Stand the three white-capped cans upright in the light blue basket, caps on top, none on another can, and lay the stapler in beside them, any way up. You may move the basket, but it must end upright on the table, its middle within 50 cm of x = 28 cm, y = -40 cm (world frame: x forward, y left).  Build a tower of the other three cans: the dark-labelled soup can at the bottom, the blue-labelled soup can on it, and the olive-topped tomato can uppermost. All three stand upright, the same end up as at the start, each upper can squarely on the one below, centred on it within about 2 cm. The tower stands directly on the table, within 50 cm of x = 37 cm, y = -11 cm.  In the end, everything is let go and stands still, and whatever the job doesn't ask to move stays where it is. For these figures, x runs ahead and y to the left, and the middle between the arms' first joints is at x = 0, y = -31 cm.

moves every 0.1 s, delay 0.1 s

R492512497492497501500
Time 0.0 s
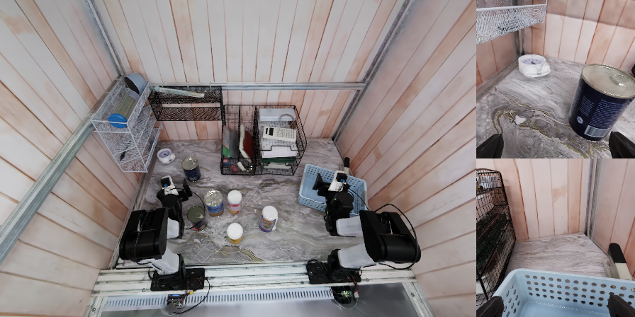C550 R609685379518506598598504481087 L429695375477516596596487525087

R484524493484494502500
R471523487479490502500
R460519482477486502500
R452513479476483501500
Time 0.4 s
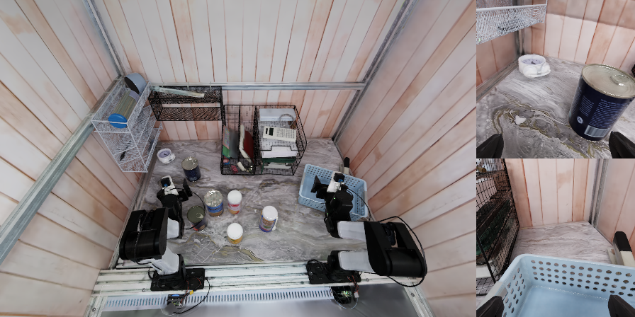C550 R604688376513517598599503486087 L429695375477516596596487525087

R450510478475483500500
R446506475474481499500
R444505471473480498500
R440501466472478496500
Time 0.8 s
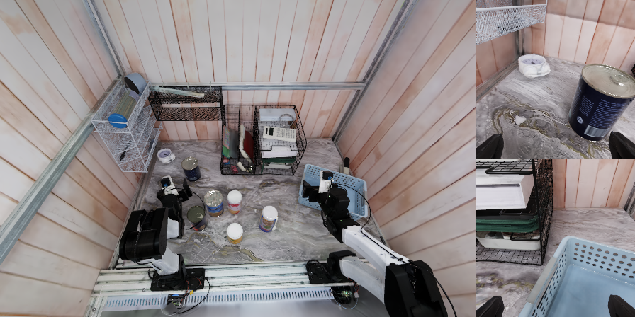C550 R590685371497530595600502503087 L429695375477516596596487525087

R437497462471477494500
R435493459472476491500
R436490457473476489500
R439493457473477486500
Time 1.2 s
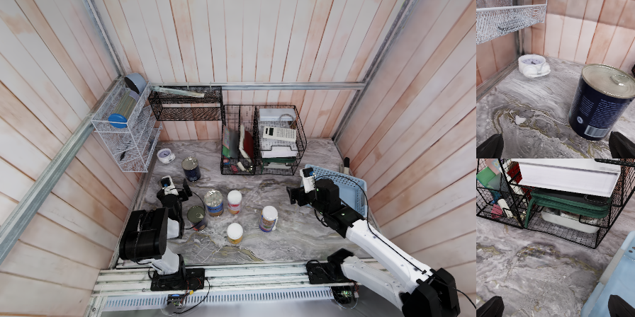C550 R563678361470553579594501535087 L429695375477516596596487525087

R441495457474478484500
R442497455476478482500
R443498454478478480500
R444503452480478479500
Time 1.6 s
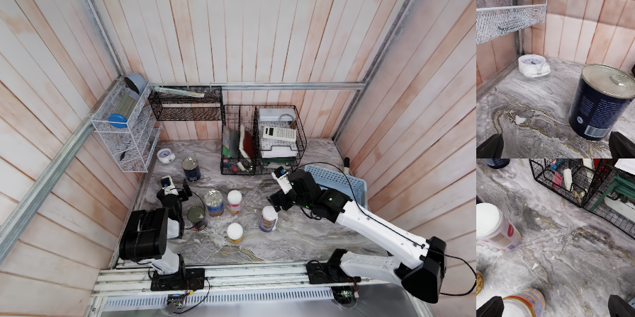C550 R539673349459574554579500561087 L429695375477516596596487525087

R446506452481478478500
R451513450483479478500
R455518449483480479500
R465526450485483482500
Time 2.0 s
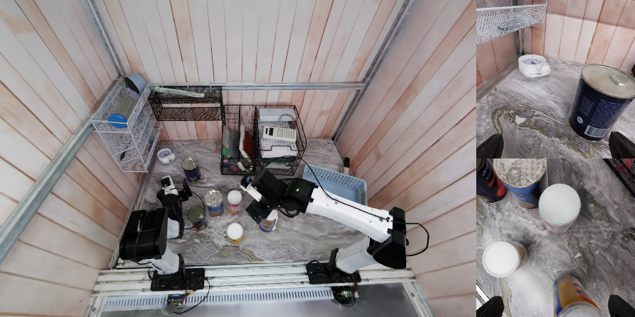C550 R519674337464587533563497578087 L429695375477516596596487525087

R471531454486485485500
R481535465490490489500
R484535476493493493500
R492529487495497495500
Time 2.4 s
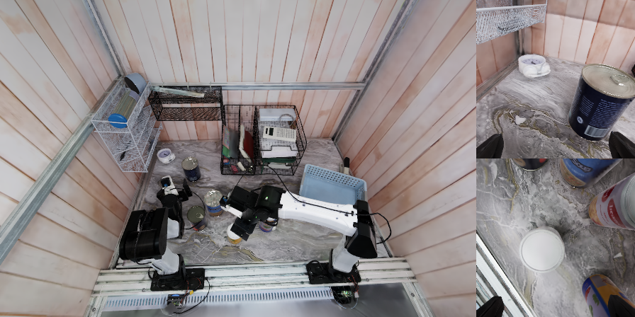C550 R507685323476596515546498589087 L429695375477516596596487525087

R498526493497499496500
R501518496498500497500
R501511496
R499505497
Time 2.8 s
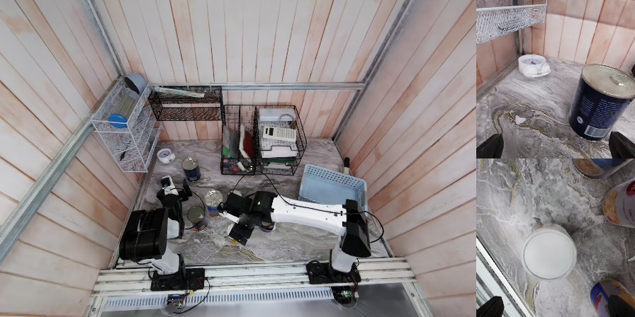C550 R506692321479597512545498589087 L429695375477516596596487525087

R500504497
R501504496
R501505496
R501505496
R501504497
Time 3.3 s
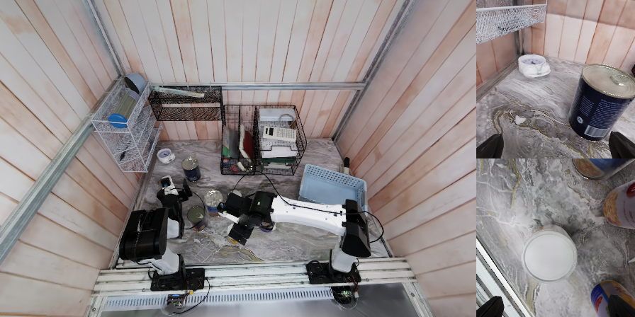C550 R505692321479597512545499589087 L429695375477516596596487525087

R501503497
R501501498
hold
hold
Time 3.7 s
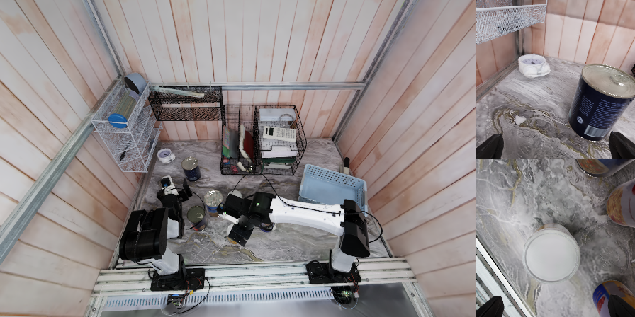C550 R505693321480597512545499589087 L429695375477516596596487525087

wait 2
R494505502500500502500
R487512505501499504500
R483523507501499504500
R480531509501500504500
R482535509501500504500
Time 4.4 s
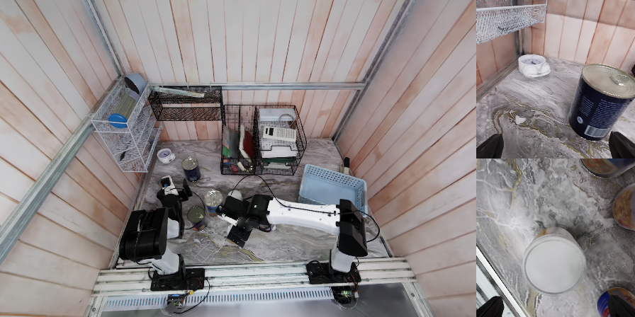C550 R504698321479597511545500589087 L429695375477516596596487525087

R484535509502500504500
R487529508502500503500
R488524508502500503500
R491517508501500502500
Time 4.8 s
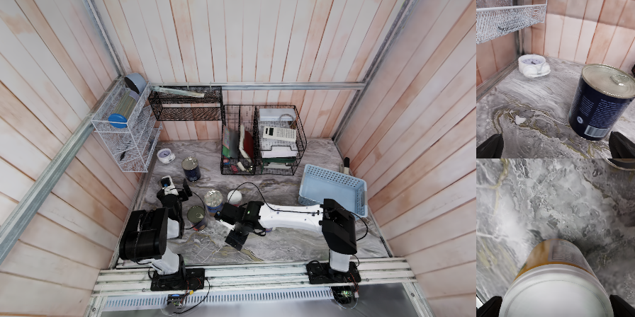C550 R502710321481598510545500589087 L429695375477516596596487525087

R495514506501500501500
R496507505
R497503504
R497500505
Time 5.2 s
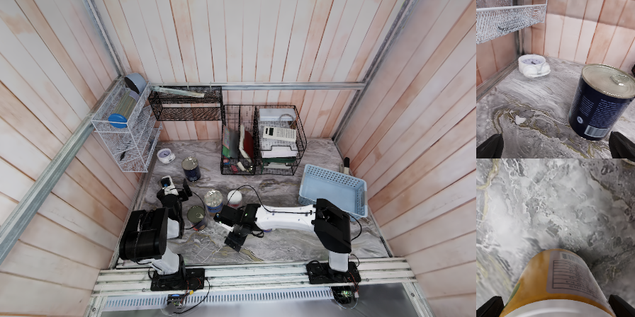C550 R501715321481598510545500589087 L429695375477516596596487525087

R497500505
R498500504
R498500504501500501494
R498500503501499501494
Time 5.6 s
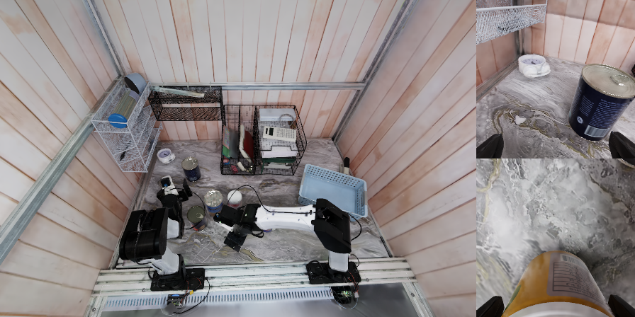C550 R501715321480598510545500589086 L429695375477516596596487525087

R499501503
R500501502
hold
hold
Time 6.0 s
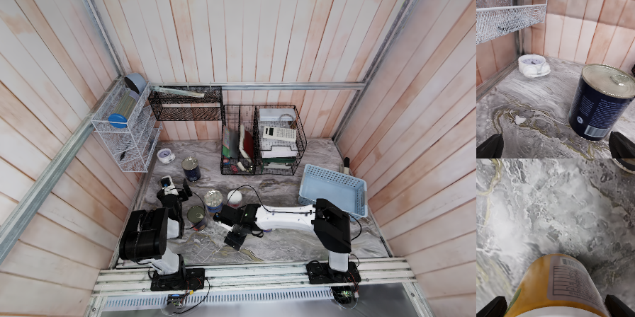C550 R500715322479597511544500590081 L429695375477516596596487525087

hold
hold
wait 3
R500500500500501500466
R500500500499501499466
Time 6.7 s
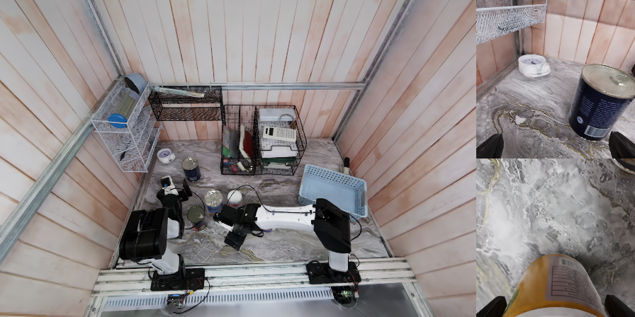C550 R500715322479597511544499590074 L429695375477516596596487525087

R500500500499500500482
R500500500500500500482
R500500500500500499482
R505491499499501497490
R511482498498501495490
R516462500498502494490
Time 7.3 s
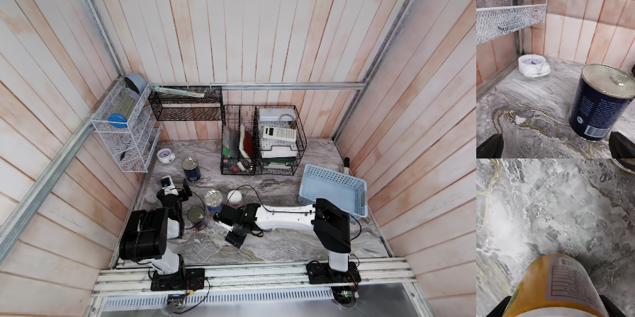C550 R501715322481598510544499590066 L429695375477516596596487525087

R517444503498503495490
R516422511499506498490
R519409515500508500490
R526404520501510502490
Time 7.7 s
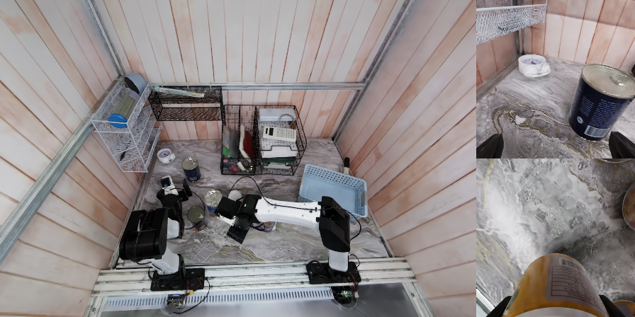C550 R504703324489599508547499588066 L429695375477516596596487525087

R533404521501510503490
R543411523502511504490
R549418524502511504490
R557429526503511505490
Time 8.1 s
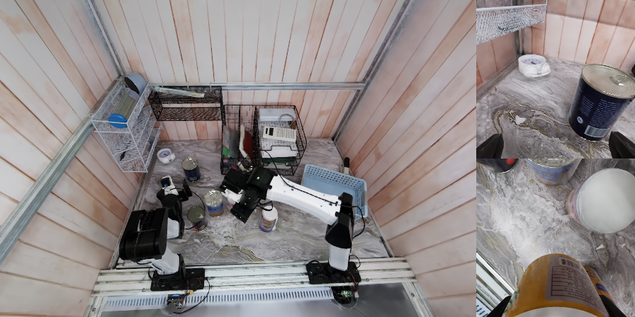C550 R510678335486598511558499582066 L429695375477516596596487525087

R561437528505510506490
R568452528506510507490
R570462528506509507490
R571476526506508506490
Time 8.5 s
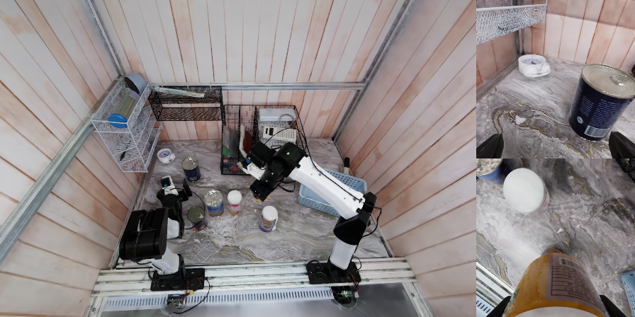C550 R526665347485598515569499572066 L429695375477516596596487525087

R570488526506507505490
R568500525506506503490
R566504528507505504490
R564506530509505504490
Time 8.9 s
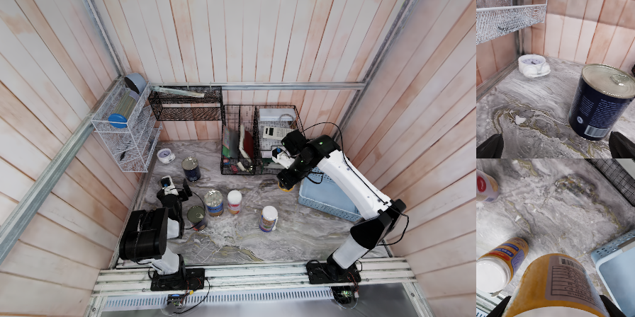C550 R556665358488598517581499559066 L429695375477516596596487525087

R564508532510506504490
R562511535511506504490
R561513537512507503490
R558519542512508503490
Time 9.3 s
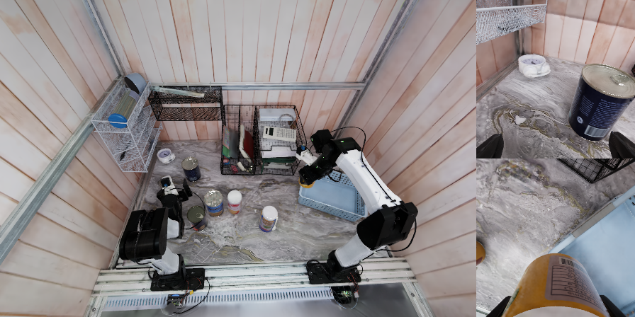C550 R578673366491598518588500548066 L429695375477516596596487525087

R555525546512509502490
R545535551510509502490
R536540553509509501490
R523540551509507501490
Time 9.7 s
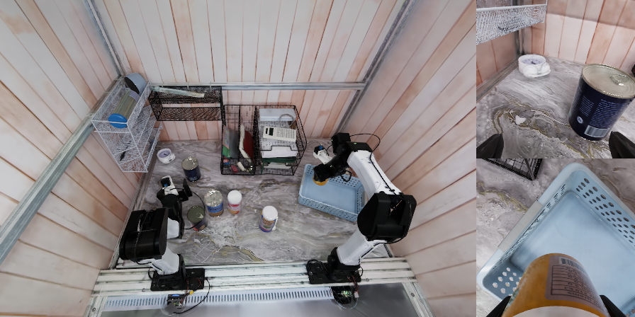C550 R601687378494597522595499532066 L429695375477516596596487525087

R515538549509506501490
R507532539509503501490
R501528530508502501490
R499519518507501501490
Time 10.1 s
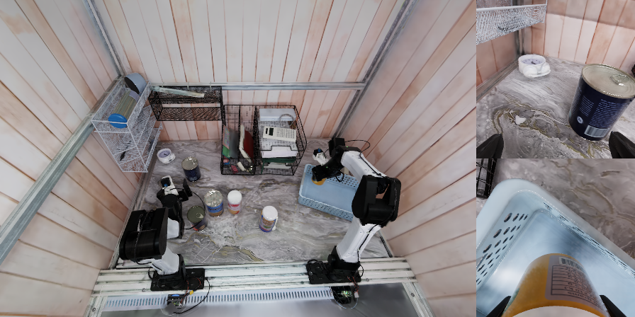C550 R606704388495598521596499527066 L429695375477516596596487525087

R498514512506501501490
R497508508505500501490
R497505507504500502490
R497502505503500502490
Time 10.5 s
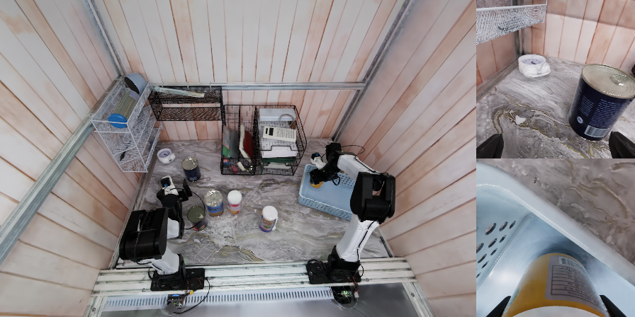C550 R606712389495598521596499527066 L429695375477516596596487525087

R497500503503500502490
R497500501502500502490
R497501500501501502490
R497498502
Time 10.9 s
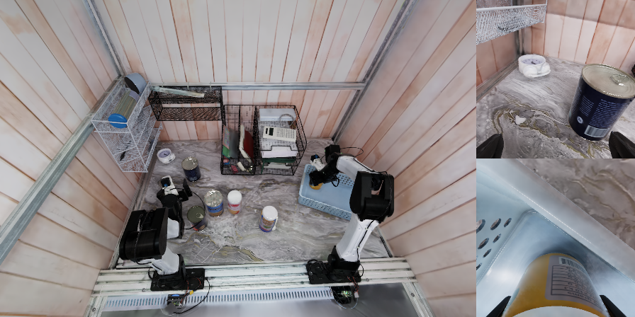C550 R606714388495598520596500527066 L429695375477516596596487525087

R497498502
R497498502
R497498502
R497498502
R497498502
R497498501
R498498501
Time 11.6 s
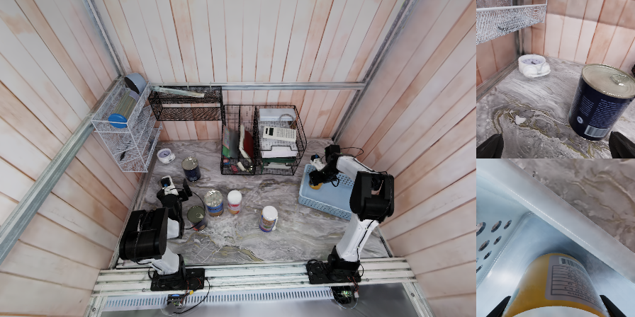C550 R606714388494598521597500526066 L429695375477516596596487525087

R498498500
R498498500
R498498499
R500498500500500500521
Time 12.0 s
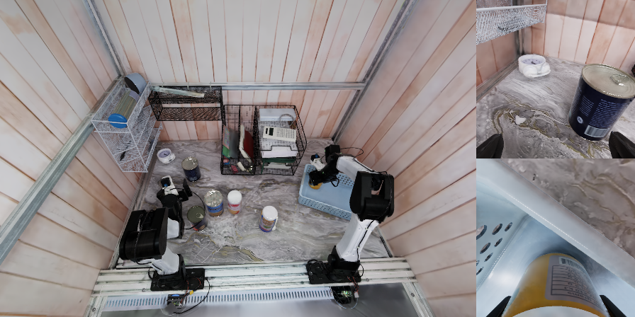C550 R606714389494598521597501525066 L429695375477516596596487525087

R501499500500500500521
R502498500500500499517
R502498501
R503489495499500499500
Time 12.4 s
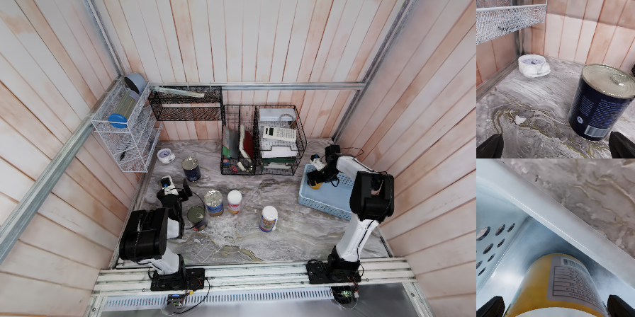C550 R605714389493597521597502526085 L429695375477516596596487525087

R503480489497500499500
R504468484497500499500
R505456483498501499500
R507446484500504500500
R508443482500506500500
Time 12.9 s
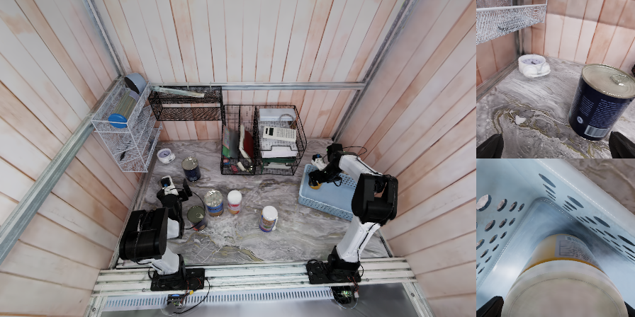C550 R605708385492598518597503525085 L429695375477516596596487525087

R515447483499510501476
R521450486499513501476
R538459500501519500487
R551467512502524498500
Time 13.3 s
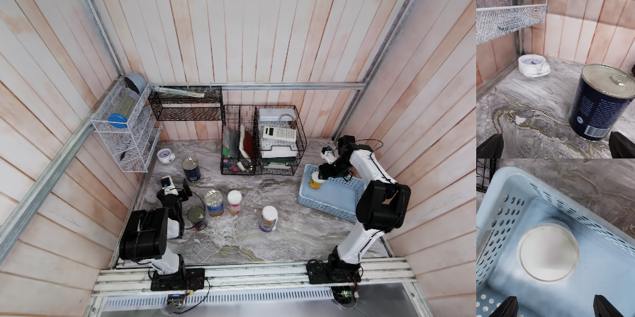C550 R610693383493597522599504515062 L429695375477516596596487525087

R566478525504528497500
R577493534503531496500
R576508535502528496500
R572514534502524495500
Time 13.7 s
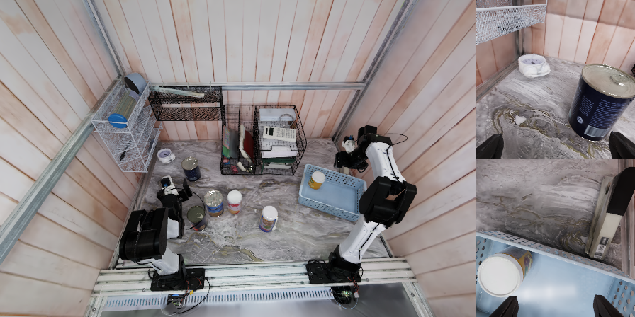C550 R630685392501595530599503487062 L429695375477516596596487525087

R555520528502516495500
R544523525503510495500
R525524514501505496500
R514522507499503497500
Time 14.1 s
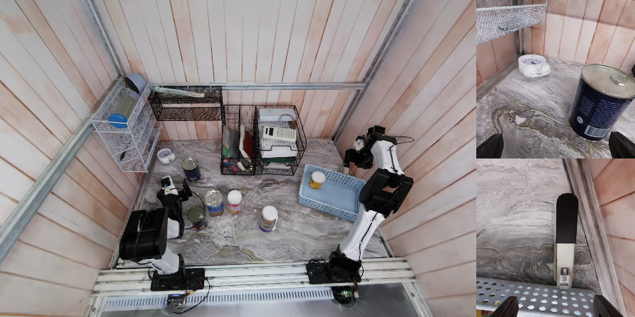C550 R645692400506595530596503472062 L429695375477516596596487525087

R508513504499502497500
R506510502498501497500
R506507501498501497500
R506507501498501497500
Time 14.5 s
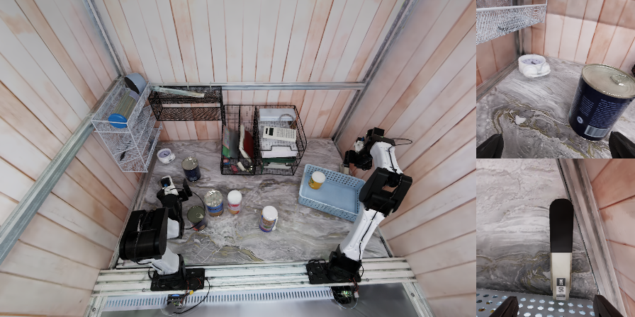C550 R647696401507595531595503470062 L429695375477516596596487525087

R507508500498501497500
R506508500498501497500
R505507500498501497500
R504505499
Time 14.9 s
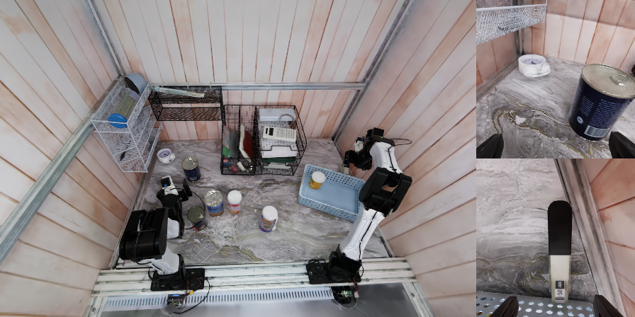C550 R648697402508595531595502470062 L429695375477516596596487525087

R503502499
hold
hold
hold
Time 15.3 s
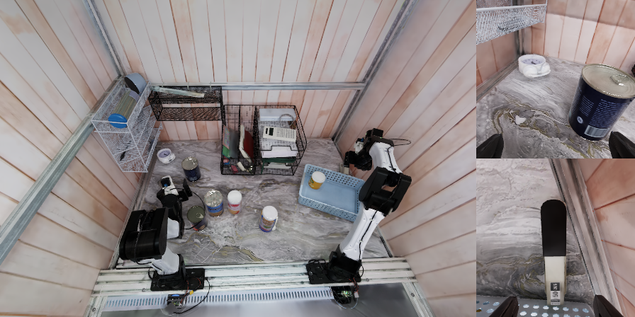C550 R649698402510595530595500469062 L429695375477516596596487525087

hold
R503508506502499500500
R506516513505499499500
R506530516504498499500
R505540516503499499500
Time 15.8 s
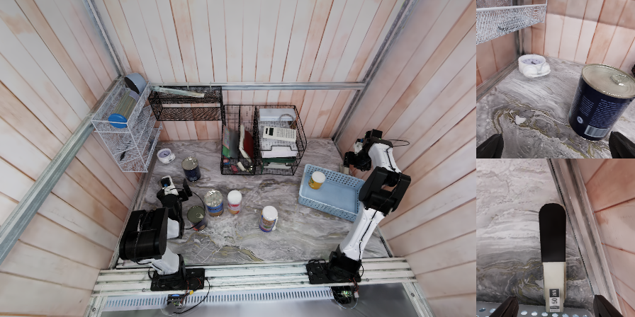C550 R649701403510595531595500469062 L429695375477516596596487525087

R503541513
R502537510501499500500
R501526507501499500500
R501517506501499500500
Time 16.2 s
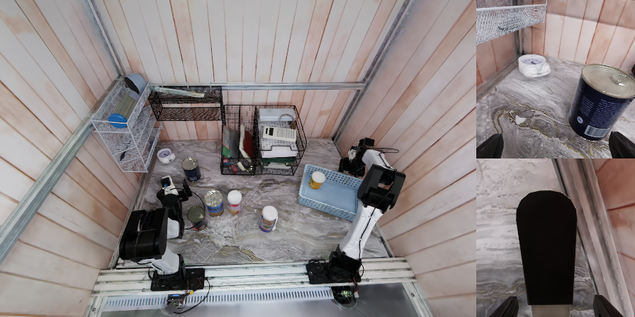C550 R650715404510595529595500469062 L429695375477516596596487525087

R500509503501499500492
R500503503501499500492
R500501503501499500495
R499500502
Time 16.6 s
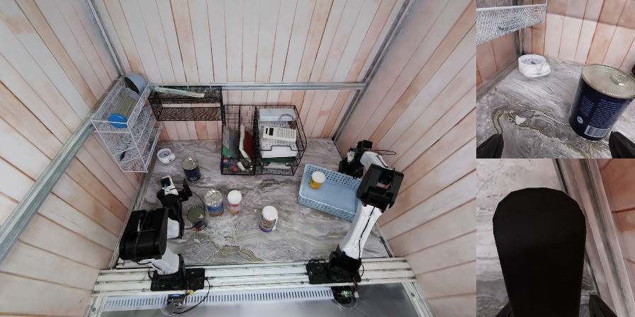C550 R650719405510595529595499469055 L429695375477516596596487525087

hold
hold
R499501501500499501492
R499501501500499501492
R499500501500499501495
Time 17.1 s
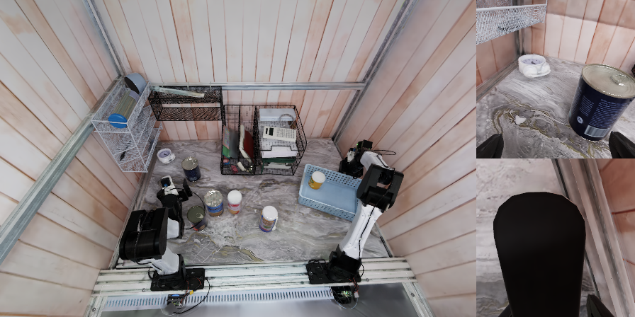C550 R650719405510595529595499469051 L429695375477516596596487525087

R499498501
R499497501
R499497501
R500497501500500500492
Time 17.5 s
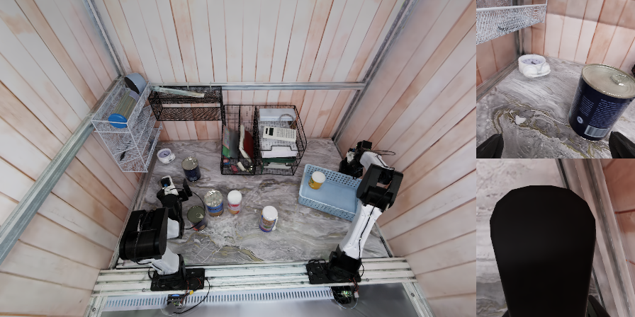C550 R650719405509595529595500470047 L429695375477516596596487525087

R500497501500500500492
R501497501500500500495
hold
hold
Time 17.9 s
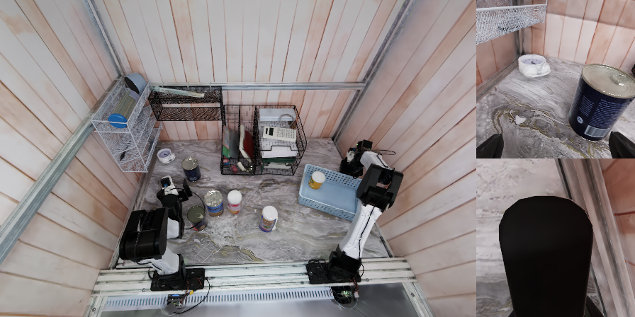C550 R650719405509595529596500470039 L429695375477516596596487525087

hold
R500501499500500500470
R500501500500500500470
R500501500500501499485
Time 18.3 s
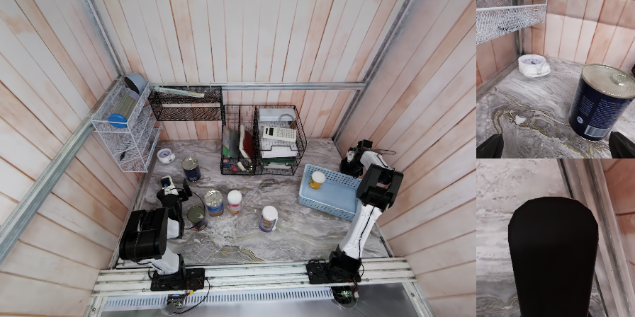C550 R650718405508595530596501471025 L429695375477516596596487525087

R501501499500501499486
R502501499500501499486
R502501499500501499486
R500489499
R500478500
R500466502501501499490
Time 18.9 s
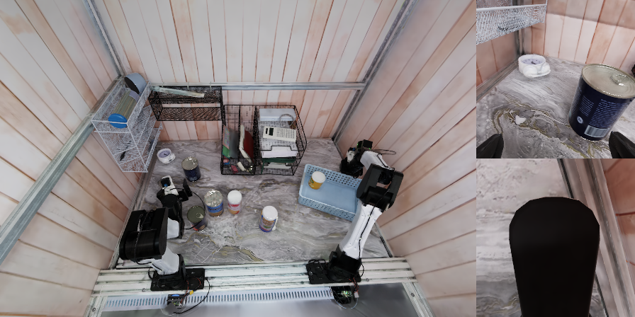C550 R650718405508595529596501471024 L429695375477516596596487525087

R500456505503501498490
R499449513505501497490
R497446516506501497490
R493440519507501497490
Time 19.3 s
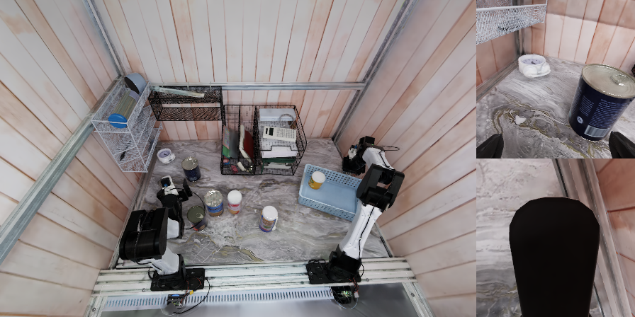C550 R650713404509596527595500470024 L429695375477516596596487525087

R489441519506501497490
R485437510505502498490
R482434502505502499490
R479431484505503500490
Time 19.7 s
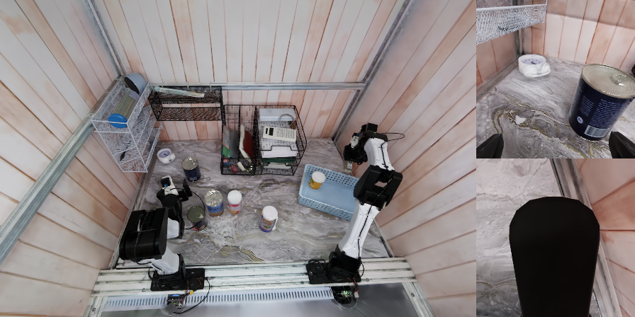C550 R647695411511594532596499470024 L429695375477516596596487525087

R478427472506504500490
R474431456507505499490
R470430447510505497490
R468446443511505497490
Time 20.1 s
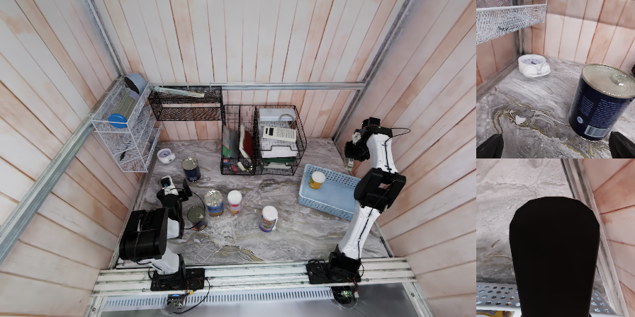C550 R640684402510595530595500468024 L429695375477516596596487525087

R471461450513505496490
R475483459513505496490
R479497467514505496490
R482512481515504496490
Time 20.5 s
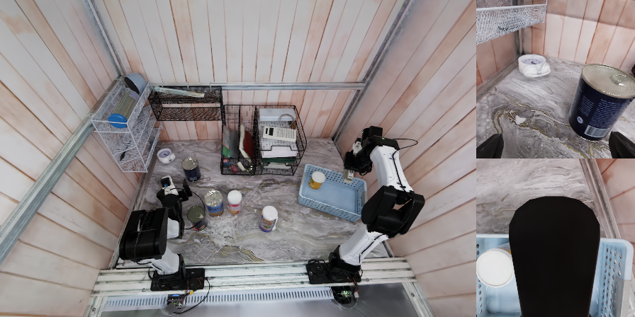C550 R629680380511595530594500465024 L429695375477516596596487525087

R485519494516504495490
R488528509515503495490
R490534519514502496490
R495532521513501497490
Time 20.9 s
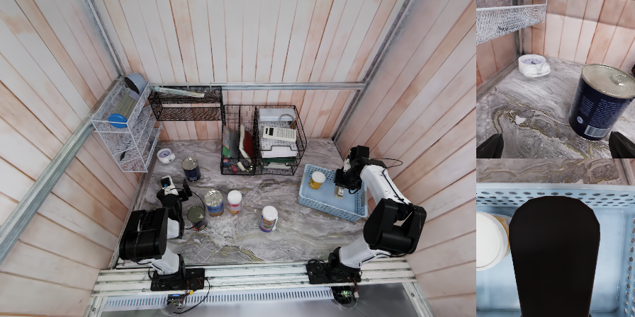C550 R622693371511595529593500464024 L429695375477516596596487525087

R498529520512501497490
R502522518510501497490
R503517516508501497490
R503508515508501498490
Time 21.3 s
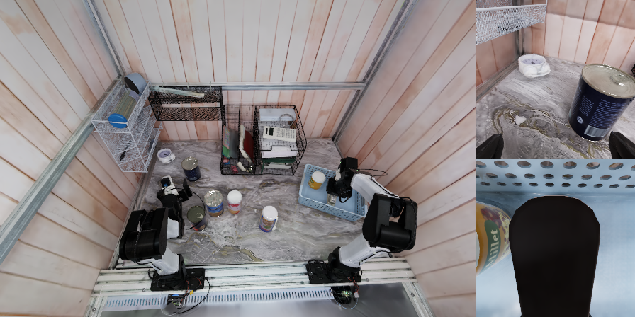C550 R619709370511595529593500464024 L429695375477516596596487525087

R503503514508501498490
R503500512507501498490
R502499510506501498490
R501499507505501498490
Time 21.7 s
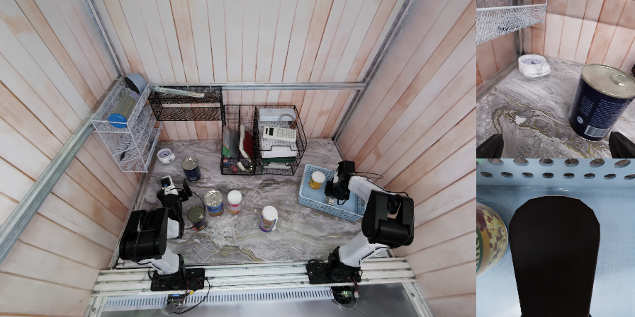C550 R619715370511595529593500464024 L429695375477516596596487525087

R501500504503501499490
R500501501502501499490
R499502500501501500490
hold
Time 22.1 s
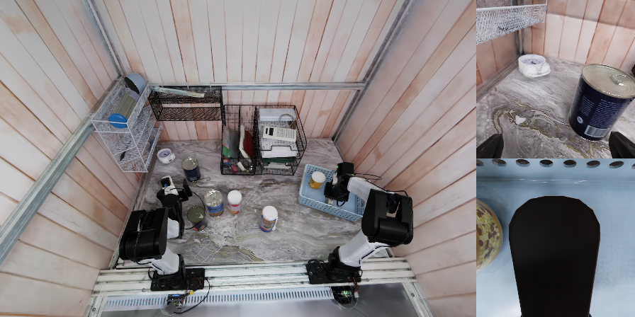C550 R619717369511595528593500464024 L429695375477516596596487525087

hold
hold
hold
hold
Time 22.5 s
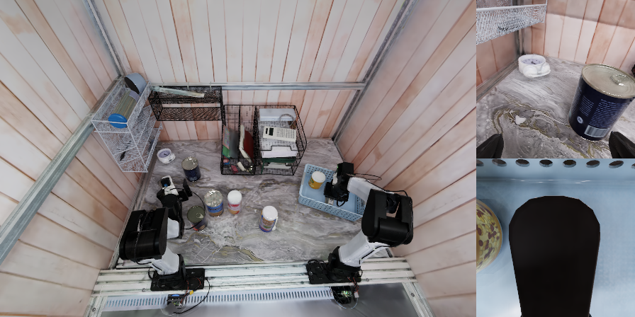C550 R619717370511595528593500464024 L429695375477516596596487525087

hold
R500500499500500500540
R500500499499500500540
R498500499499499501540
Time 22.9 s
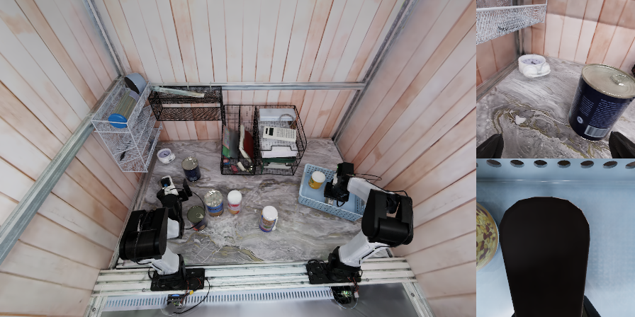C550 R620717370512595528593499463048 L429695375477516596596487525087

R498500500499499501515
R496491492497499501508
R494482485494499502500
R491466479494498502500
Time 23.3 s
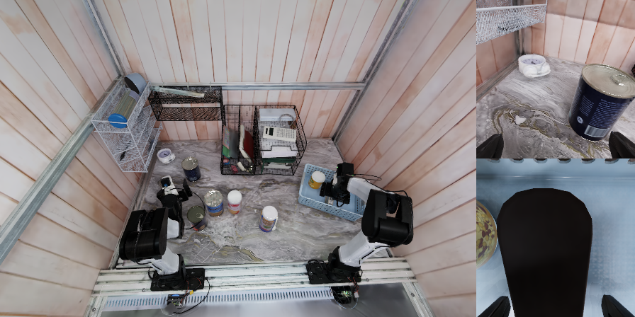C550 R619718368512596526593499463076 L429695375477516596596487525087

R490449479496497502500
R484439475498492501510
R477438468496488502510
R462444458494481502506
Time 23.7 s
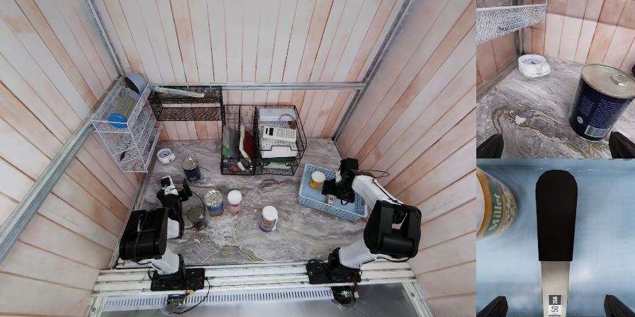C550 R616704363510596525594499466083 L429695375477516596596487525087

R452446452493476502500
R442451453494472501500
R438455456494471501500
R435460460495470500500
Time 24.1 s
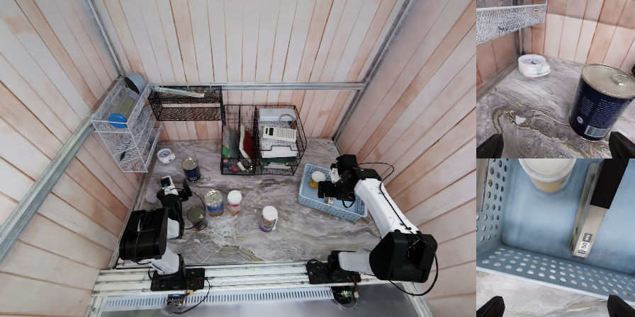C550 R600687353503597525600499490085 L429695375477516596596487525087

R434464462495470500500
R433468463496470499500
R434469465498470499500
R433473467499470499500
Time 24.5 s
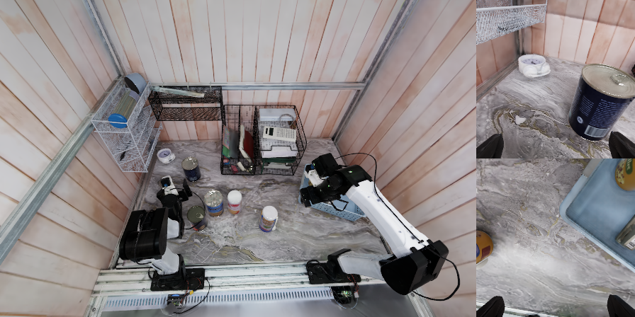C550 R578678345494597523597500524085 L429695375477516596596487525087

R432478471499471499500
R437485477500474499500
R441490483502477500500
R455499491503483501500
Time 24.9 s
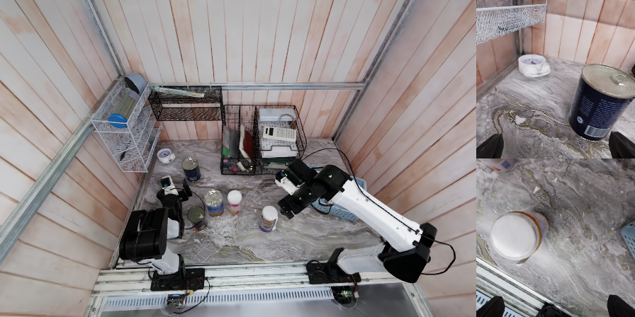C550 R550671333485597517579501561085 L429695375477516596596487525087

R463506498504488502500
R481513503503494501500
R493518503501497499500
R501514502
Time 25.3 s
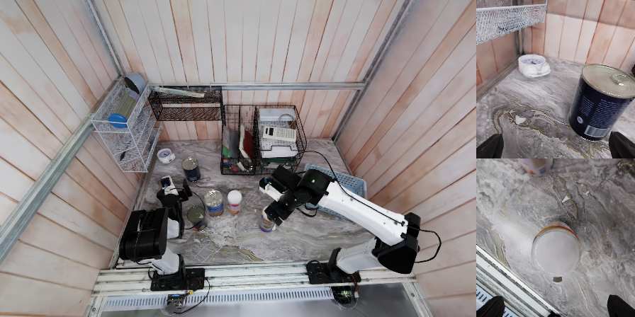C550 R540674331482597516571501571085 L429695375477516596596487525087

R501506503
R500499504
R500499504
R501499503
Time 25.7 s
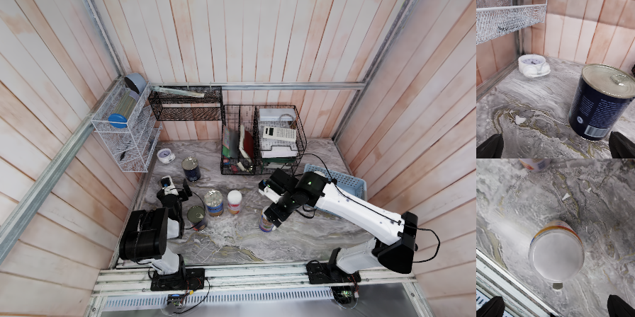C550 R540677331483597515571501571085 L429695375477516596596487525087

R502499503
R501499502
R501499502
hold
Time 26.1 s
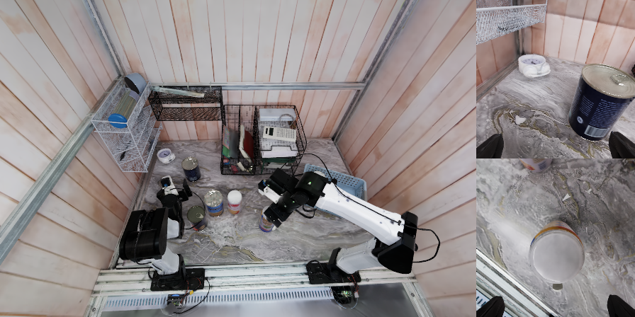C550 R540677331483597515570501572085 L429695375477516596596487525087

hold
R494504507502501501500
R488509512503501503500
R484521515504501504500
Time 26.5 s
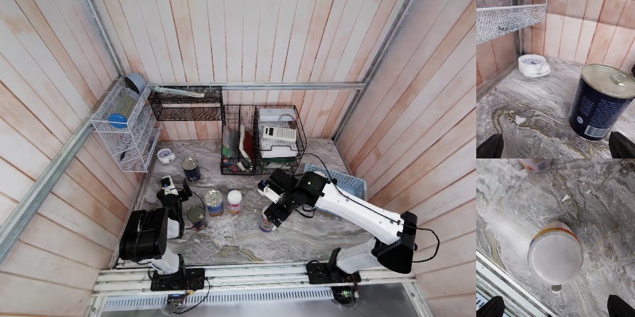C550 R539677331483597516569500572085 L429695375477516596596487525087

R484530515503501504500
R487536513502500503500
R488535512502500502500
R491531509501500502500
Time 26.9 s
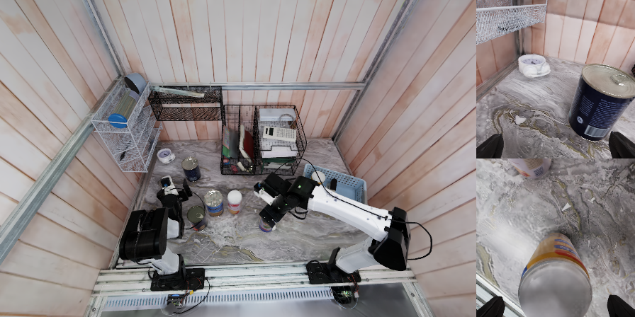C550 R536688334482597517570500572085 L429695375477516596596487525087

R493527507500500501500
R497521504500501500500
R500518500499501499500
R501511499499501500493
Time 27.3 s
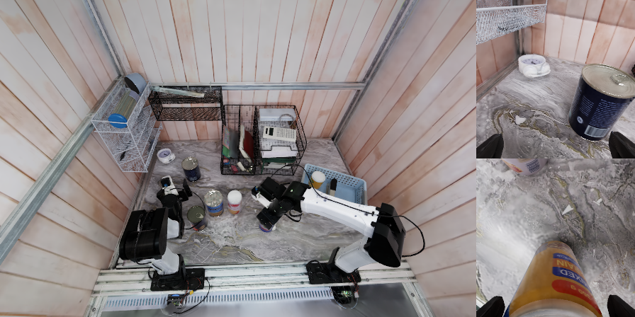C550 R535696336484597517570499572085 L429695375477516596596487525087

R500506499499501500493
R500503500499501501495
R500502500
R500502499
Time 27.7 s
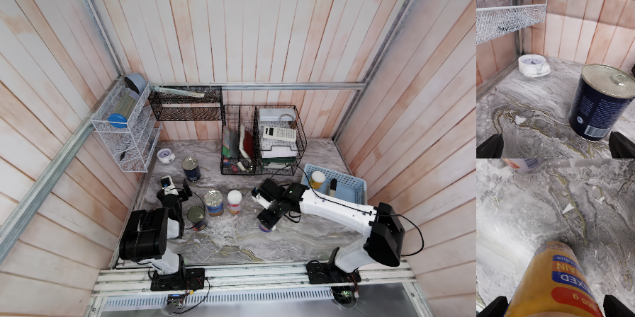C550 R535698336484597517570499572079 L429695375477516596596487525087

R500502499
R500502499499500500470
R501502499499500500470
R501502499500500499483
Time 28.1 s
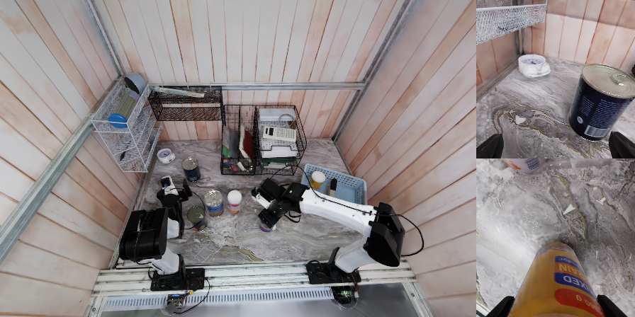C550 R535698336483597516570500572067 L429695375477516596596487525087

R501502499500500499483
R501502499500500499483
R505492497499500498490
R508481495498500497490
R516463497498500497490
R521444501
R529430514501501502490
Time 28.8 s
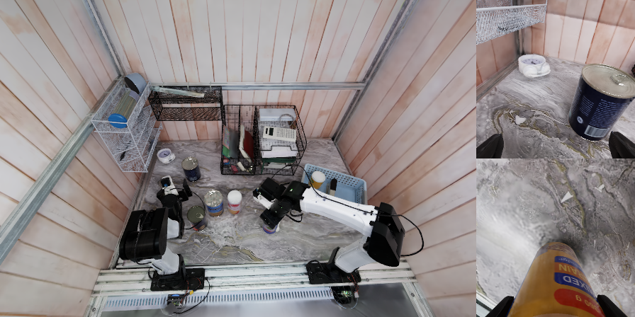C550 R539695334488599512570499571067 L429695375477516596596487525087

R537423521502502504490
R547425525503503504490
R552429524503503504490
R554437526504503504490
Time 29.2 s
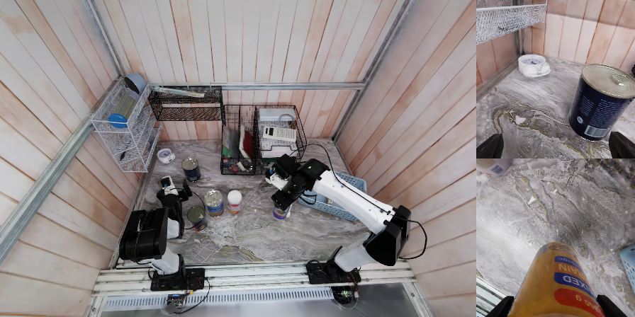C550 R550677345489598514576499565067 L429695375477516596596487525087

R554444530506504505490
R557455535507505504490
R558464540508505503490
R558472538508506502490
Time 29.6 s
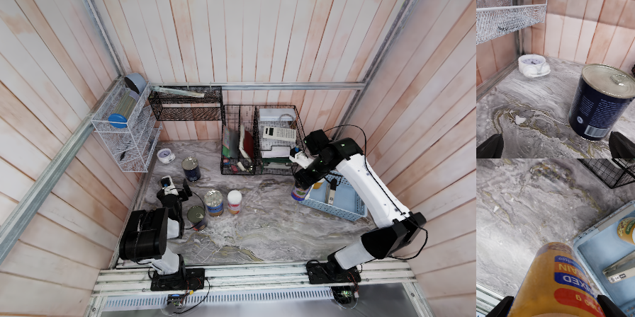C550 R571663358489597520584499554067 L429695375477516596596487525087

R556475536510507501490
R545484532512507501490
R535492530514506502490
R522512529514505503490
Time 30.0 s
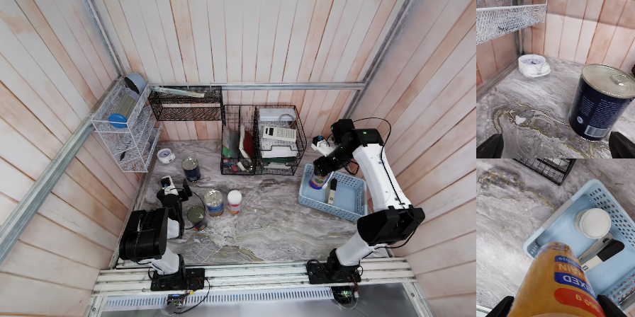C550 R592662369494597524591496541067 L429695375477516596596487525087

R512529529513504504490
R503537523512502504490
R498532520513501504490
R495521518514501503490
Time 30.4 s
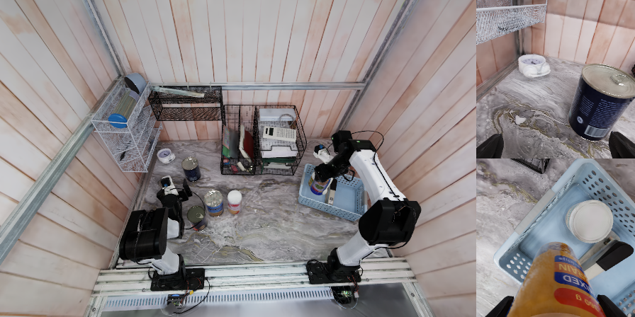C550 R597681371494598520593498535067 L429695375477516596596487525087

R495513516514500503490
R495503515513500503490
R495498513512500503490
R495492512511500503490
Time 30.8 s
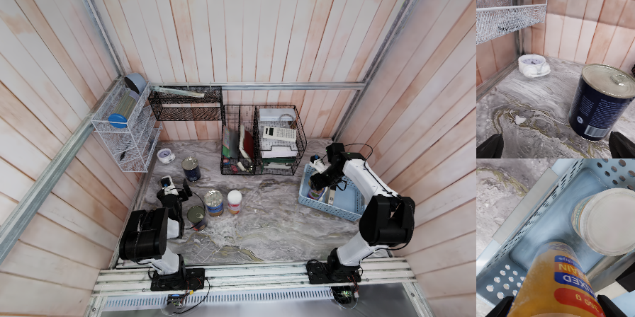C550 R597695371494598519594499535067 L429695375477516596596487525087

R495490510510500503490
R495489507508500503490
R496493504505500503490
R496497501503500502490
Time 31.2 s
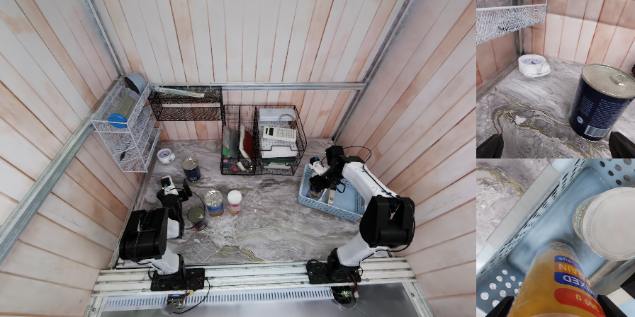C550 R597697371494598521594499535067 L429695375477516596596487525087

R496500497500500502490
R496500498
R496500498
R496500498
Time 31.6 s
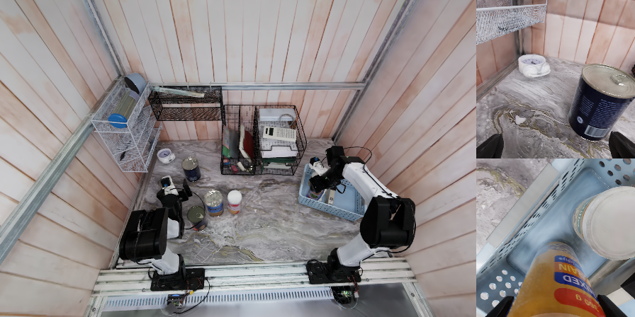C550 R597697370493597521594499535067 L429695375477516596596487525087

R496500498
R496500498
R496500498
R496500498
R497500498
R497500498
R498500498
R498500499
R498500499
R500497502501500500520
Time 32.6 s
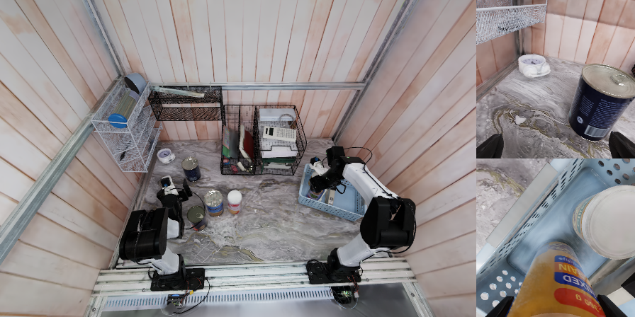C550 R597697370493597522594499534067 L429695375477516596596487525087

R502494505503500499520
R503493506503500498516
R505491507504500497500
R505484502502500497500
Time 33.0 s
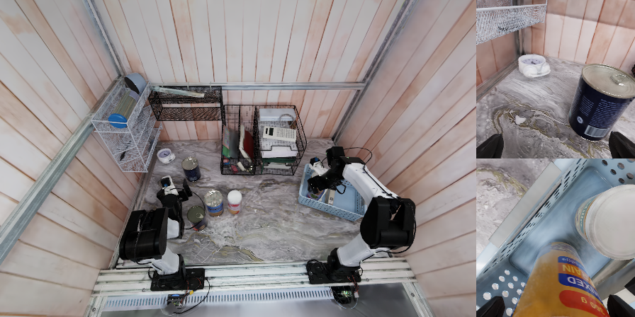C550 R596697370492597521594500534085 L429695375477516596596487525087

R506476496501500498500
R507467493
R507459493502499497500
R508455490502498496500
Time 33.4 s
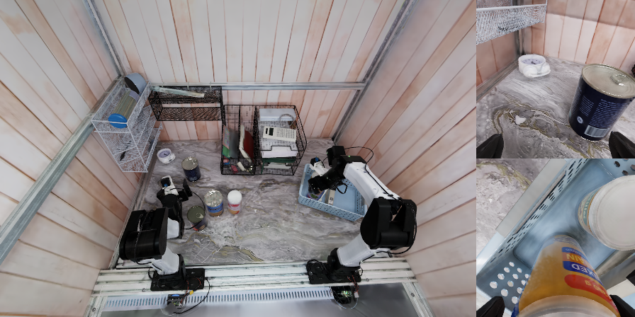C550 R596695368492598518594502534085 L429695375477516596596487525087

R508454486500497496500
R507452480498495495500
R505449475497494494500
R494449476497493494500
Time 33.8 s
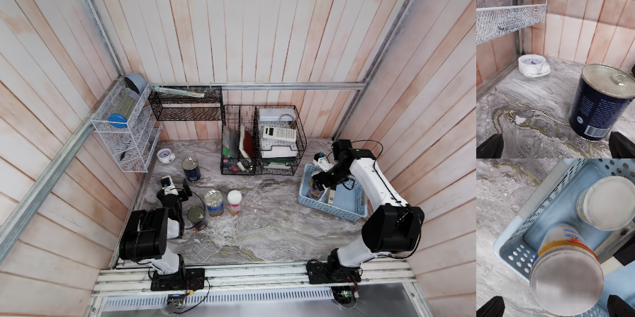C550 R597683365491598517593502536085 L429695375477516596596487525087

R485451477498492494500
R463460482498490495500
R448467486499489495500
R434477490500488496500
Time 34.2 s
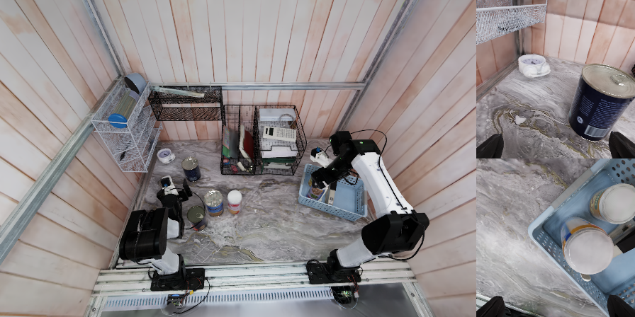C550 R590671360491598515590501544085 L429695375477516596596487525087

R429485495500487497500
R427493497500487497500
R425496499502487497500
R424498500503487498500
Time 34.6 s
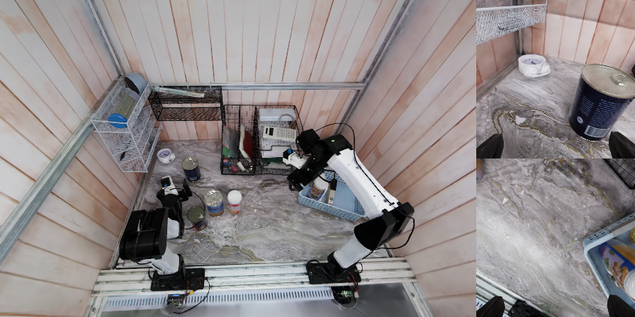C550 R560667356488599510577503564085 L429695375477516596596487525087

R423499501505487499500
R422502503506487500500
R420504504507486501500
R420507507509487504500
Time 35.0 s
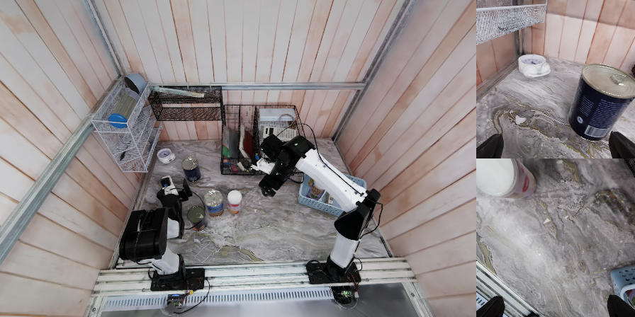C550 R533669352486599506563504577085 L429695375477516596596487525087

R420510510511488506500
R435516512511491506500
R446519514510493506500
R471519513507497503500
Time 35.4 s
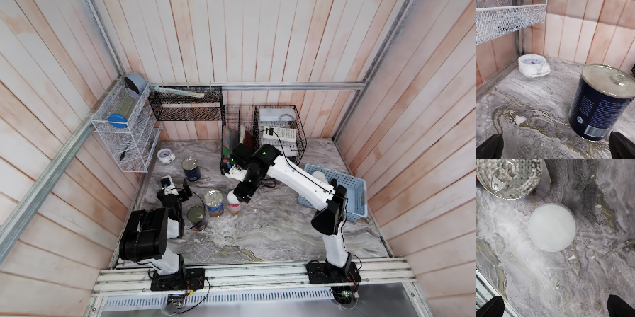C550 R509676351481598507551504586085 L429695375477516596596487525087

R489518511505499500500
R497512509504500499500
R497503509505500500500
R496495511506500502500
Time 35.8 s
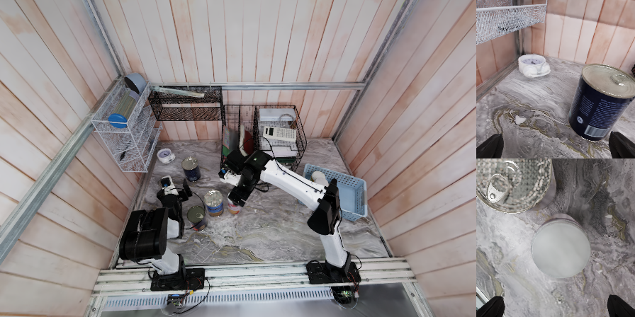C550 R506683351482598506550504587085 L429695375477516596596487525087

R496495510506500501500
R497495509505500501500
R498495509505500501500
R498495509505500500500
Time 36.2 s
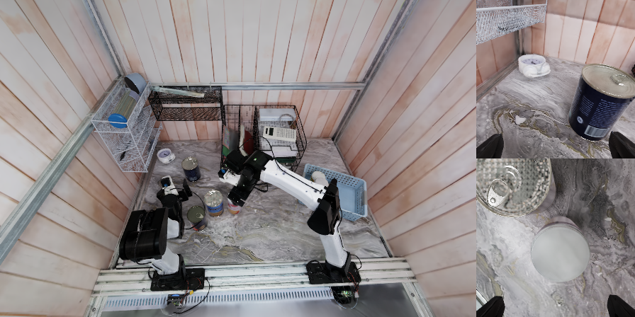C550 R505683352481598507550504587085 L429695375477516596596487525087

R499495507504500500500
R499495506503500500500
R499497503
hold
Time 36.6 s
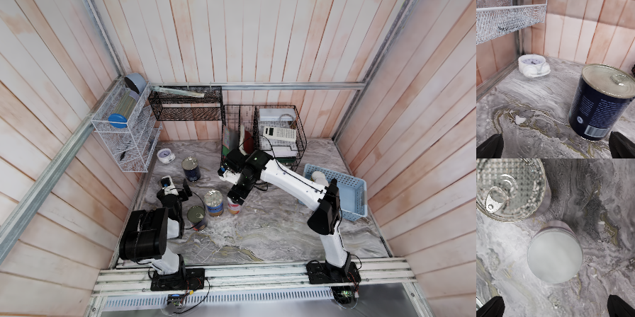C550 R505682353480597511550501587085 L429695375477516596596487525087

R500502500
R500503499
R500503499
hold
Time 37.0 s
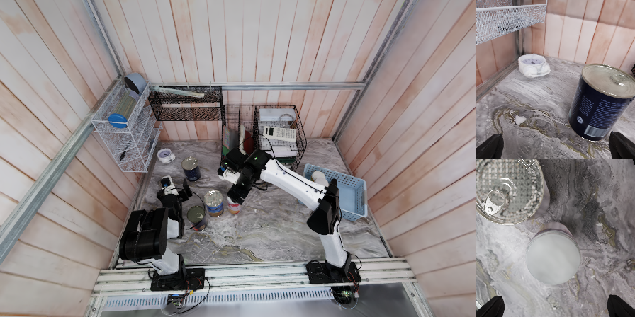C550 R504682354480597511550500587085 L429695375477516596596487525087

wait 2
R495505502501500502500
R489511505503500504500
R486523507503500504500
R485532508503500504500
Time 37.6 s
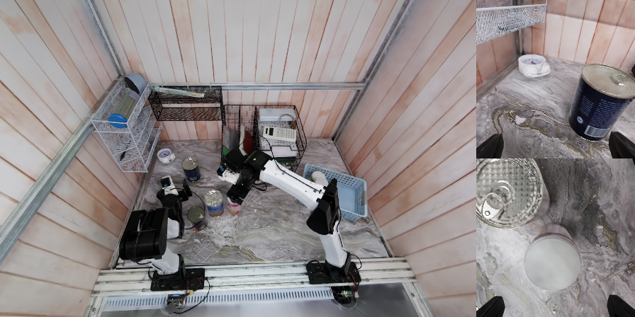C550 R503684354480597512550500587085 L429695375477516596596487525087

R485534507502500504500
R486535506502500503500
R488532504501500502500
R491531503500500501500
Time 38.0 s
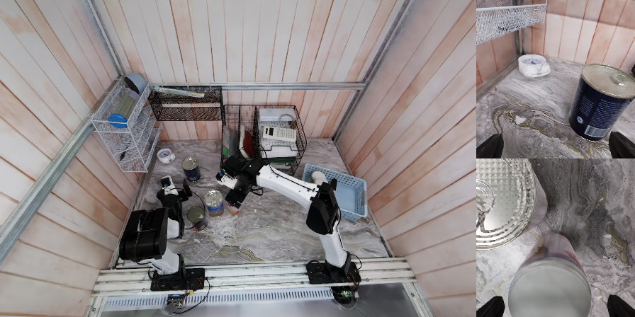C550 R502693356479597512550500587085 L429695375477516596596487525087

R494526500499501500500
R498521499499501499500
R499514498
R499509498
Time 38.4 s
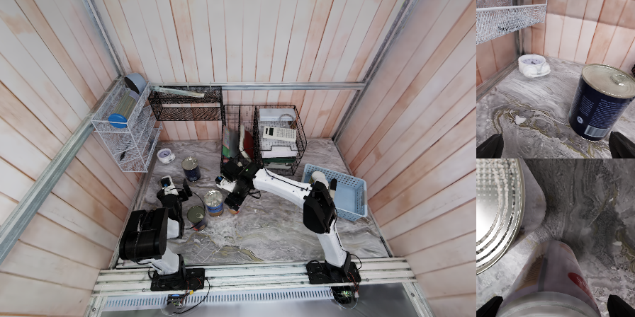C550 R500702356480597511549500587085 L429695375477516596596487525087

R499507498
R499507497
R499507497
R500507497499500500495
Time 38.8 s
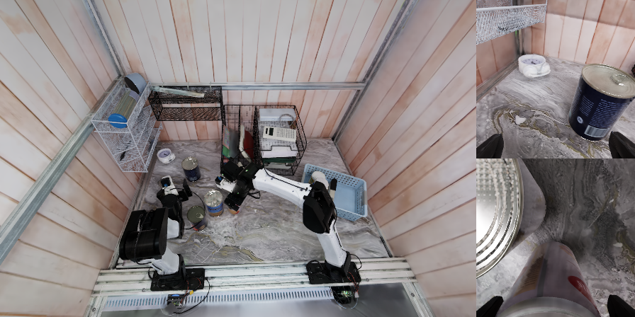C550 R500702356480597512549500587085 L429695375477516596596487525087

R500505497499500500495
R500503499
hold
hold
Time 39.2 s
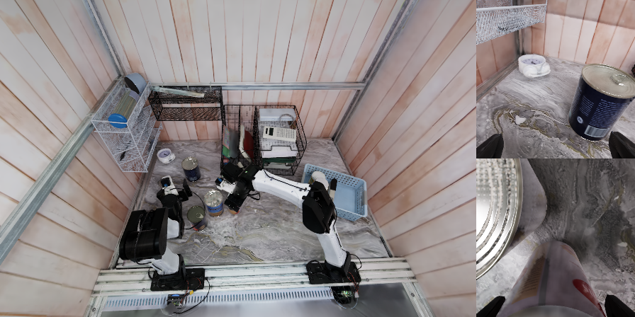C550 R500704356480597511549500587081 L429695375477516596596487525087

hold
hold
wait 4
R500500499500500500466
R500500499500500500466
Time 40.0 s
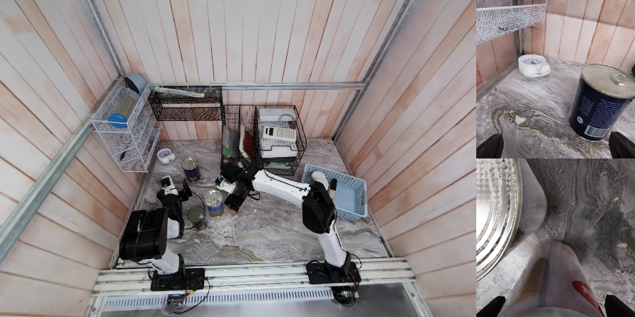C550 R500704356480597511550500587074 L429695375477516596596487525087

R500500500500500500482
R501500500500500499483
R501500500500500499483
R501500500500500499483
R503487500
R505475499
R512458499501501501490
R517442501503502504490
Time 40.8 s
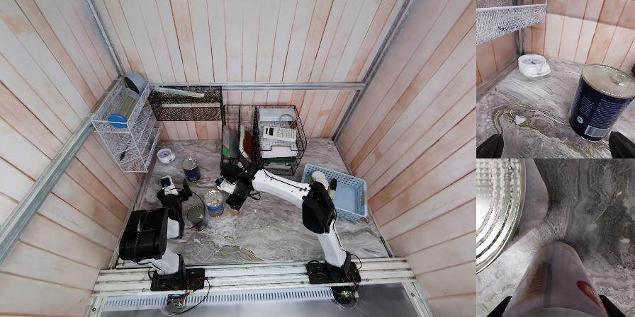C550 R501703355482598509550501587065 L429695375477516596596487525087

R534432502505503506490
R550421502507504508490
R567420501507506508490
R577430497505506506490
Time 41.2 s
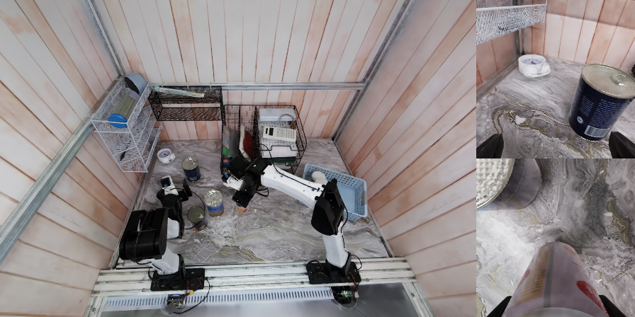C550 R511691354483598509553501585065 L429695375477516596596487525087

R579446492503505503490
R577457489501503502490
R576462488501502502490
R575462489502501503490
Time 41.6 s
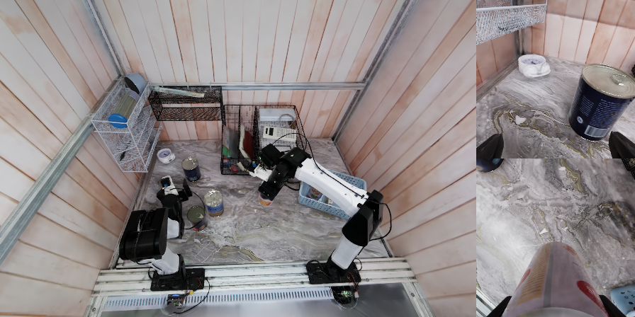C550 R537677354484598512561500579065 L429695375477516596596487525087

R575463490503501504490
R574465490504500504490
R573471492505500503490
R572475493505499502490
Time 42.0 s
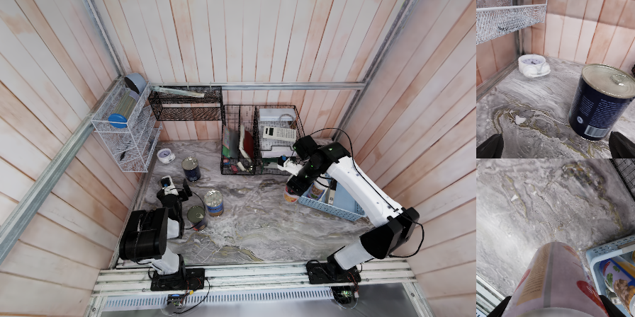C550 R563669354484598514568500574065 L429695375477516596596487525087

R572480495506499502490
R572482498507499502490
R571485500508499501490
R568488502508499501490
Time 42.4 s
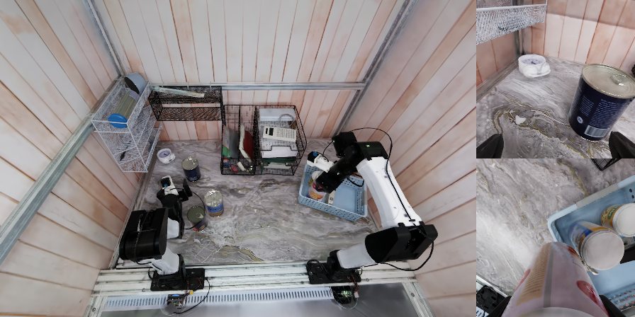C550 R590666355487598517575499566065 L429695375477516596596487525087

R568491506508499500490
R571495511508499499490
R572503520509500498490
R572509525510501498490
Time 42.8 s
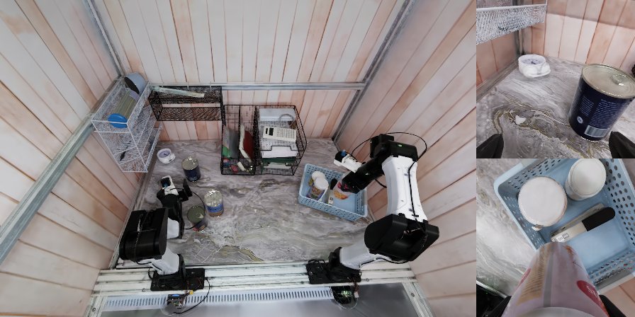C550 R616668355489598518581498559065 L429695375477516596596487525087

R558518532512501498490
R547525538513501498490
R527532538512500499490
R511540536510499502490
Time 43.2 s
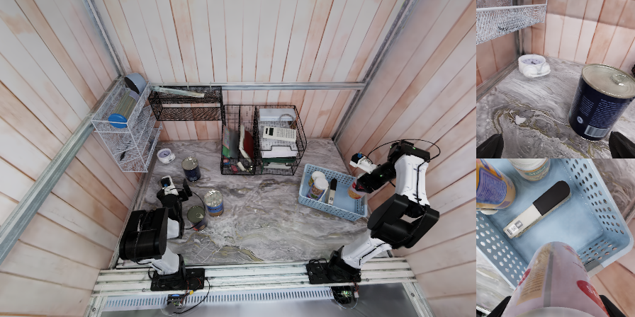C550 R636679361492598520584496554065 L429695375477516596596487525087

R503537526508498503490
R499531520507498503490
R498519515507498502490
R497513511507499501490
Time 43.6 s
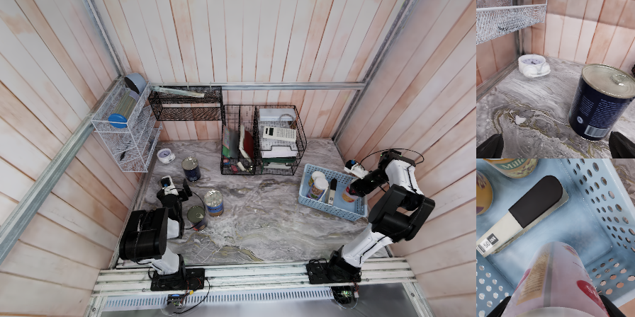C550 R637695365489598519584499554065 L429695375477516596596487525087

R496507508506499502490
R495504506505499502490
R496500505504499502490
R495500504503499503490
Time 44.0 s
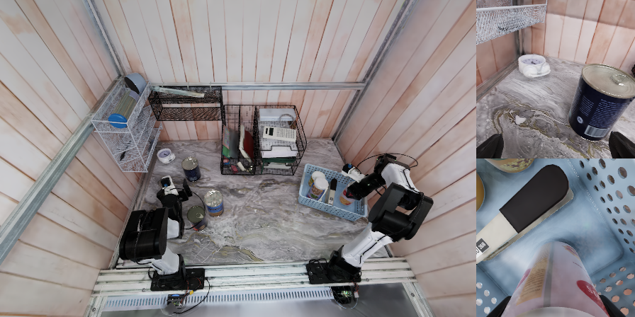C550 R637701365489598518584500554065 L429695375477516596596487525087

R495500502502499503490
R495501501501499503490
R495499501502499503490
R495497502502499502490
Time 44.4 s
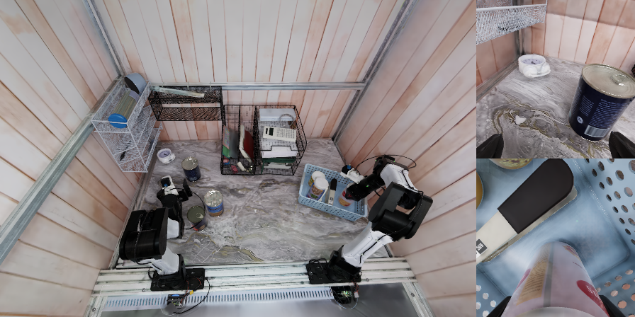C550 R636703365488598517584501554065 L429695375477516596596487525087

R495497502502499502490
R495497502502499502490
R495497502502499503490
R496497502502499503490
R495497502502499502490
R496497502502500502490
R497497502
R498497502
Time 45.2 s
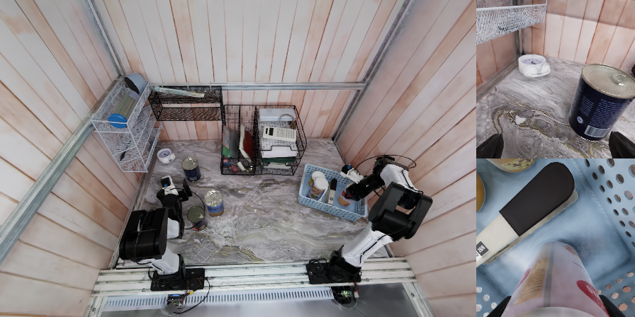C550 R636703365487598518584501554065 L429695375477516596596487525087

R499498501
R500497501
R500498501
R500498501
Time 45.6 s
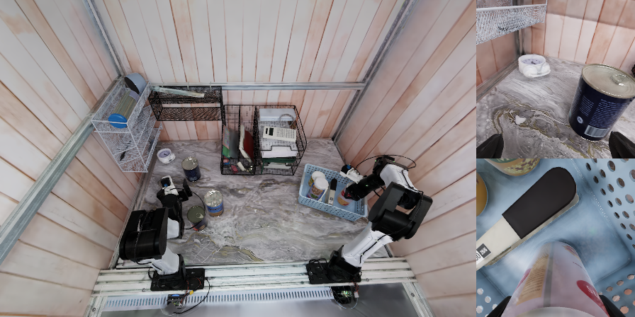C550 R635703365486597519584502555065 L429695375477516596596487525087

R501498500
R501498500
R501498500
R501498500
R501498500
hold
R501498500
R501498500
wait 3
R500502499 L506513495489506498500
R500506498499500500490 L513526489479512496500
R500506497498500500522 L518521484475516495500
R500506498498500501522 L519514481474518495500
R500506497498500501517 L521508477474519496500
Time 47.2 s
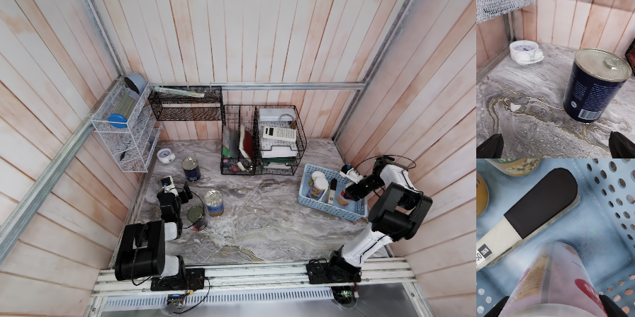C550 R635703365486597519584502555077 L432696373486528595597486519087

R501507497 L523507473473519497500
R500499490495500501500 L528508465472520498500
R498490485494499502500 L532508459472521499500
R501479483494500501500 L534507450471522501500
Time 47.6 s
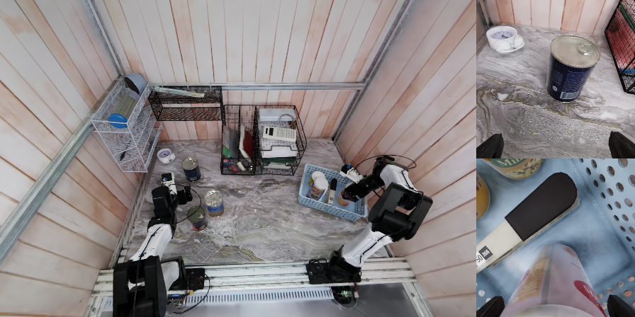C550 R635703366485597520584502555085 L436691368499541591599487507087

R506469484496501499500 L535506444470522503500
R514467479497506496500 L539504438470523506500
R519470472496511493500 L543503433470524508500
R517477465494518492500 L543503436473525510500
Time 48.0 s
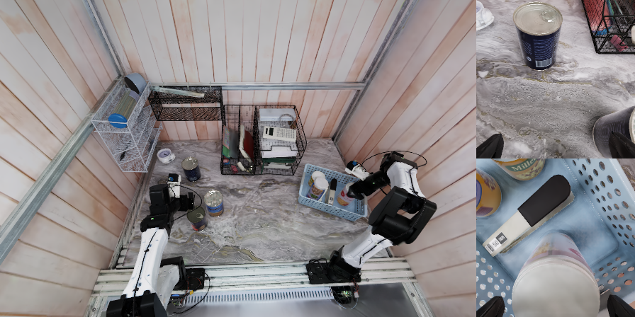C550 R637692362487597521586500552085 L447687355516562577599491487087

R514481462492524492500 L539502441476524512500
R502481470491530496500 L531506456483521513500
R491484475490534501500 L526508470488518513500
R476482491492539505500 L520514488493512510500
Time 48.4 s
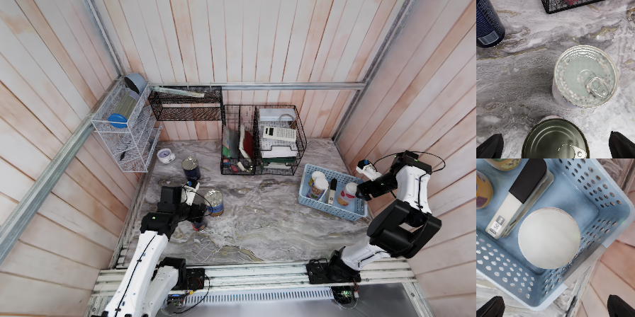C550 R639682354498597523595494531085 L462685341528576559592496462087

R465475505494541505500 L519515503497509507500
R457472518498539503500 L513516508497504504500
R456475523500537502500 L509516509498502502500
R461485521500530501500 L504511505
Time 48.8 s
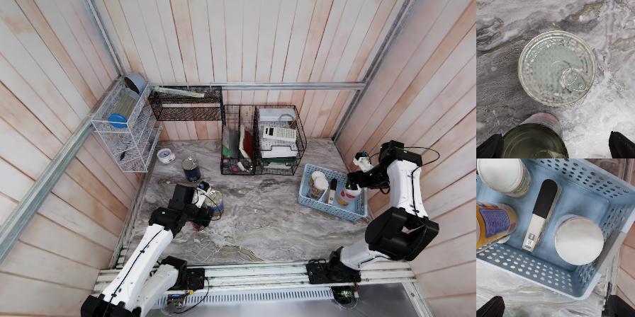C550 R628675357499598521600500504085 L468689340528581551588499452087

R468492520500524499500 L502506502
R479497515499515498500 L501502501
R487501512499508497500 L501502500
R499503508498505496500 L500503499
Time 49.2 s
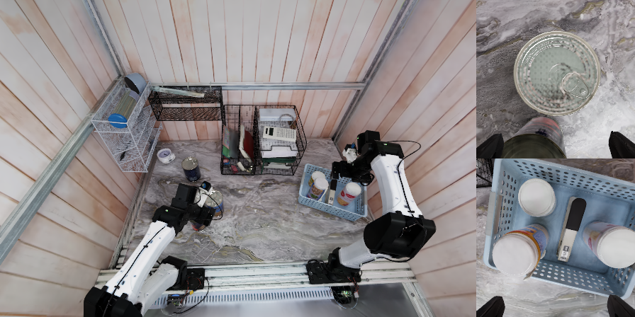C550 R611669364500597525599504485085 L469691341528582550587500452087

R505505505497503496500 L500503498
R508505505497503495500 L500503498
R508505505497502495500 L500503498
R508506505497502495500
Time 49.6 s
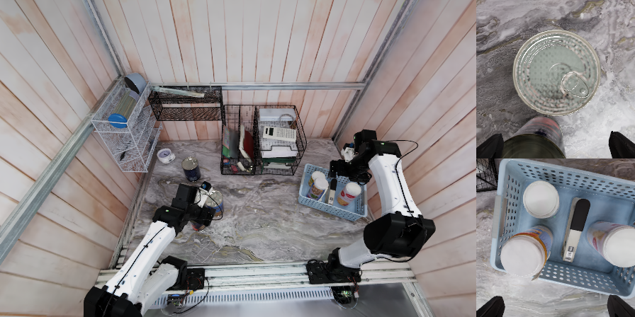C550 R610669364500597525598504482085 L469692341528582550588500452087

R508506504497501496500
R507506504497501497500
R505503502498500497500
R503501501
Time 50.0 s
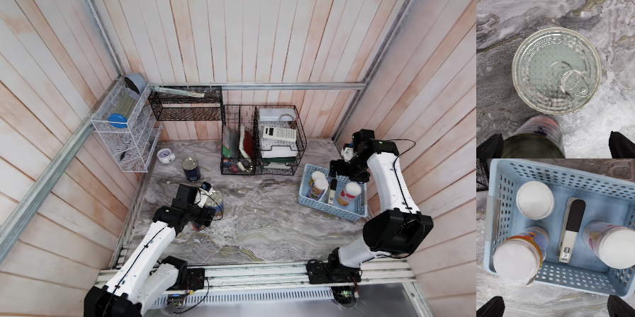C550 R611670365503597523598501481085 L469692341528582550588499452087

hold
hold
hold
hold
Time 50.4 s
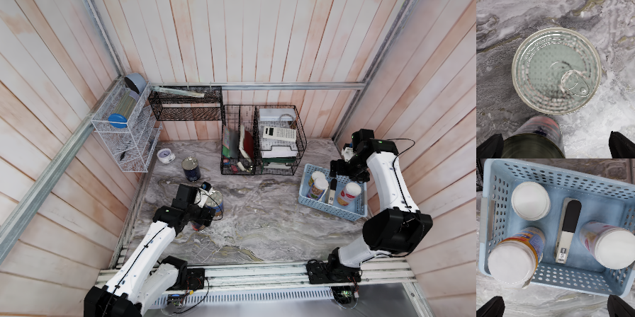C550 R612671365505597522598499481085 L469692341528582550588499452087

L505501511502500499500
L510502522505499499500
L516510531505499499500
L518516535505499498500
L516520533503499499500
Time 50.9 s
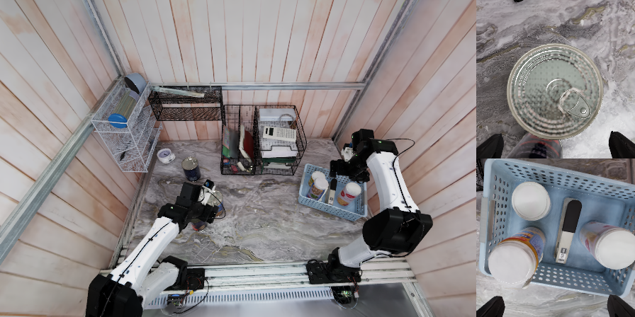C550 R612671365505597522598499481085 L472695346528581551587500452087

L515518531503499499500
L513512526503499499500
L511511521502500499500
L507508514501500499500
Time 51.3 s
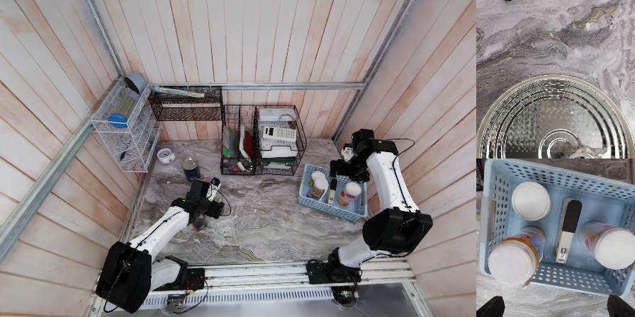C550 R612671365505597522598499481085 L476703353528582550588500452087

L505508509499500500500
L503504506
L503501504
L502498505
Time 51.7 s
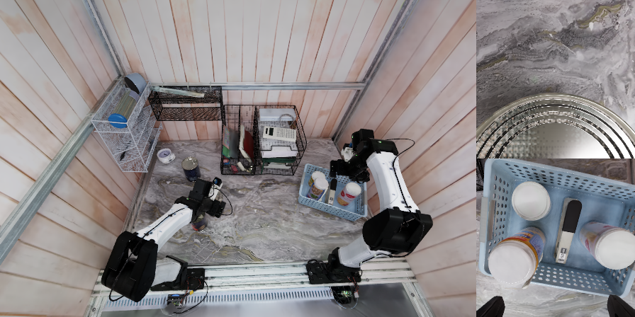C550 R612671365505597522598499481085 L477706355527583549588500452087

L502497505
L502497505
L502497504
L502497504501500499479
L502496504501500499479
L502496504501500499484
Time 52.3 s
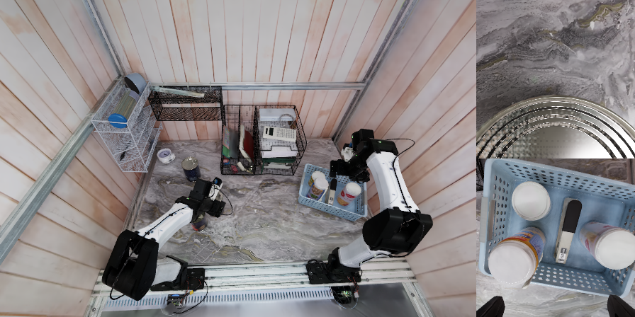C550 R612671365505597522598499481085 L477706355527583549588500452083

L502496504501500499484
L502496503501500499484
L502484504503500498490
L502471505504500498490
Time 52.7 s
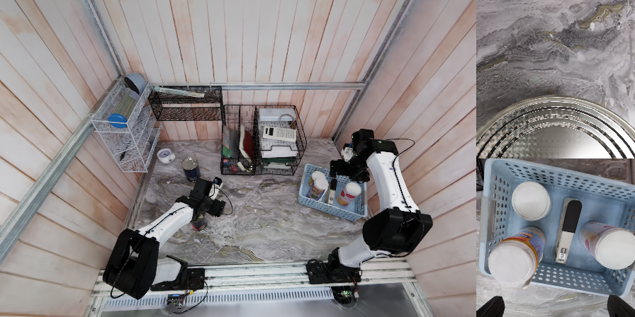C550 R612671365505597522598499481085 L477706356527583548588500452083

L503454512505499497490
L504437521507499496490
L502424538509497496490
L498422548509495496490
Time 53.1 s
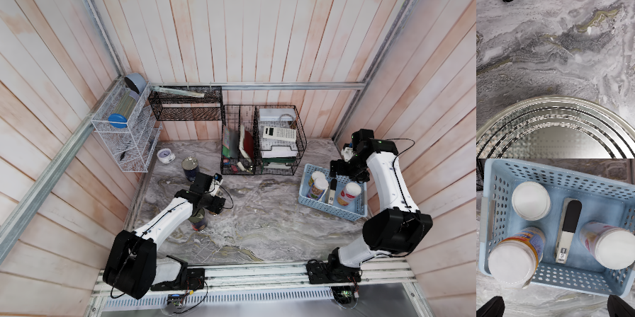C550 R612671365505597522598499481085 L477701356525586545588499452083

L486428551507493497490
L475436546504492499490
L466440542503491500490
L463440541503491500490
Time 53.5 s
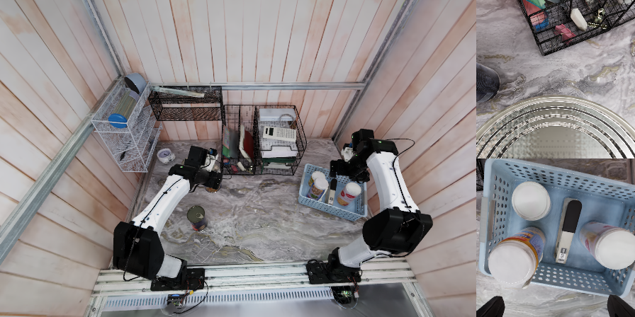C550 R612671365505597522598499481085 L473677374523582552592499461083

L460442546505491500490
L458445550507491499490
L456454554509492500490
L454462556511492500490
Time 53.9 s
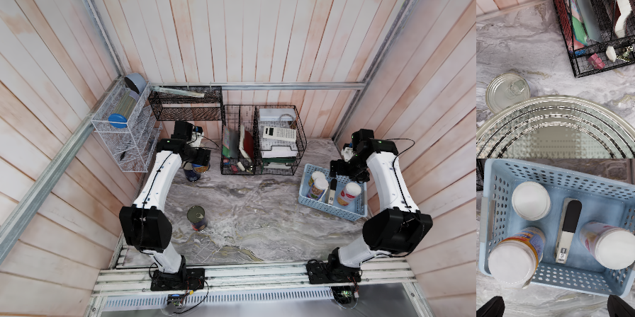C550 R612671365505597522598499481085 L459662390515582556597499475083

L460472551512494500490
L465477547514495500490
L478487534514498501490
L489491528515500501490
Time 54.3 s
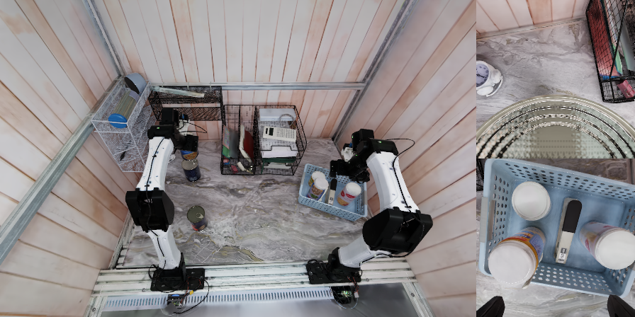C550 R612671365505597522598499481085 L445662405509581559599500486083

L497493520515502501490
L499497515513503501490
L500493511512503501490
L501485510513503501490
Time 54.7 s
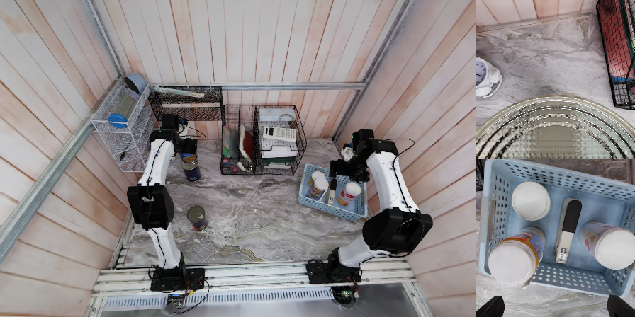C550 R612671365505597522598499481085 L443671407508582557599499487083

L501477511514503501490
L500474511515503501490
L500479507511502501490
L500487503508502501490
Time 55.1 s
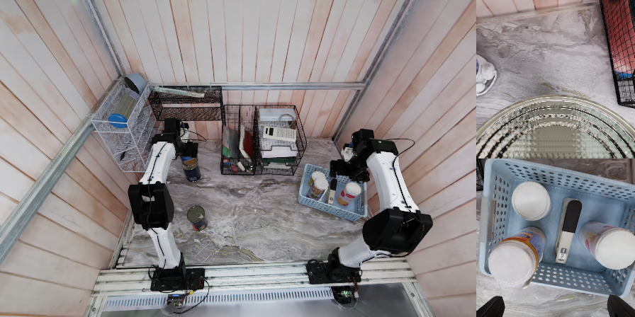C550 R612671365505597522598499481085 L443676407508583556599499487083

L500494498504502501490
L498502494500502501490
L498497496
L499497496
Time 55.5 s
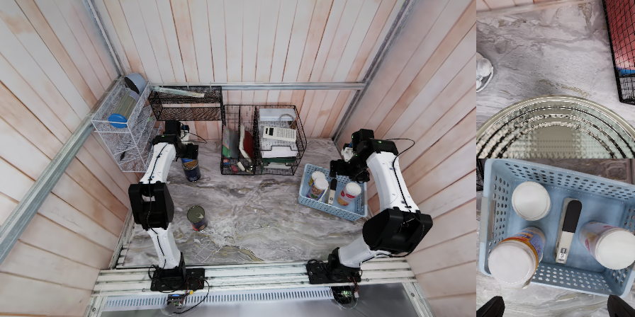C550 R612671365505597522598499481085 L443678406508584554599499487083

L499497496
L499497496
L499497496
L500496496
L500497496
L500497497
L501496497
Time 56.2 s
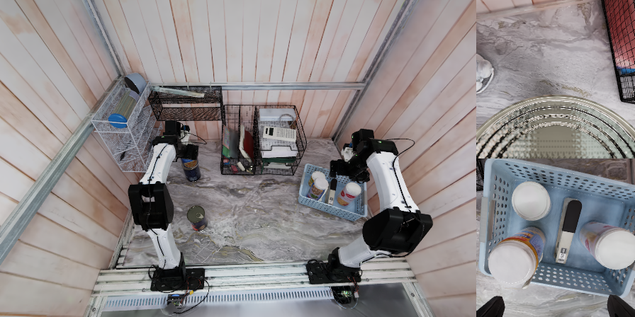C550 R612671365505597522598499481085 L443678406508583555599500485083

L501496498
L500496498
L500497498
L500497498
L500497498
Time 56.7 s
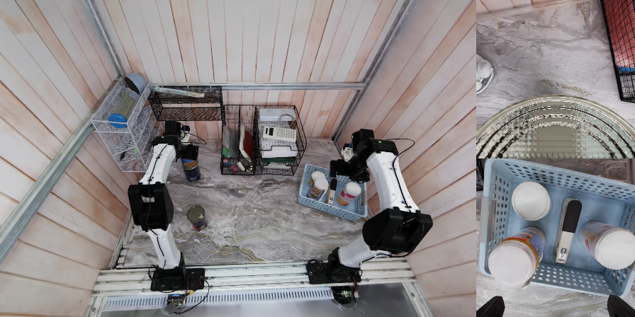C550 R612671365505597522598499481085 L443678405509583555599500484083

L500497499
L500497500
L500497501
L500497502
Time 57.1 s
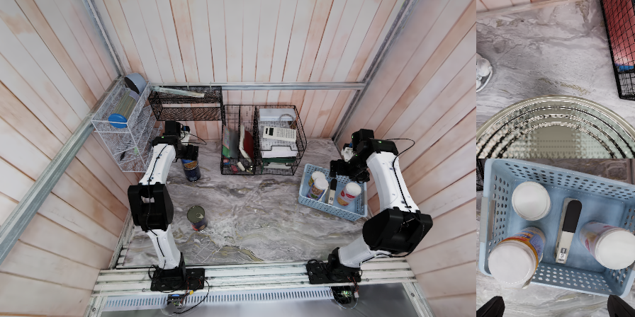C550 R612671365505597522598499481085 L443678405509584554599500484083

L500497502
L499497502
L500497502
L500497502
L500497502
L500497502
L499497502
L500507498498500500490
L500516493495500500490
L500516494495500500514
L500515494495500500505
L500516494495500500500
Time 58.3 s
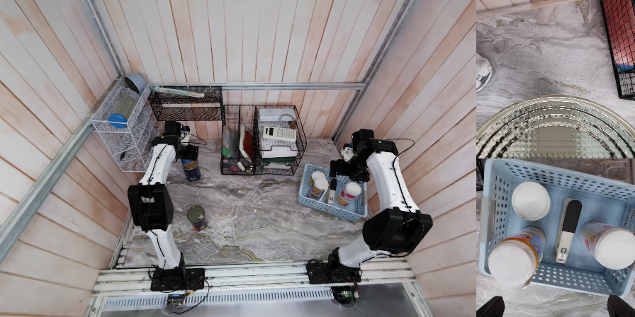C550 R612671365505597522598499481085 L443678405509583554599499484085

L499518494494500500500
L499522495493500501500
L499525495493499501500
L499526493492499501500
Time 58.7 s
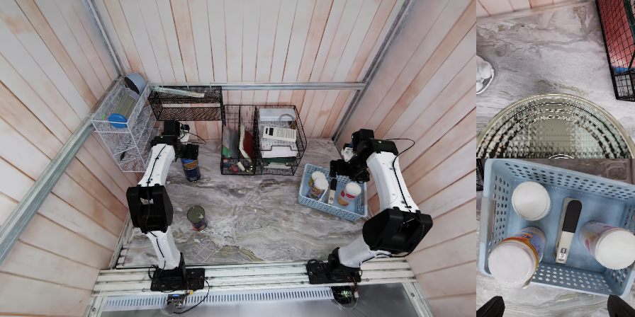C550 R612671365505597522598499481085 L444676404510582556599499484086

L498527493491499501500
L498514489493500501500
L496504484495500500500
L495498477495499500500
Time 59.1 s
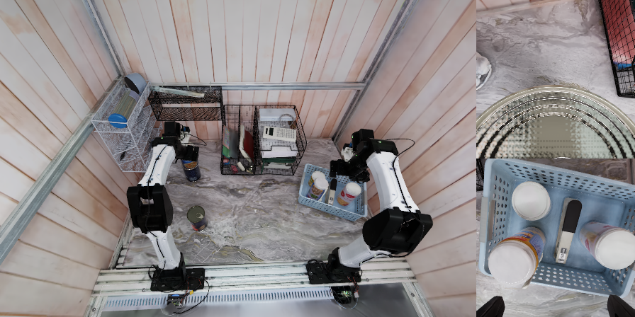C550 R612671365505597522598499481085 L444678403509584554599499484086

L494490470496499500500
L496480466499497501500
L497476464501496501500
L500480455503490502500
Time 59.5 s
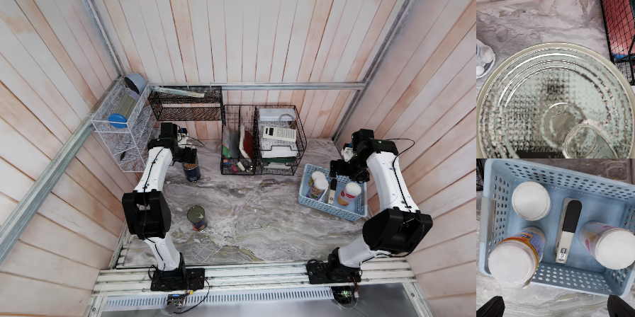C550 R612671365505597522598499481085 L442674396509584554599499485086

L501486448504484503500
L505495434505478503500
L510497429508474503500
L511504424509472503500
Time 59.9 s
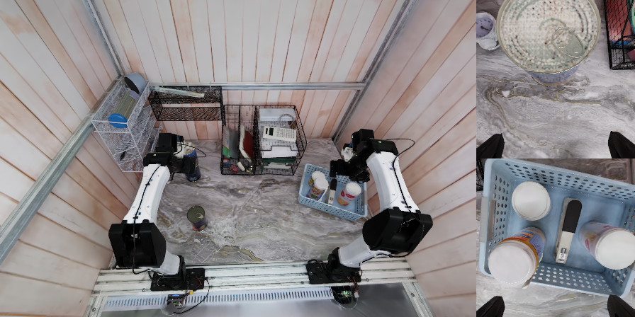C550 R612671365505597522598499481085 L445669377500581558600501497086

L508508424510470504500
L505513428511471504500
L502517431511472504500
L498519439510474503500
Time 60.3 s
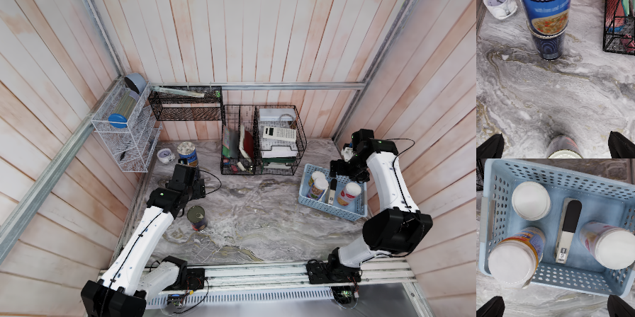C550 R612671365505597522598499481086 L453670354490575566599502513086

L495519446510476503500
L492518454510479503500
L491517459510481503500
L489515464511483502500
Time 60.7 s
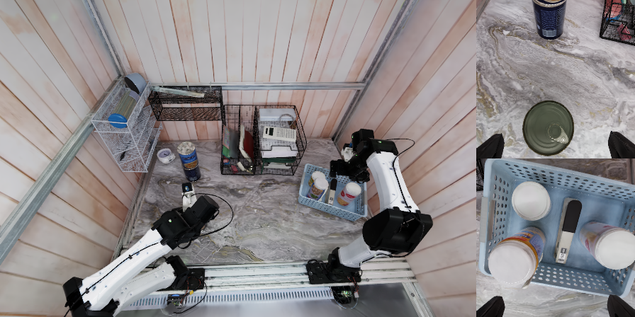C550 R612671365505597522598499481086 L462676333486569571597496523086

L488514469511484502500
L492516474512489503500
L496515479512493503500
L497518490512498505500
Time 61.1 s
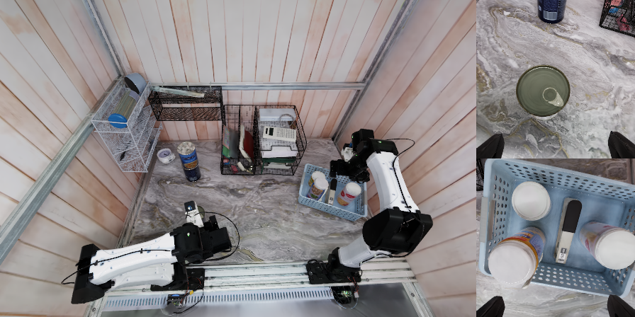C550 R612671365505597522598499481086 L466683322485566574596491528086

L498520501511502507500
L488517511508501509500
L483512515506499509500
L485502514505499508500
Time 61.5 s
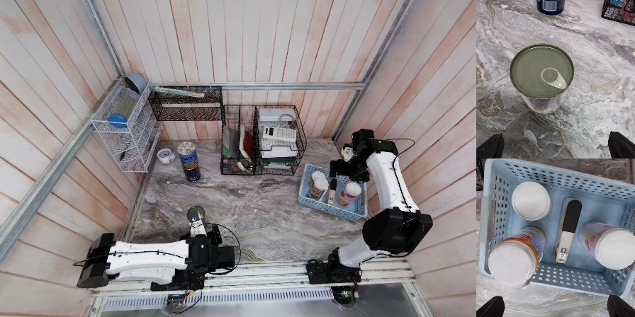C550 R612671365505597522598499481086 L467691319483562577596493526086

L490497509505501509500
L494495506504503510500
L493496504504503510500
L492496504504502510500
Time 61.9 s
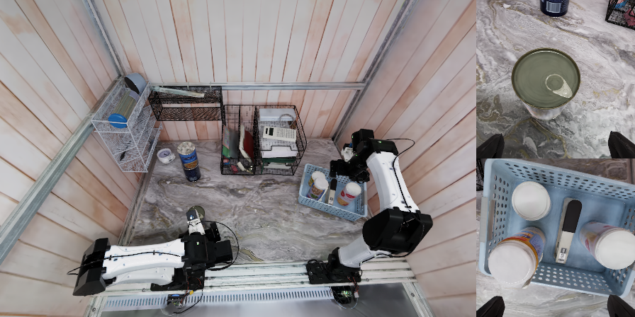C550 R612671365505597522598499481086 L465693322483562577595491529086

L491496504504501509500
L491496503503501509500
L492498502502501507500
L494498501501500505500
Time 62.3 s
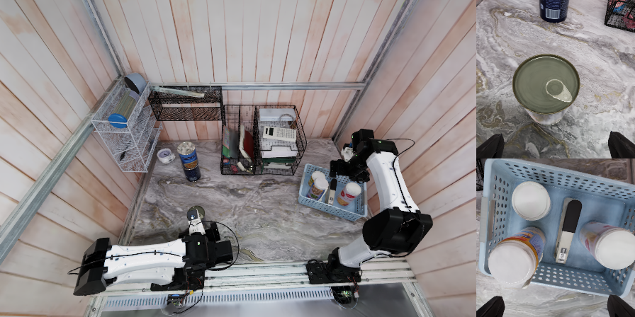C550 R612671365505597522598499481086 L465692323481559579596494527086

L496499500
L498500500
hold
hold
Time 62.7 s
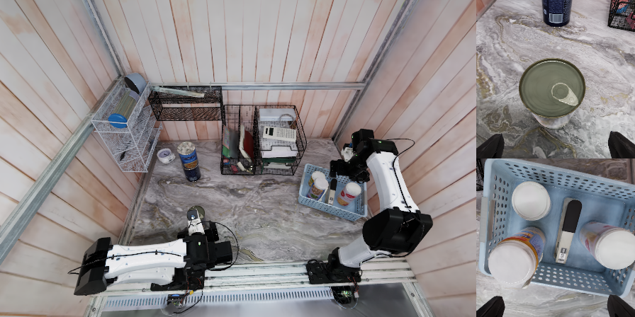C550 R612671365505597522598499481086 L463692323479557579596499527086

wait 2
L503503504500502499500
L506505508500504498500
L506508512500504498500
L507508513501505497500
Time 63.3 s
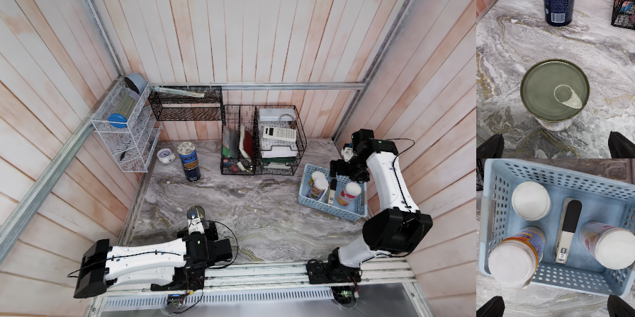C550 R612671365505597522598499481086 L462693324477557579596500527086

L507508514501505498500
L508508514501505498500
L509507515501504497500
L509507515500504496500
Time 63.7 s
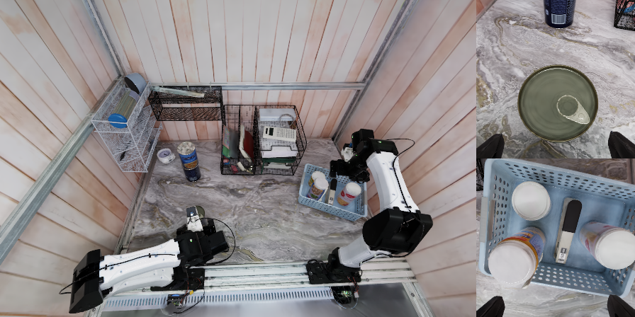C550 R612671365505597522598499481086 L460695328478556580596500527086

L510508515500504496500
L511508515500505495500
L512508516501505495500
L511507516501505494500
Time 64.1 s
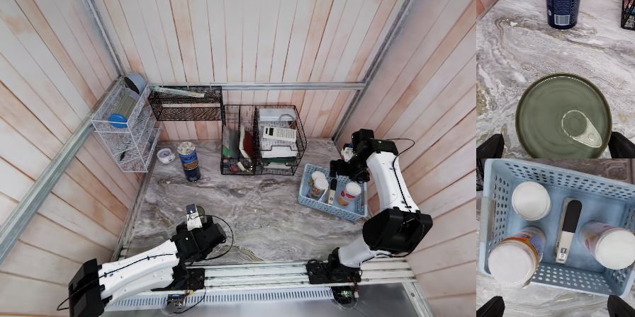C550 R612671365505597522598499481086 L458698332476556579596502528086

L512506517501505494500
L512506517502505493500
L511506517502505494500
L510506517502504494500
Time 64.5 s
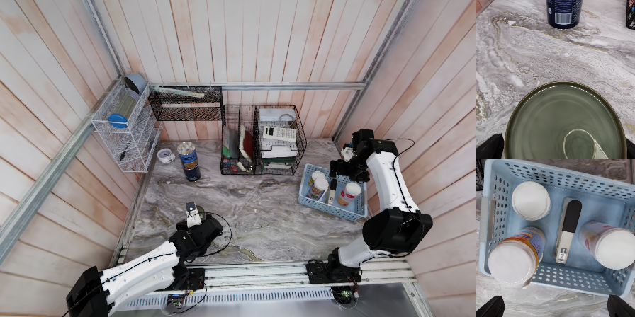C550 R612671365505597522598499481086 L457701336476556579596501528086

L507507514501503496500
L504508511500502497500
L505506507500502497500
L507503505501502496500
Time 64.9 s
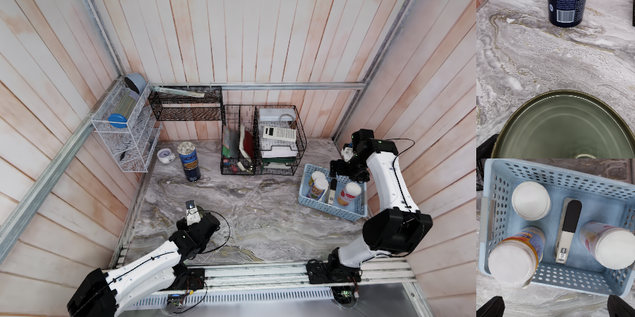C550 R612671365505597522598499481086 L456704338475557578596502529086

L508501504501503496470
L508500504501503496470
L506500503501502497483
L507500503501503497483
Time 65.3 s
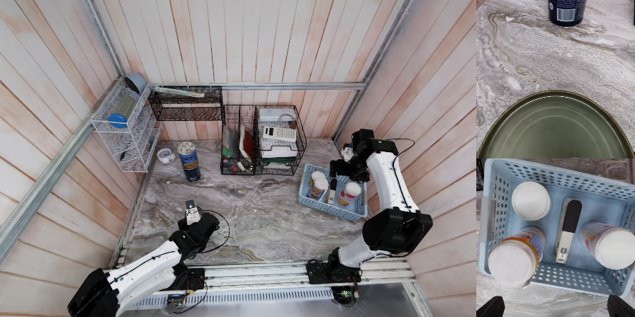C550 R612671365505597522598499481086 L456705339475557578596501529075

L507499503501502497483
L504489502501502499490
L501478502501501501490
L504456508501504501490
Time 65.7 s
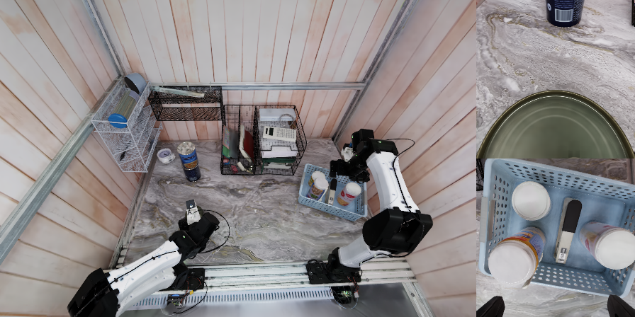C550 R612671365505597522598499481086 L456705339476557578596501528075

L506437515502506501490
L508413531507507498490
L509400542510508495490
L505398548510508496490
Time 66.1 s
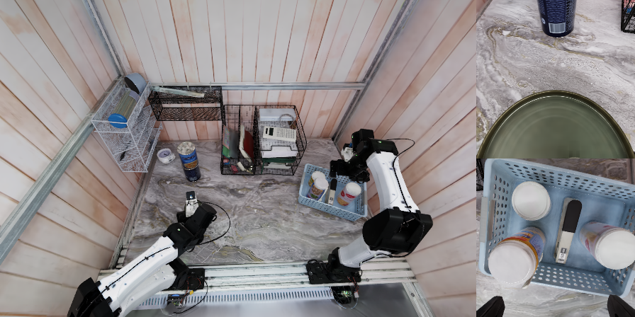C550 R612671365505597522598499481086 L456692343480561577597504522075

L503402550509508497490
L501406550509509498490
L500407550509510497490
L499406552510511497490
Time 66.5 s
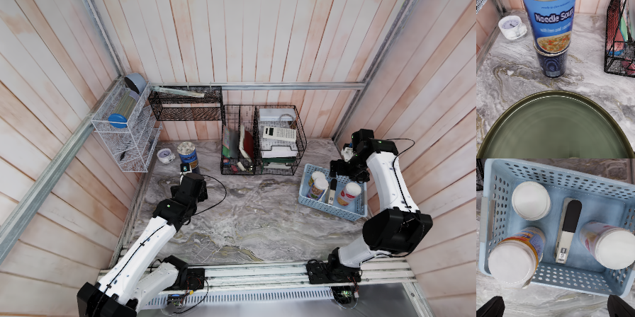C550 R612671365505597522598499481086 L454668357484561578598503519075

L499405554511511497490
L498408558512512497490
L497411561513512498490
L494417567515512498490
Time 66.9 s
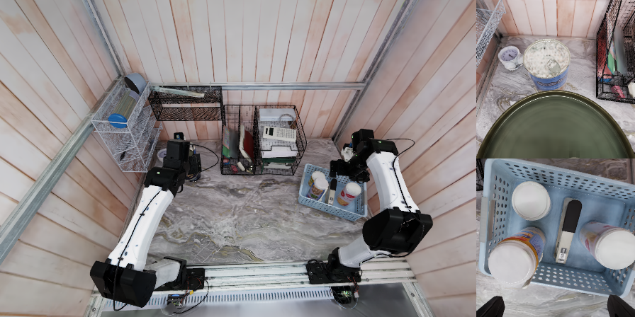C550 R612671365505597522598499481086 L451648375490562578599501512075

L492422571516511498490
L491432570519510499490
L490439568521508499490
L494454551522506499490
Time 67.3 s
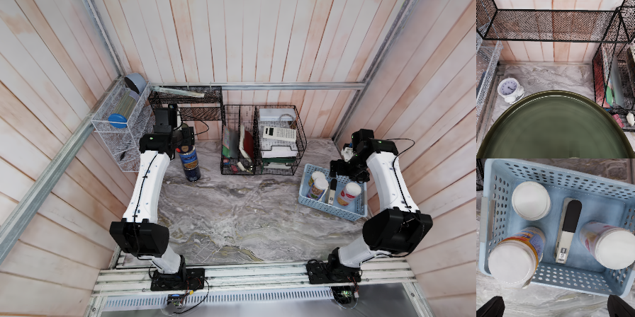C550 R612671365505597522598499481086 L445636397495560580600500505075

L496461540523504499490
L501468523522503499490
L503471517521502499490
L504471512519501499490
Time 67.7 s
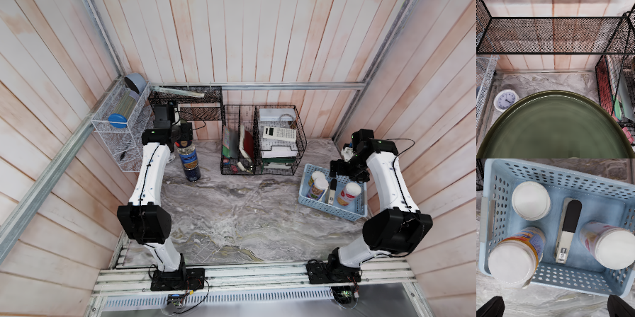C550 R612671365505597522598499481086 L442642407498559581600500503075

L503462508520501499490
L503452507521501499490
L503455504519501499490
L503466502514500499490
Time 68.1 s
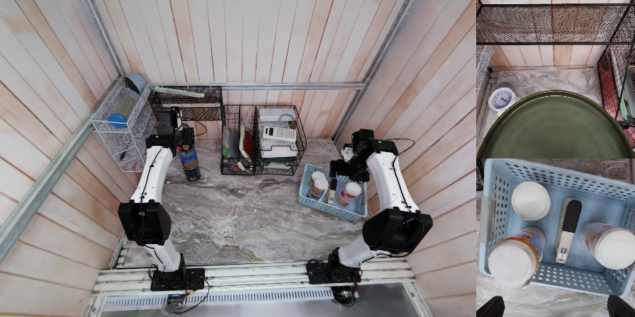C550 R612671365505597522598499481086 L442648408498559581600500502075

L503478500509500499490
L503490498504500499490
L503503496499500498490
L503502496
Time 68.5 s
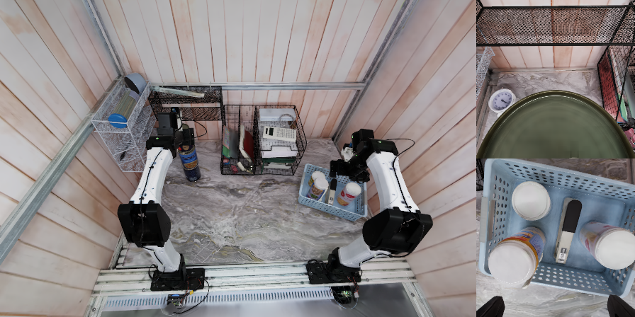C550 R612671365505597522598499481086 L442648408498558582600501502075

L503501496
L503501496
L503501496
L503501496
L503501496
L503501496
L503501496
L502501497
L502501497
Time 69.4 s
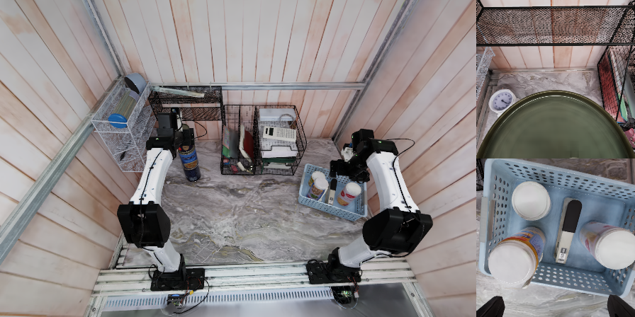C550 R612671365505597522598499481086 L442648408498557582600501502075

L501501497
L501502497
L501502498
L501502499
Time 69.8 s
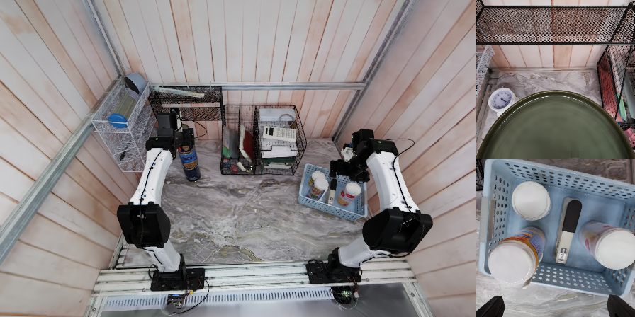C550 R612671365505597522598499481086 L442648407498558582600500503075

hold
hold
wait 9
L500498501501500500514
L498495501502499500513
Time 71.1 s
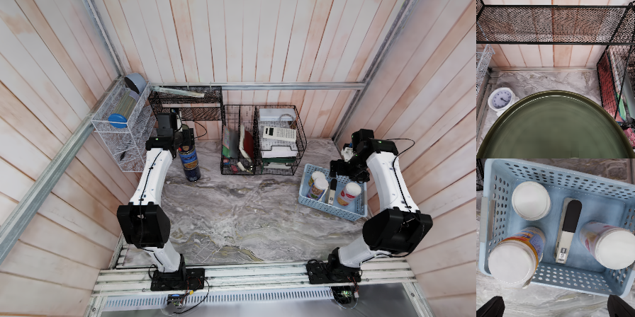C550 R612671365505597522598499481086 L442648407498558582600499503075

L498494502503499500511
L495485506507499502500
L495474503509499503500
L495466497511499504500
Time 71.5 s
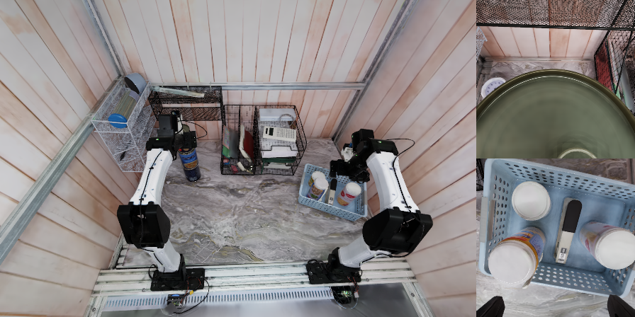C550 R612671365505597522598499481086 L444652405500563578600496503086

L495460489510499504500
L495455482511499504500
L495454477510499504500
L495456474509499504500
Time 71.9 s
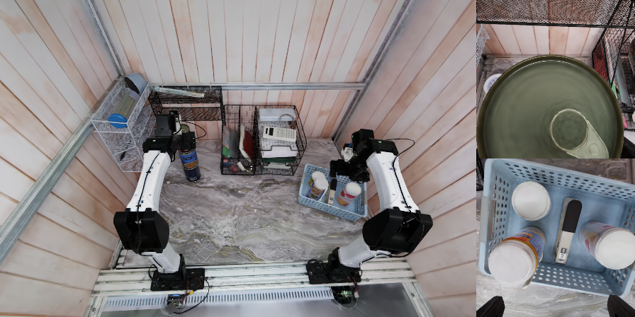C550 R612671365505597522598499481086 L444647399501563578600496502086

L496461472507499504500
L497465471505500505500
L497468479506500505500
L497470488507500504500
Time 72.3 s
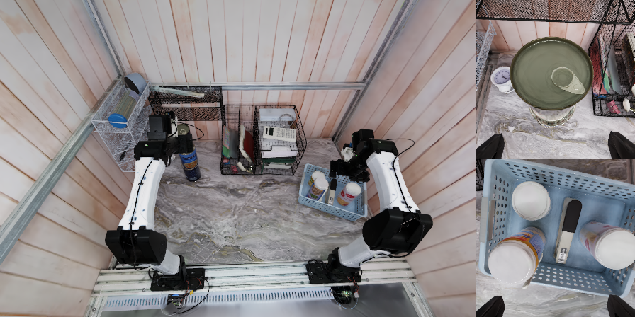C550 R612671365505597522598499481086 L444642390501563577600496502086

L496471498509500504500
L495471505510500505500
L495471507511499505500
L495470509512499505500
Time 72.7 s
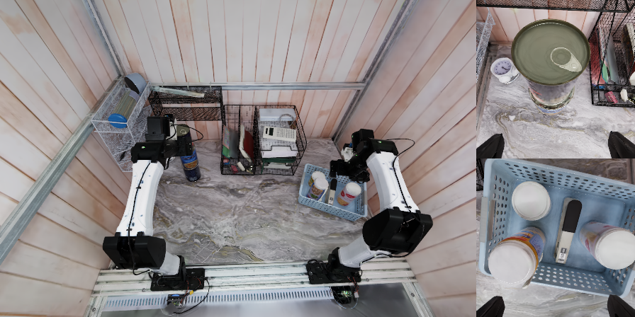C550 R612671365505597522598499481086 L444641384502567574600495502086

L495470510513499505500
L494470510513499505500
L494471510512499504500
L495475509511500504500
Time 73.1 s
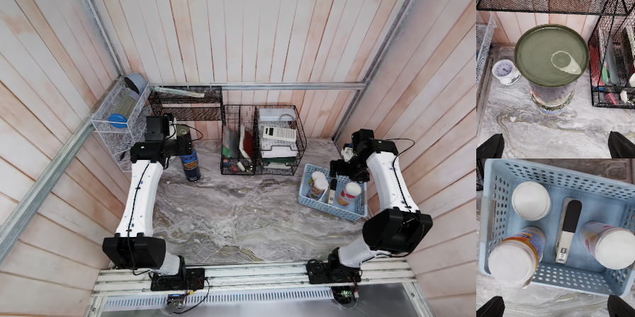C550 R612671365505597522598499481086 L444639384501565576600496502086

L497483507508500503500
L498492505504500502500
L499498503
L499502502
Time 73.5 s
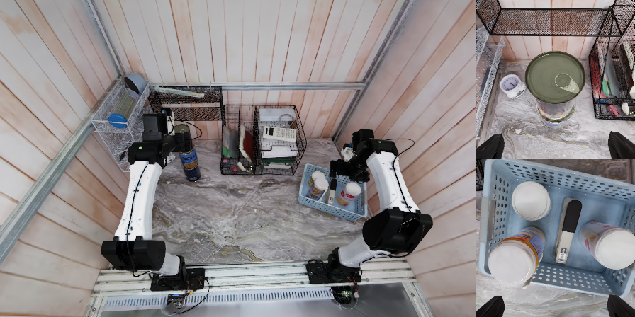C550 R612671365505597522598499481086 L443633386499558581600499502086

L500503501
L501503501
L501503501
L501503501
L500503501
L500504501
L500504501
L501504501
L501503500
L500502500
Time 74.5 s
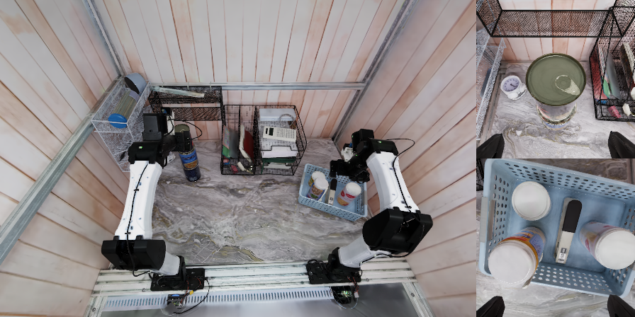C550 R612671365505597522598499481086 L443633387499558581600499502086

hold
hold
hold
hold
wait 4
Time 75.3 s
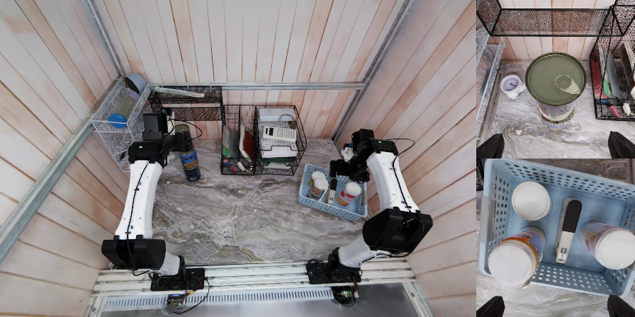C550 R612671365505597522598499481086 L443634387499558581600499502086

hold
hold
hold
hold
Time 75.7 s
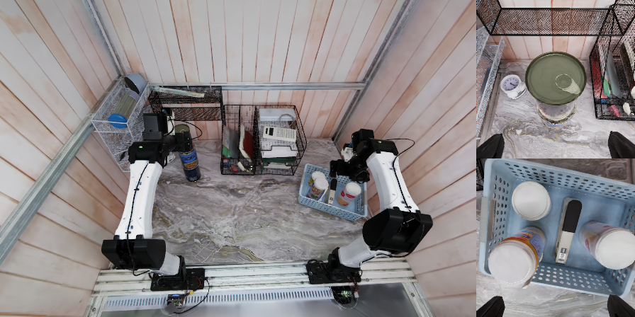C550 R612671365505597522598499481086 L443634387499559581600499502086

done
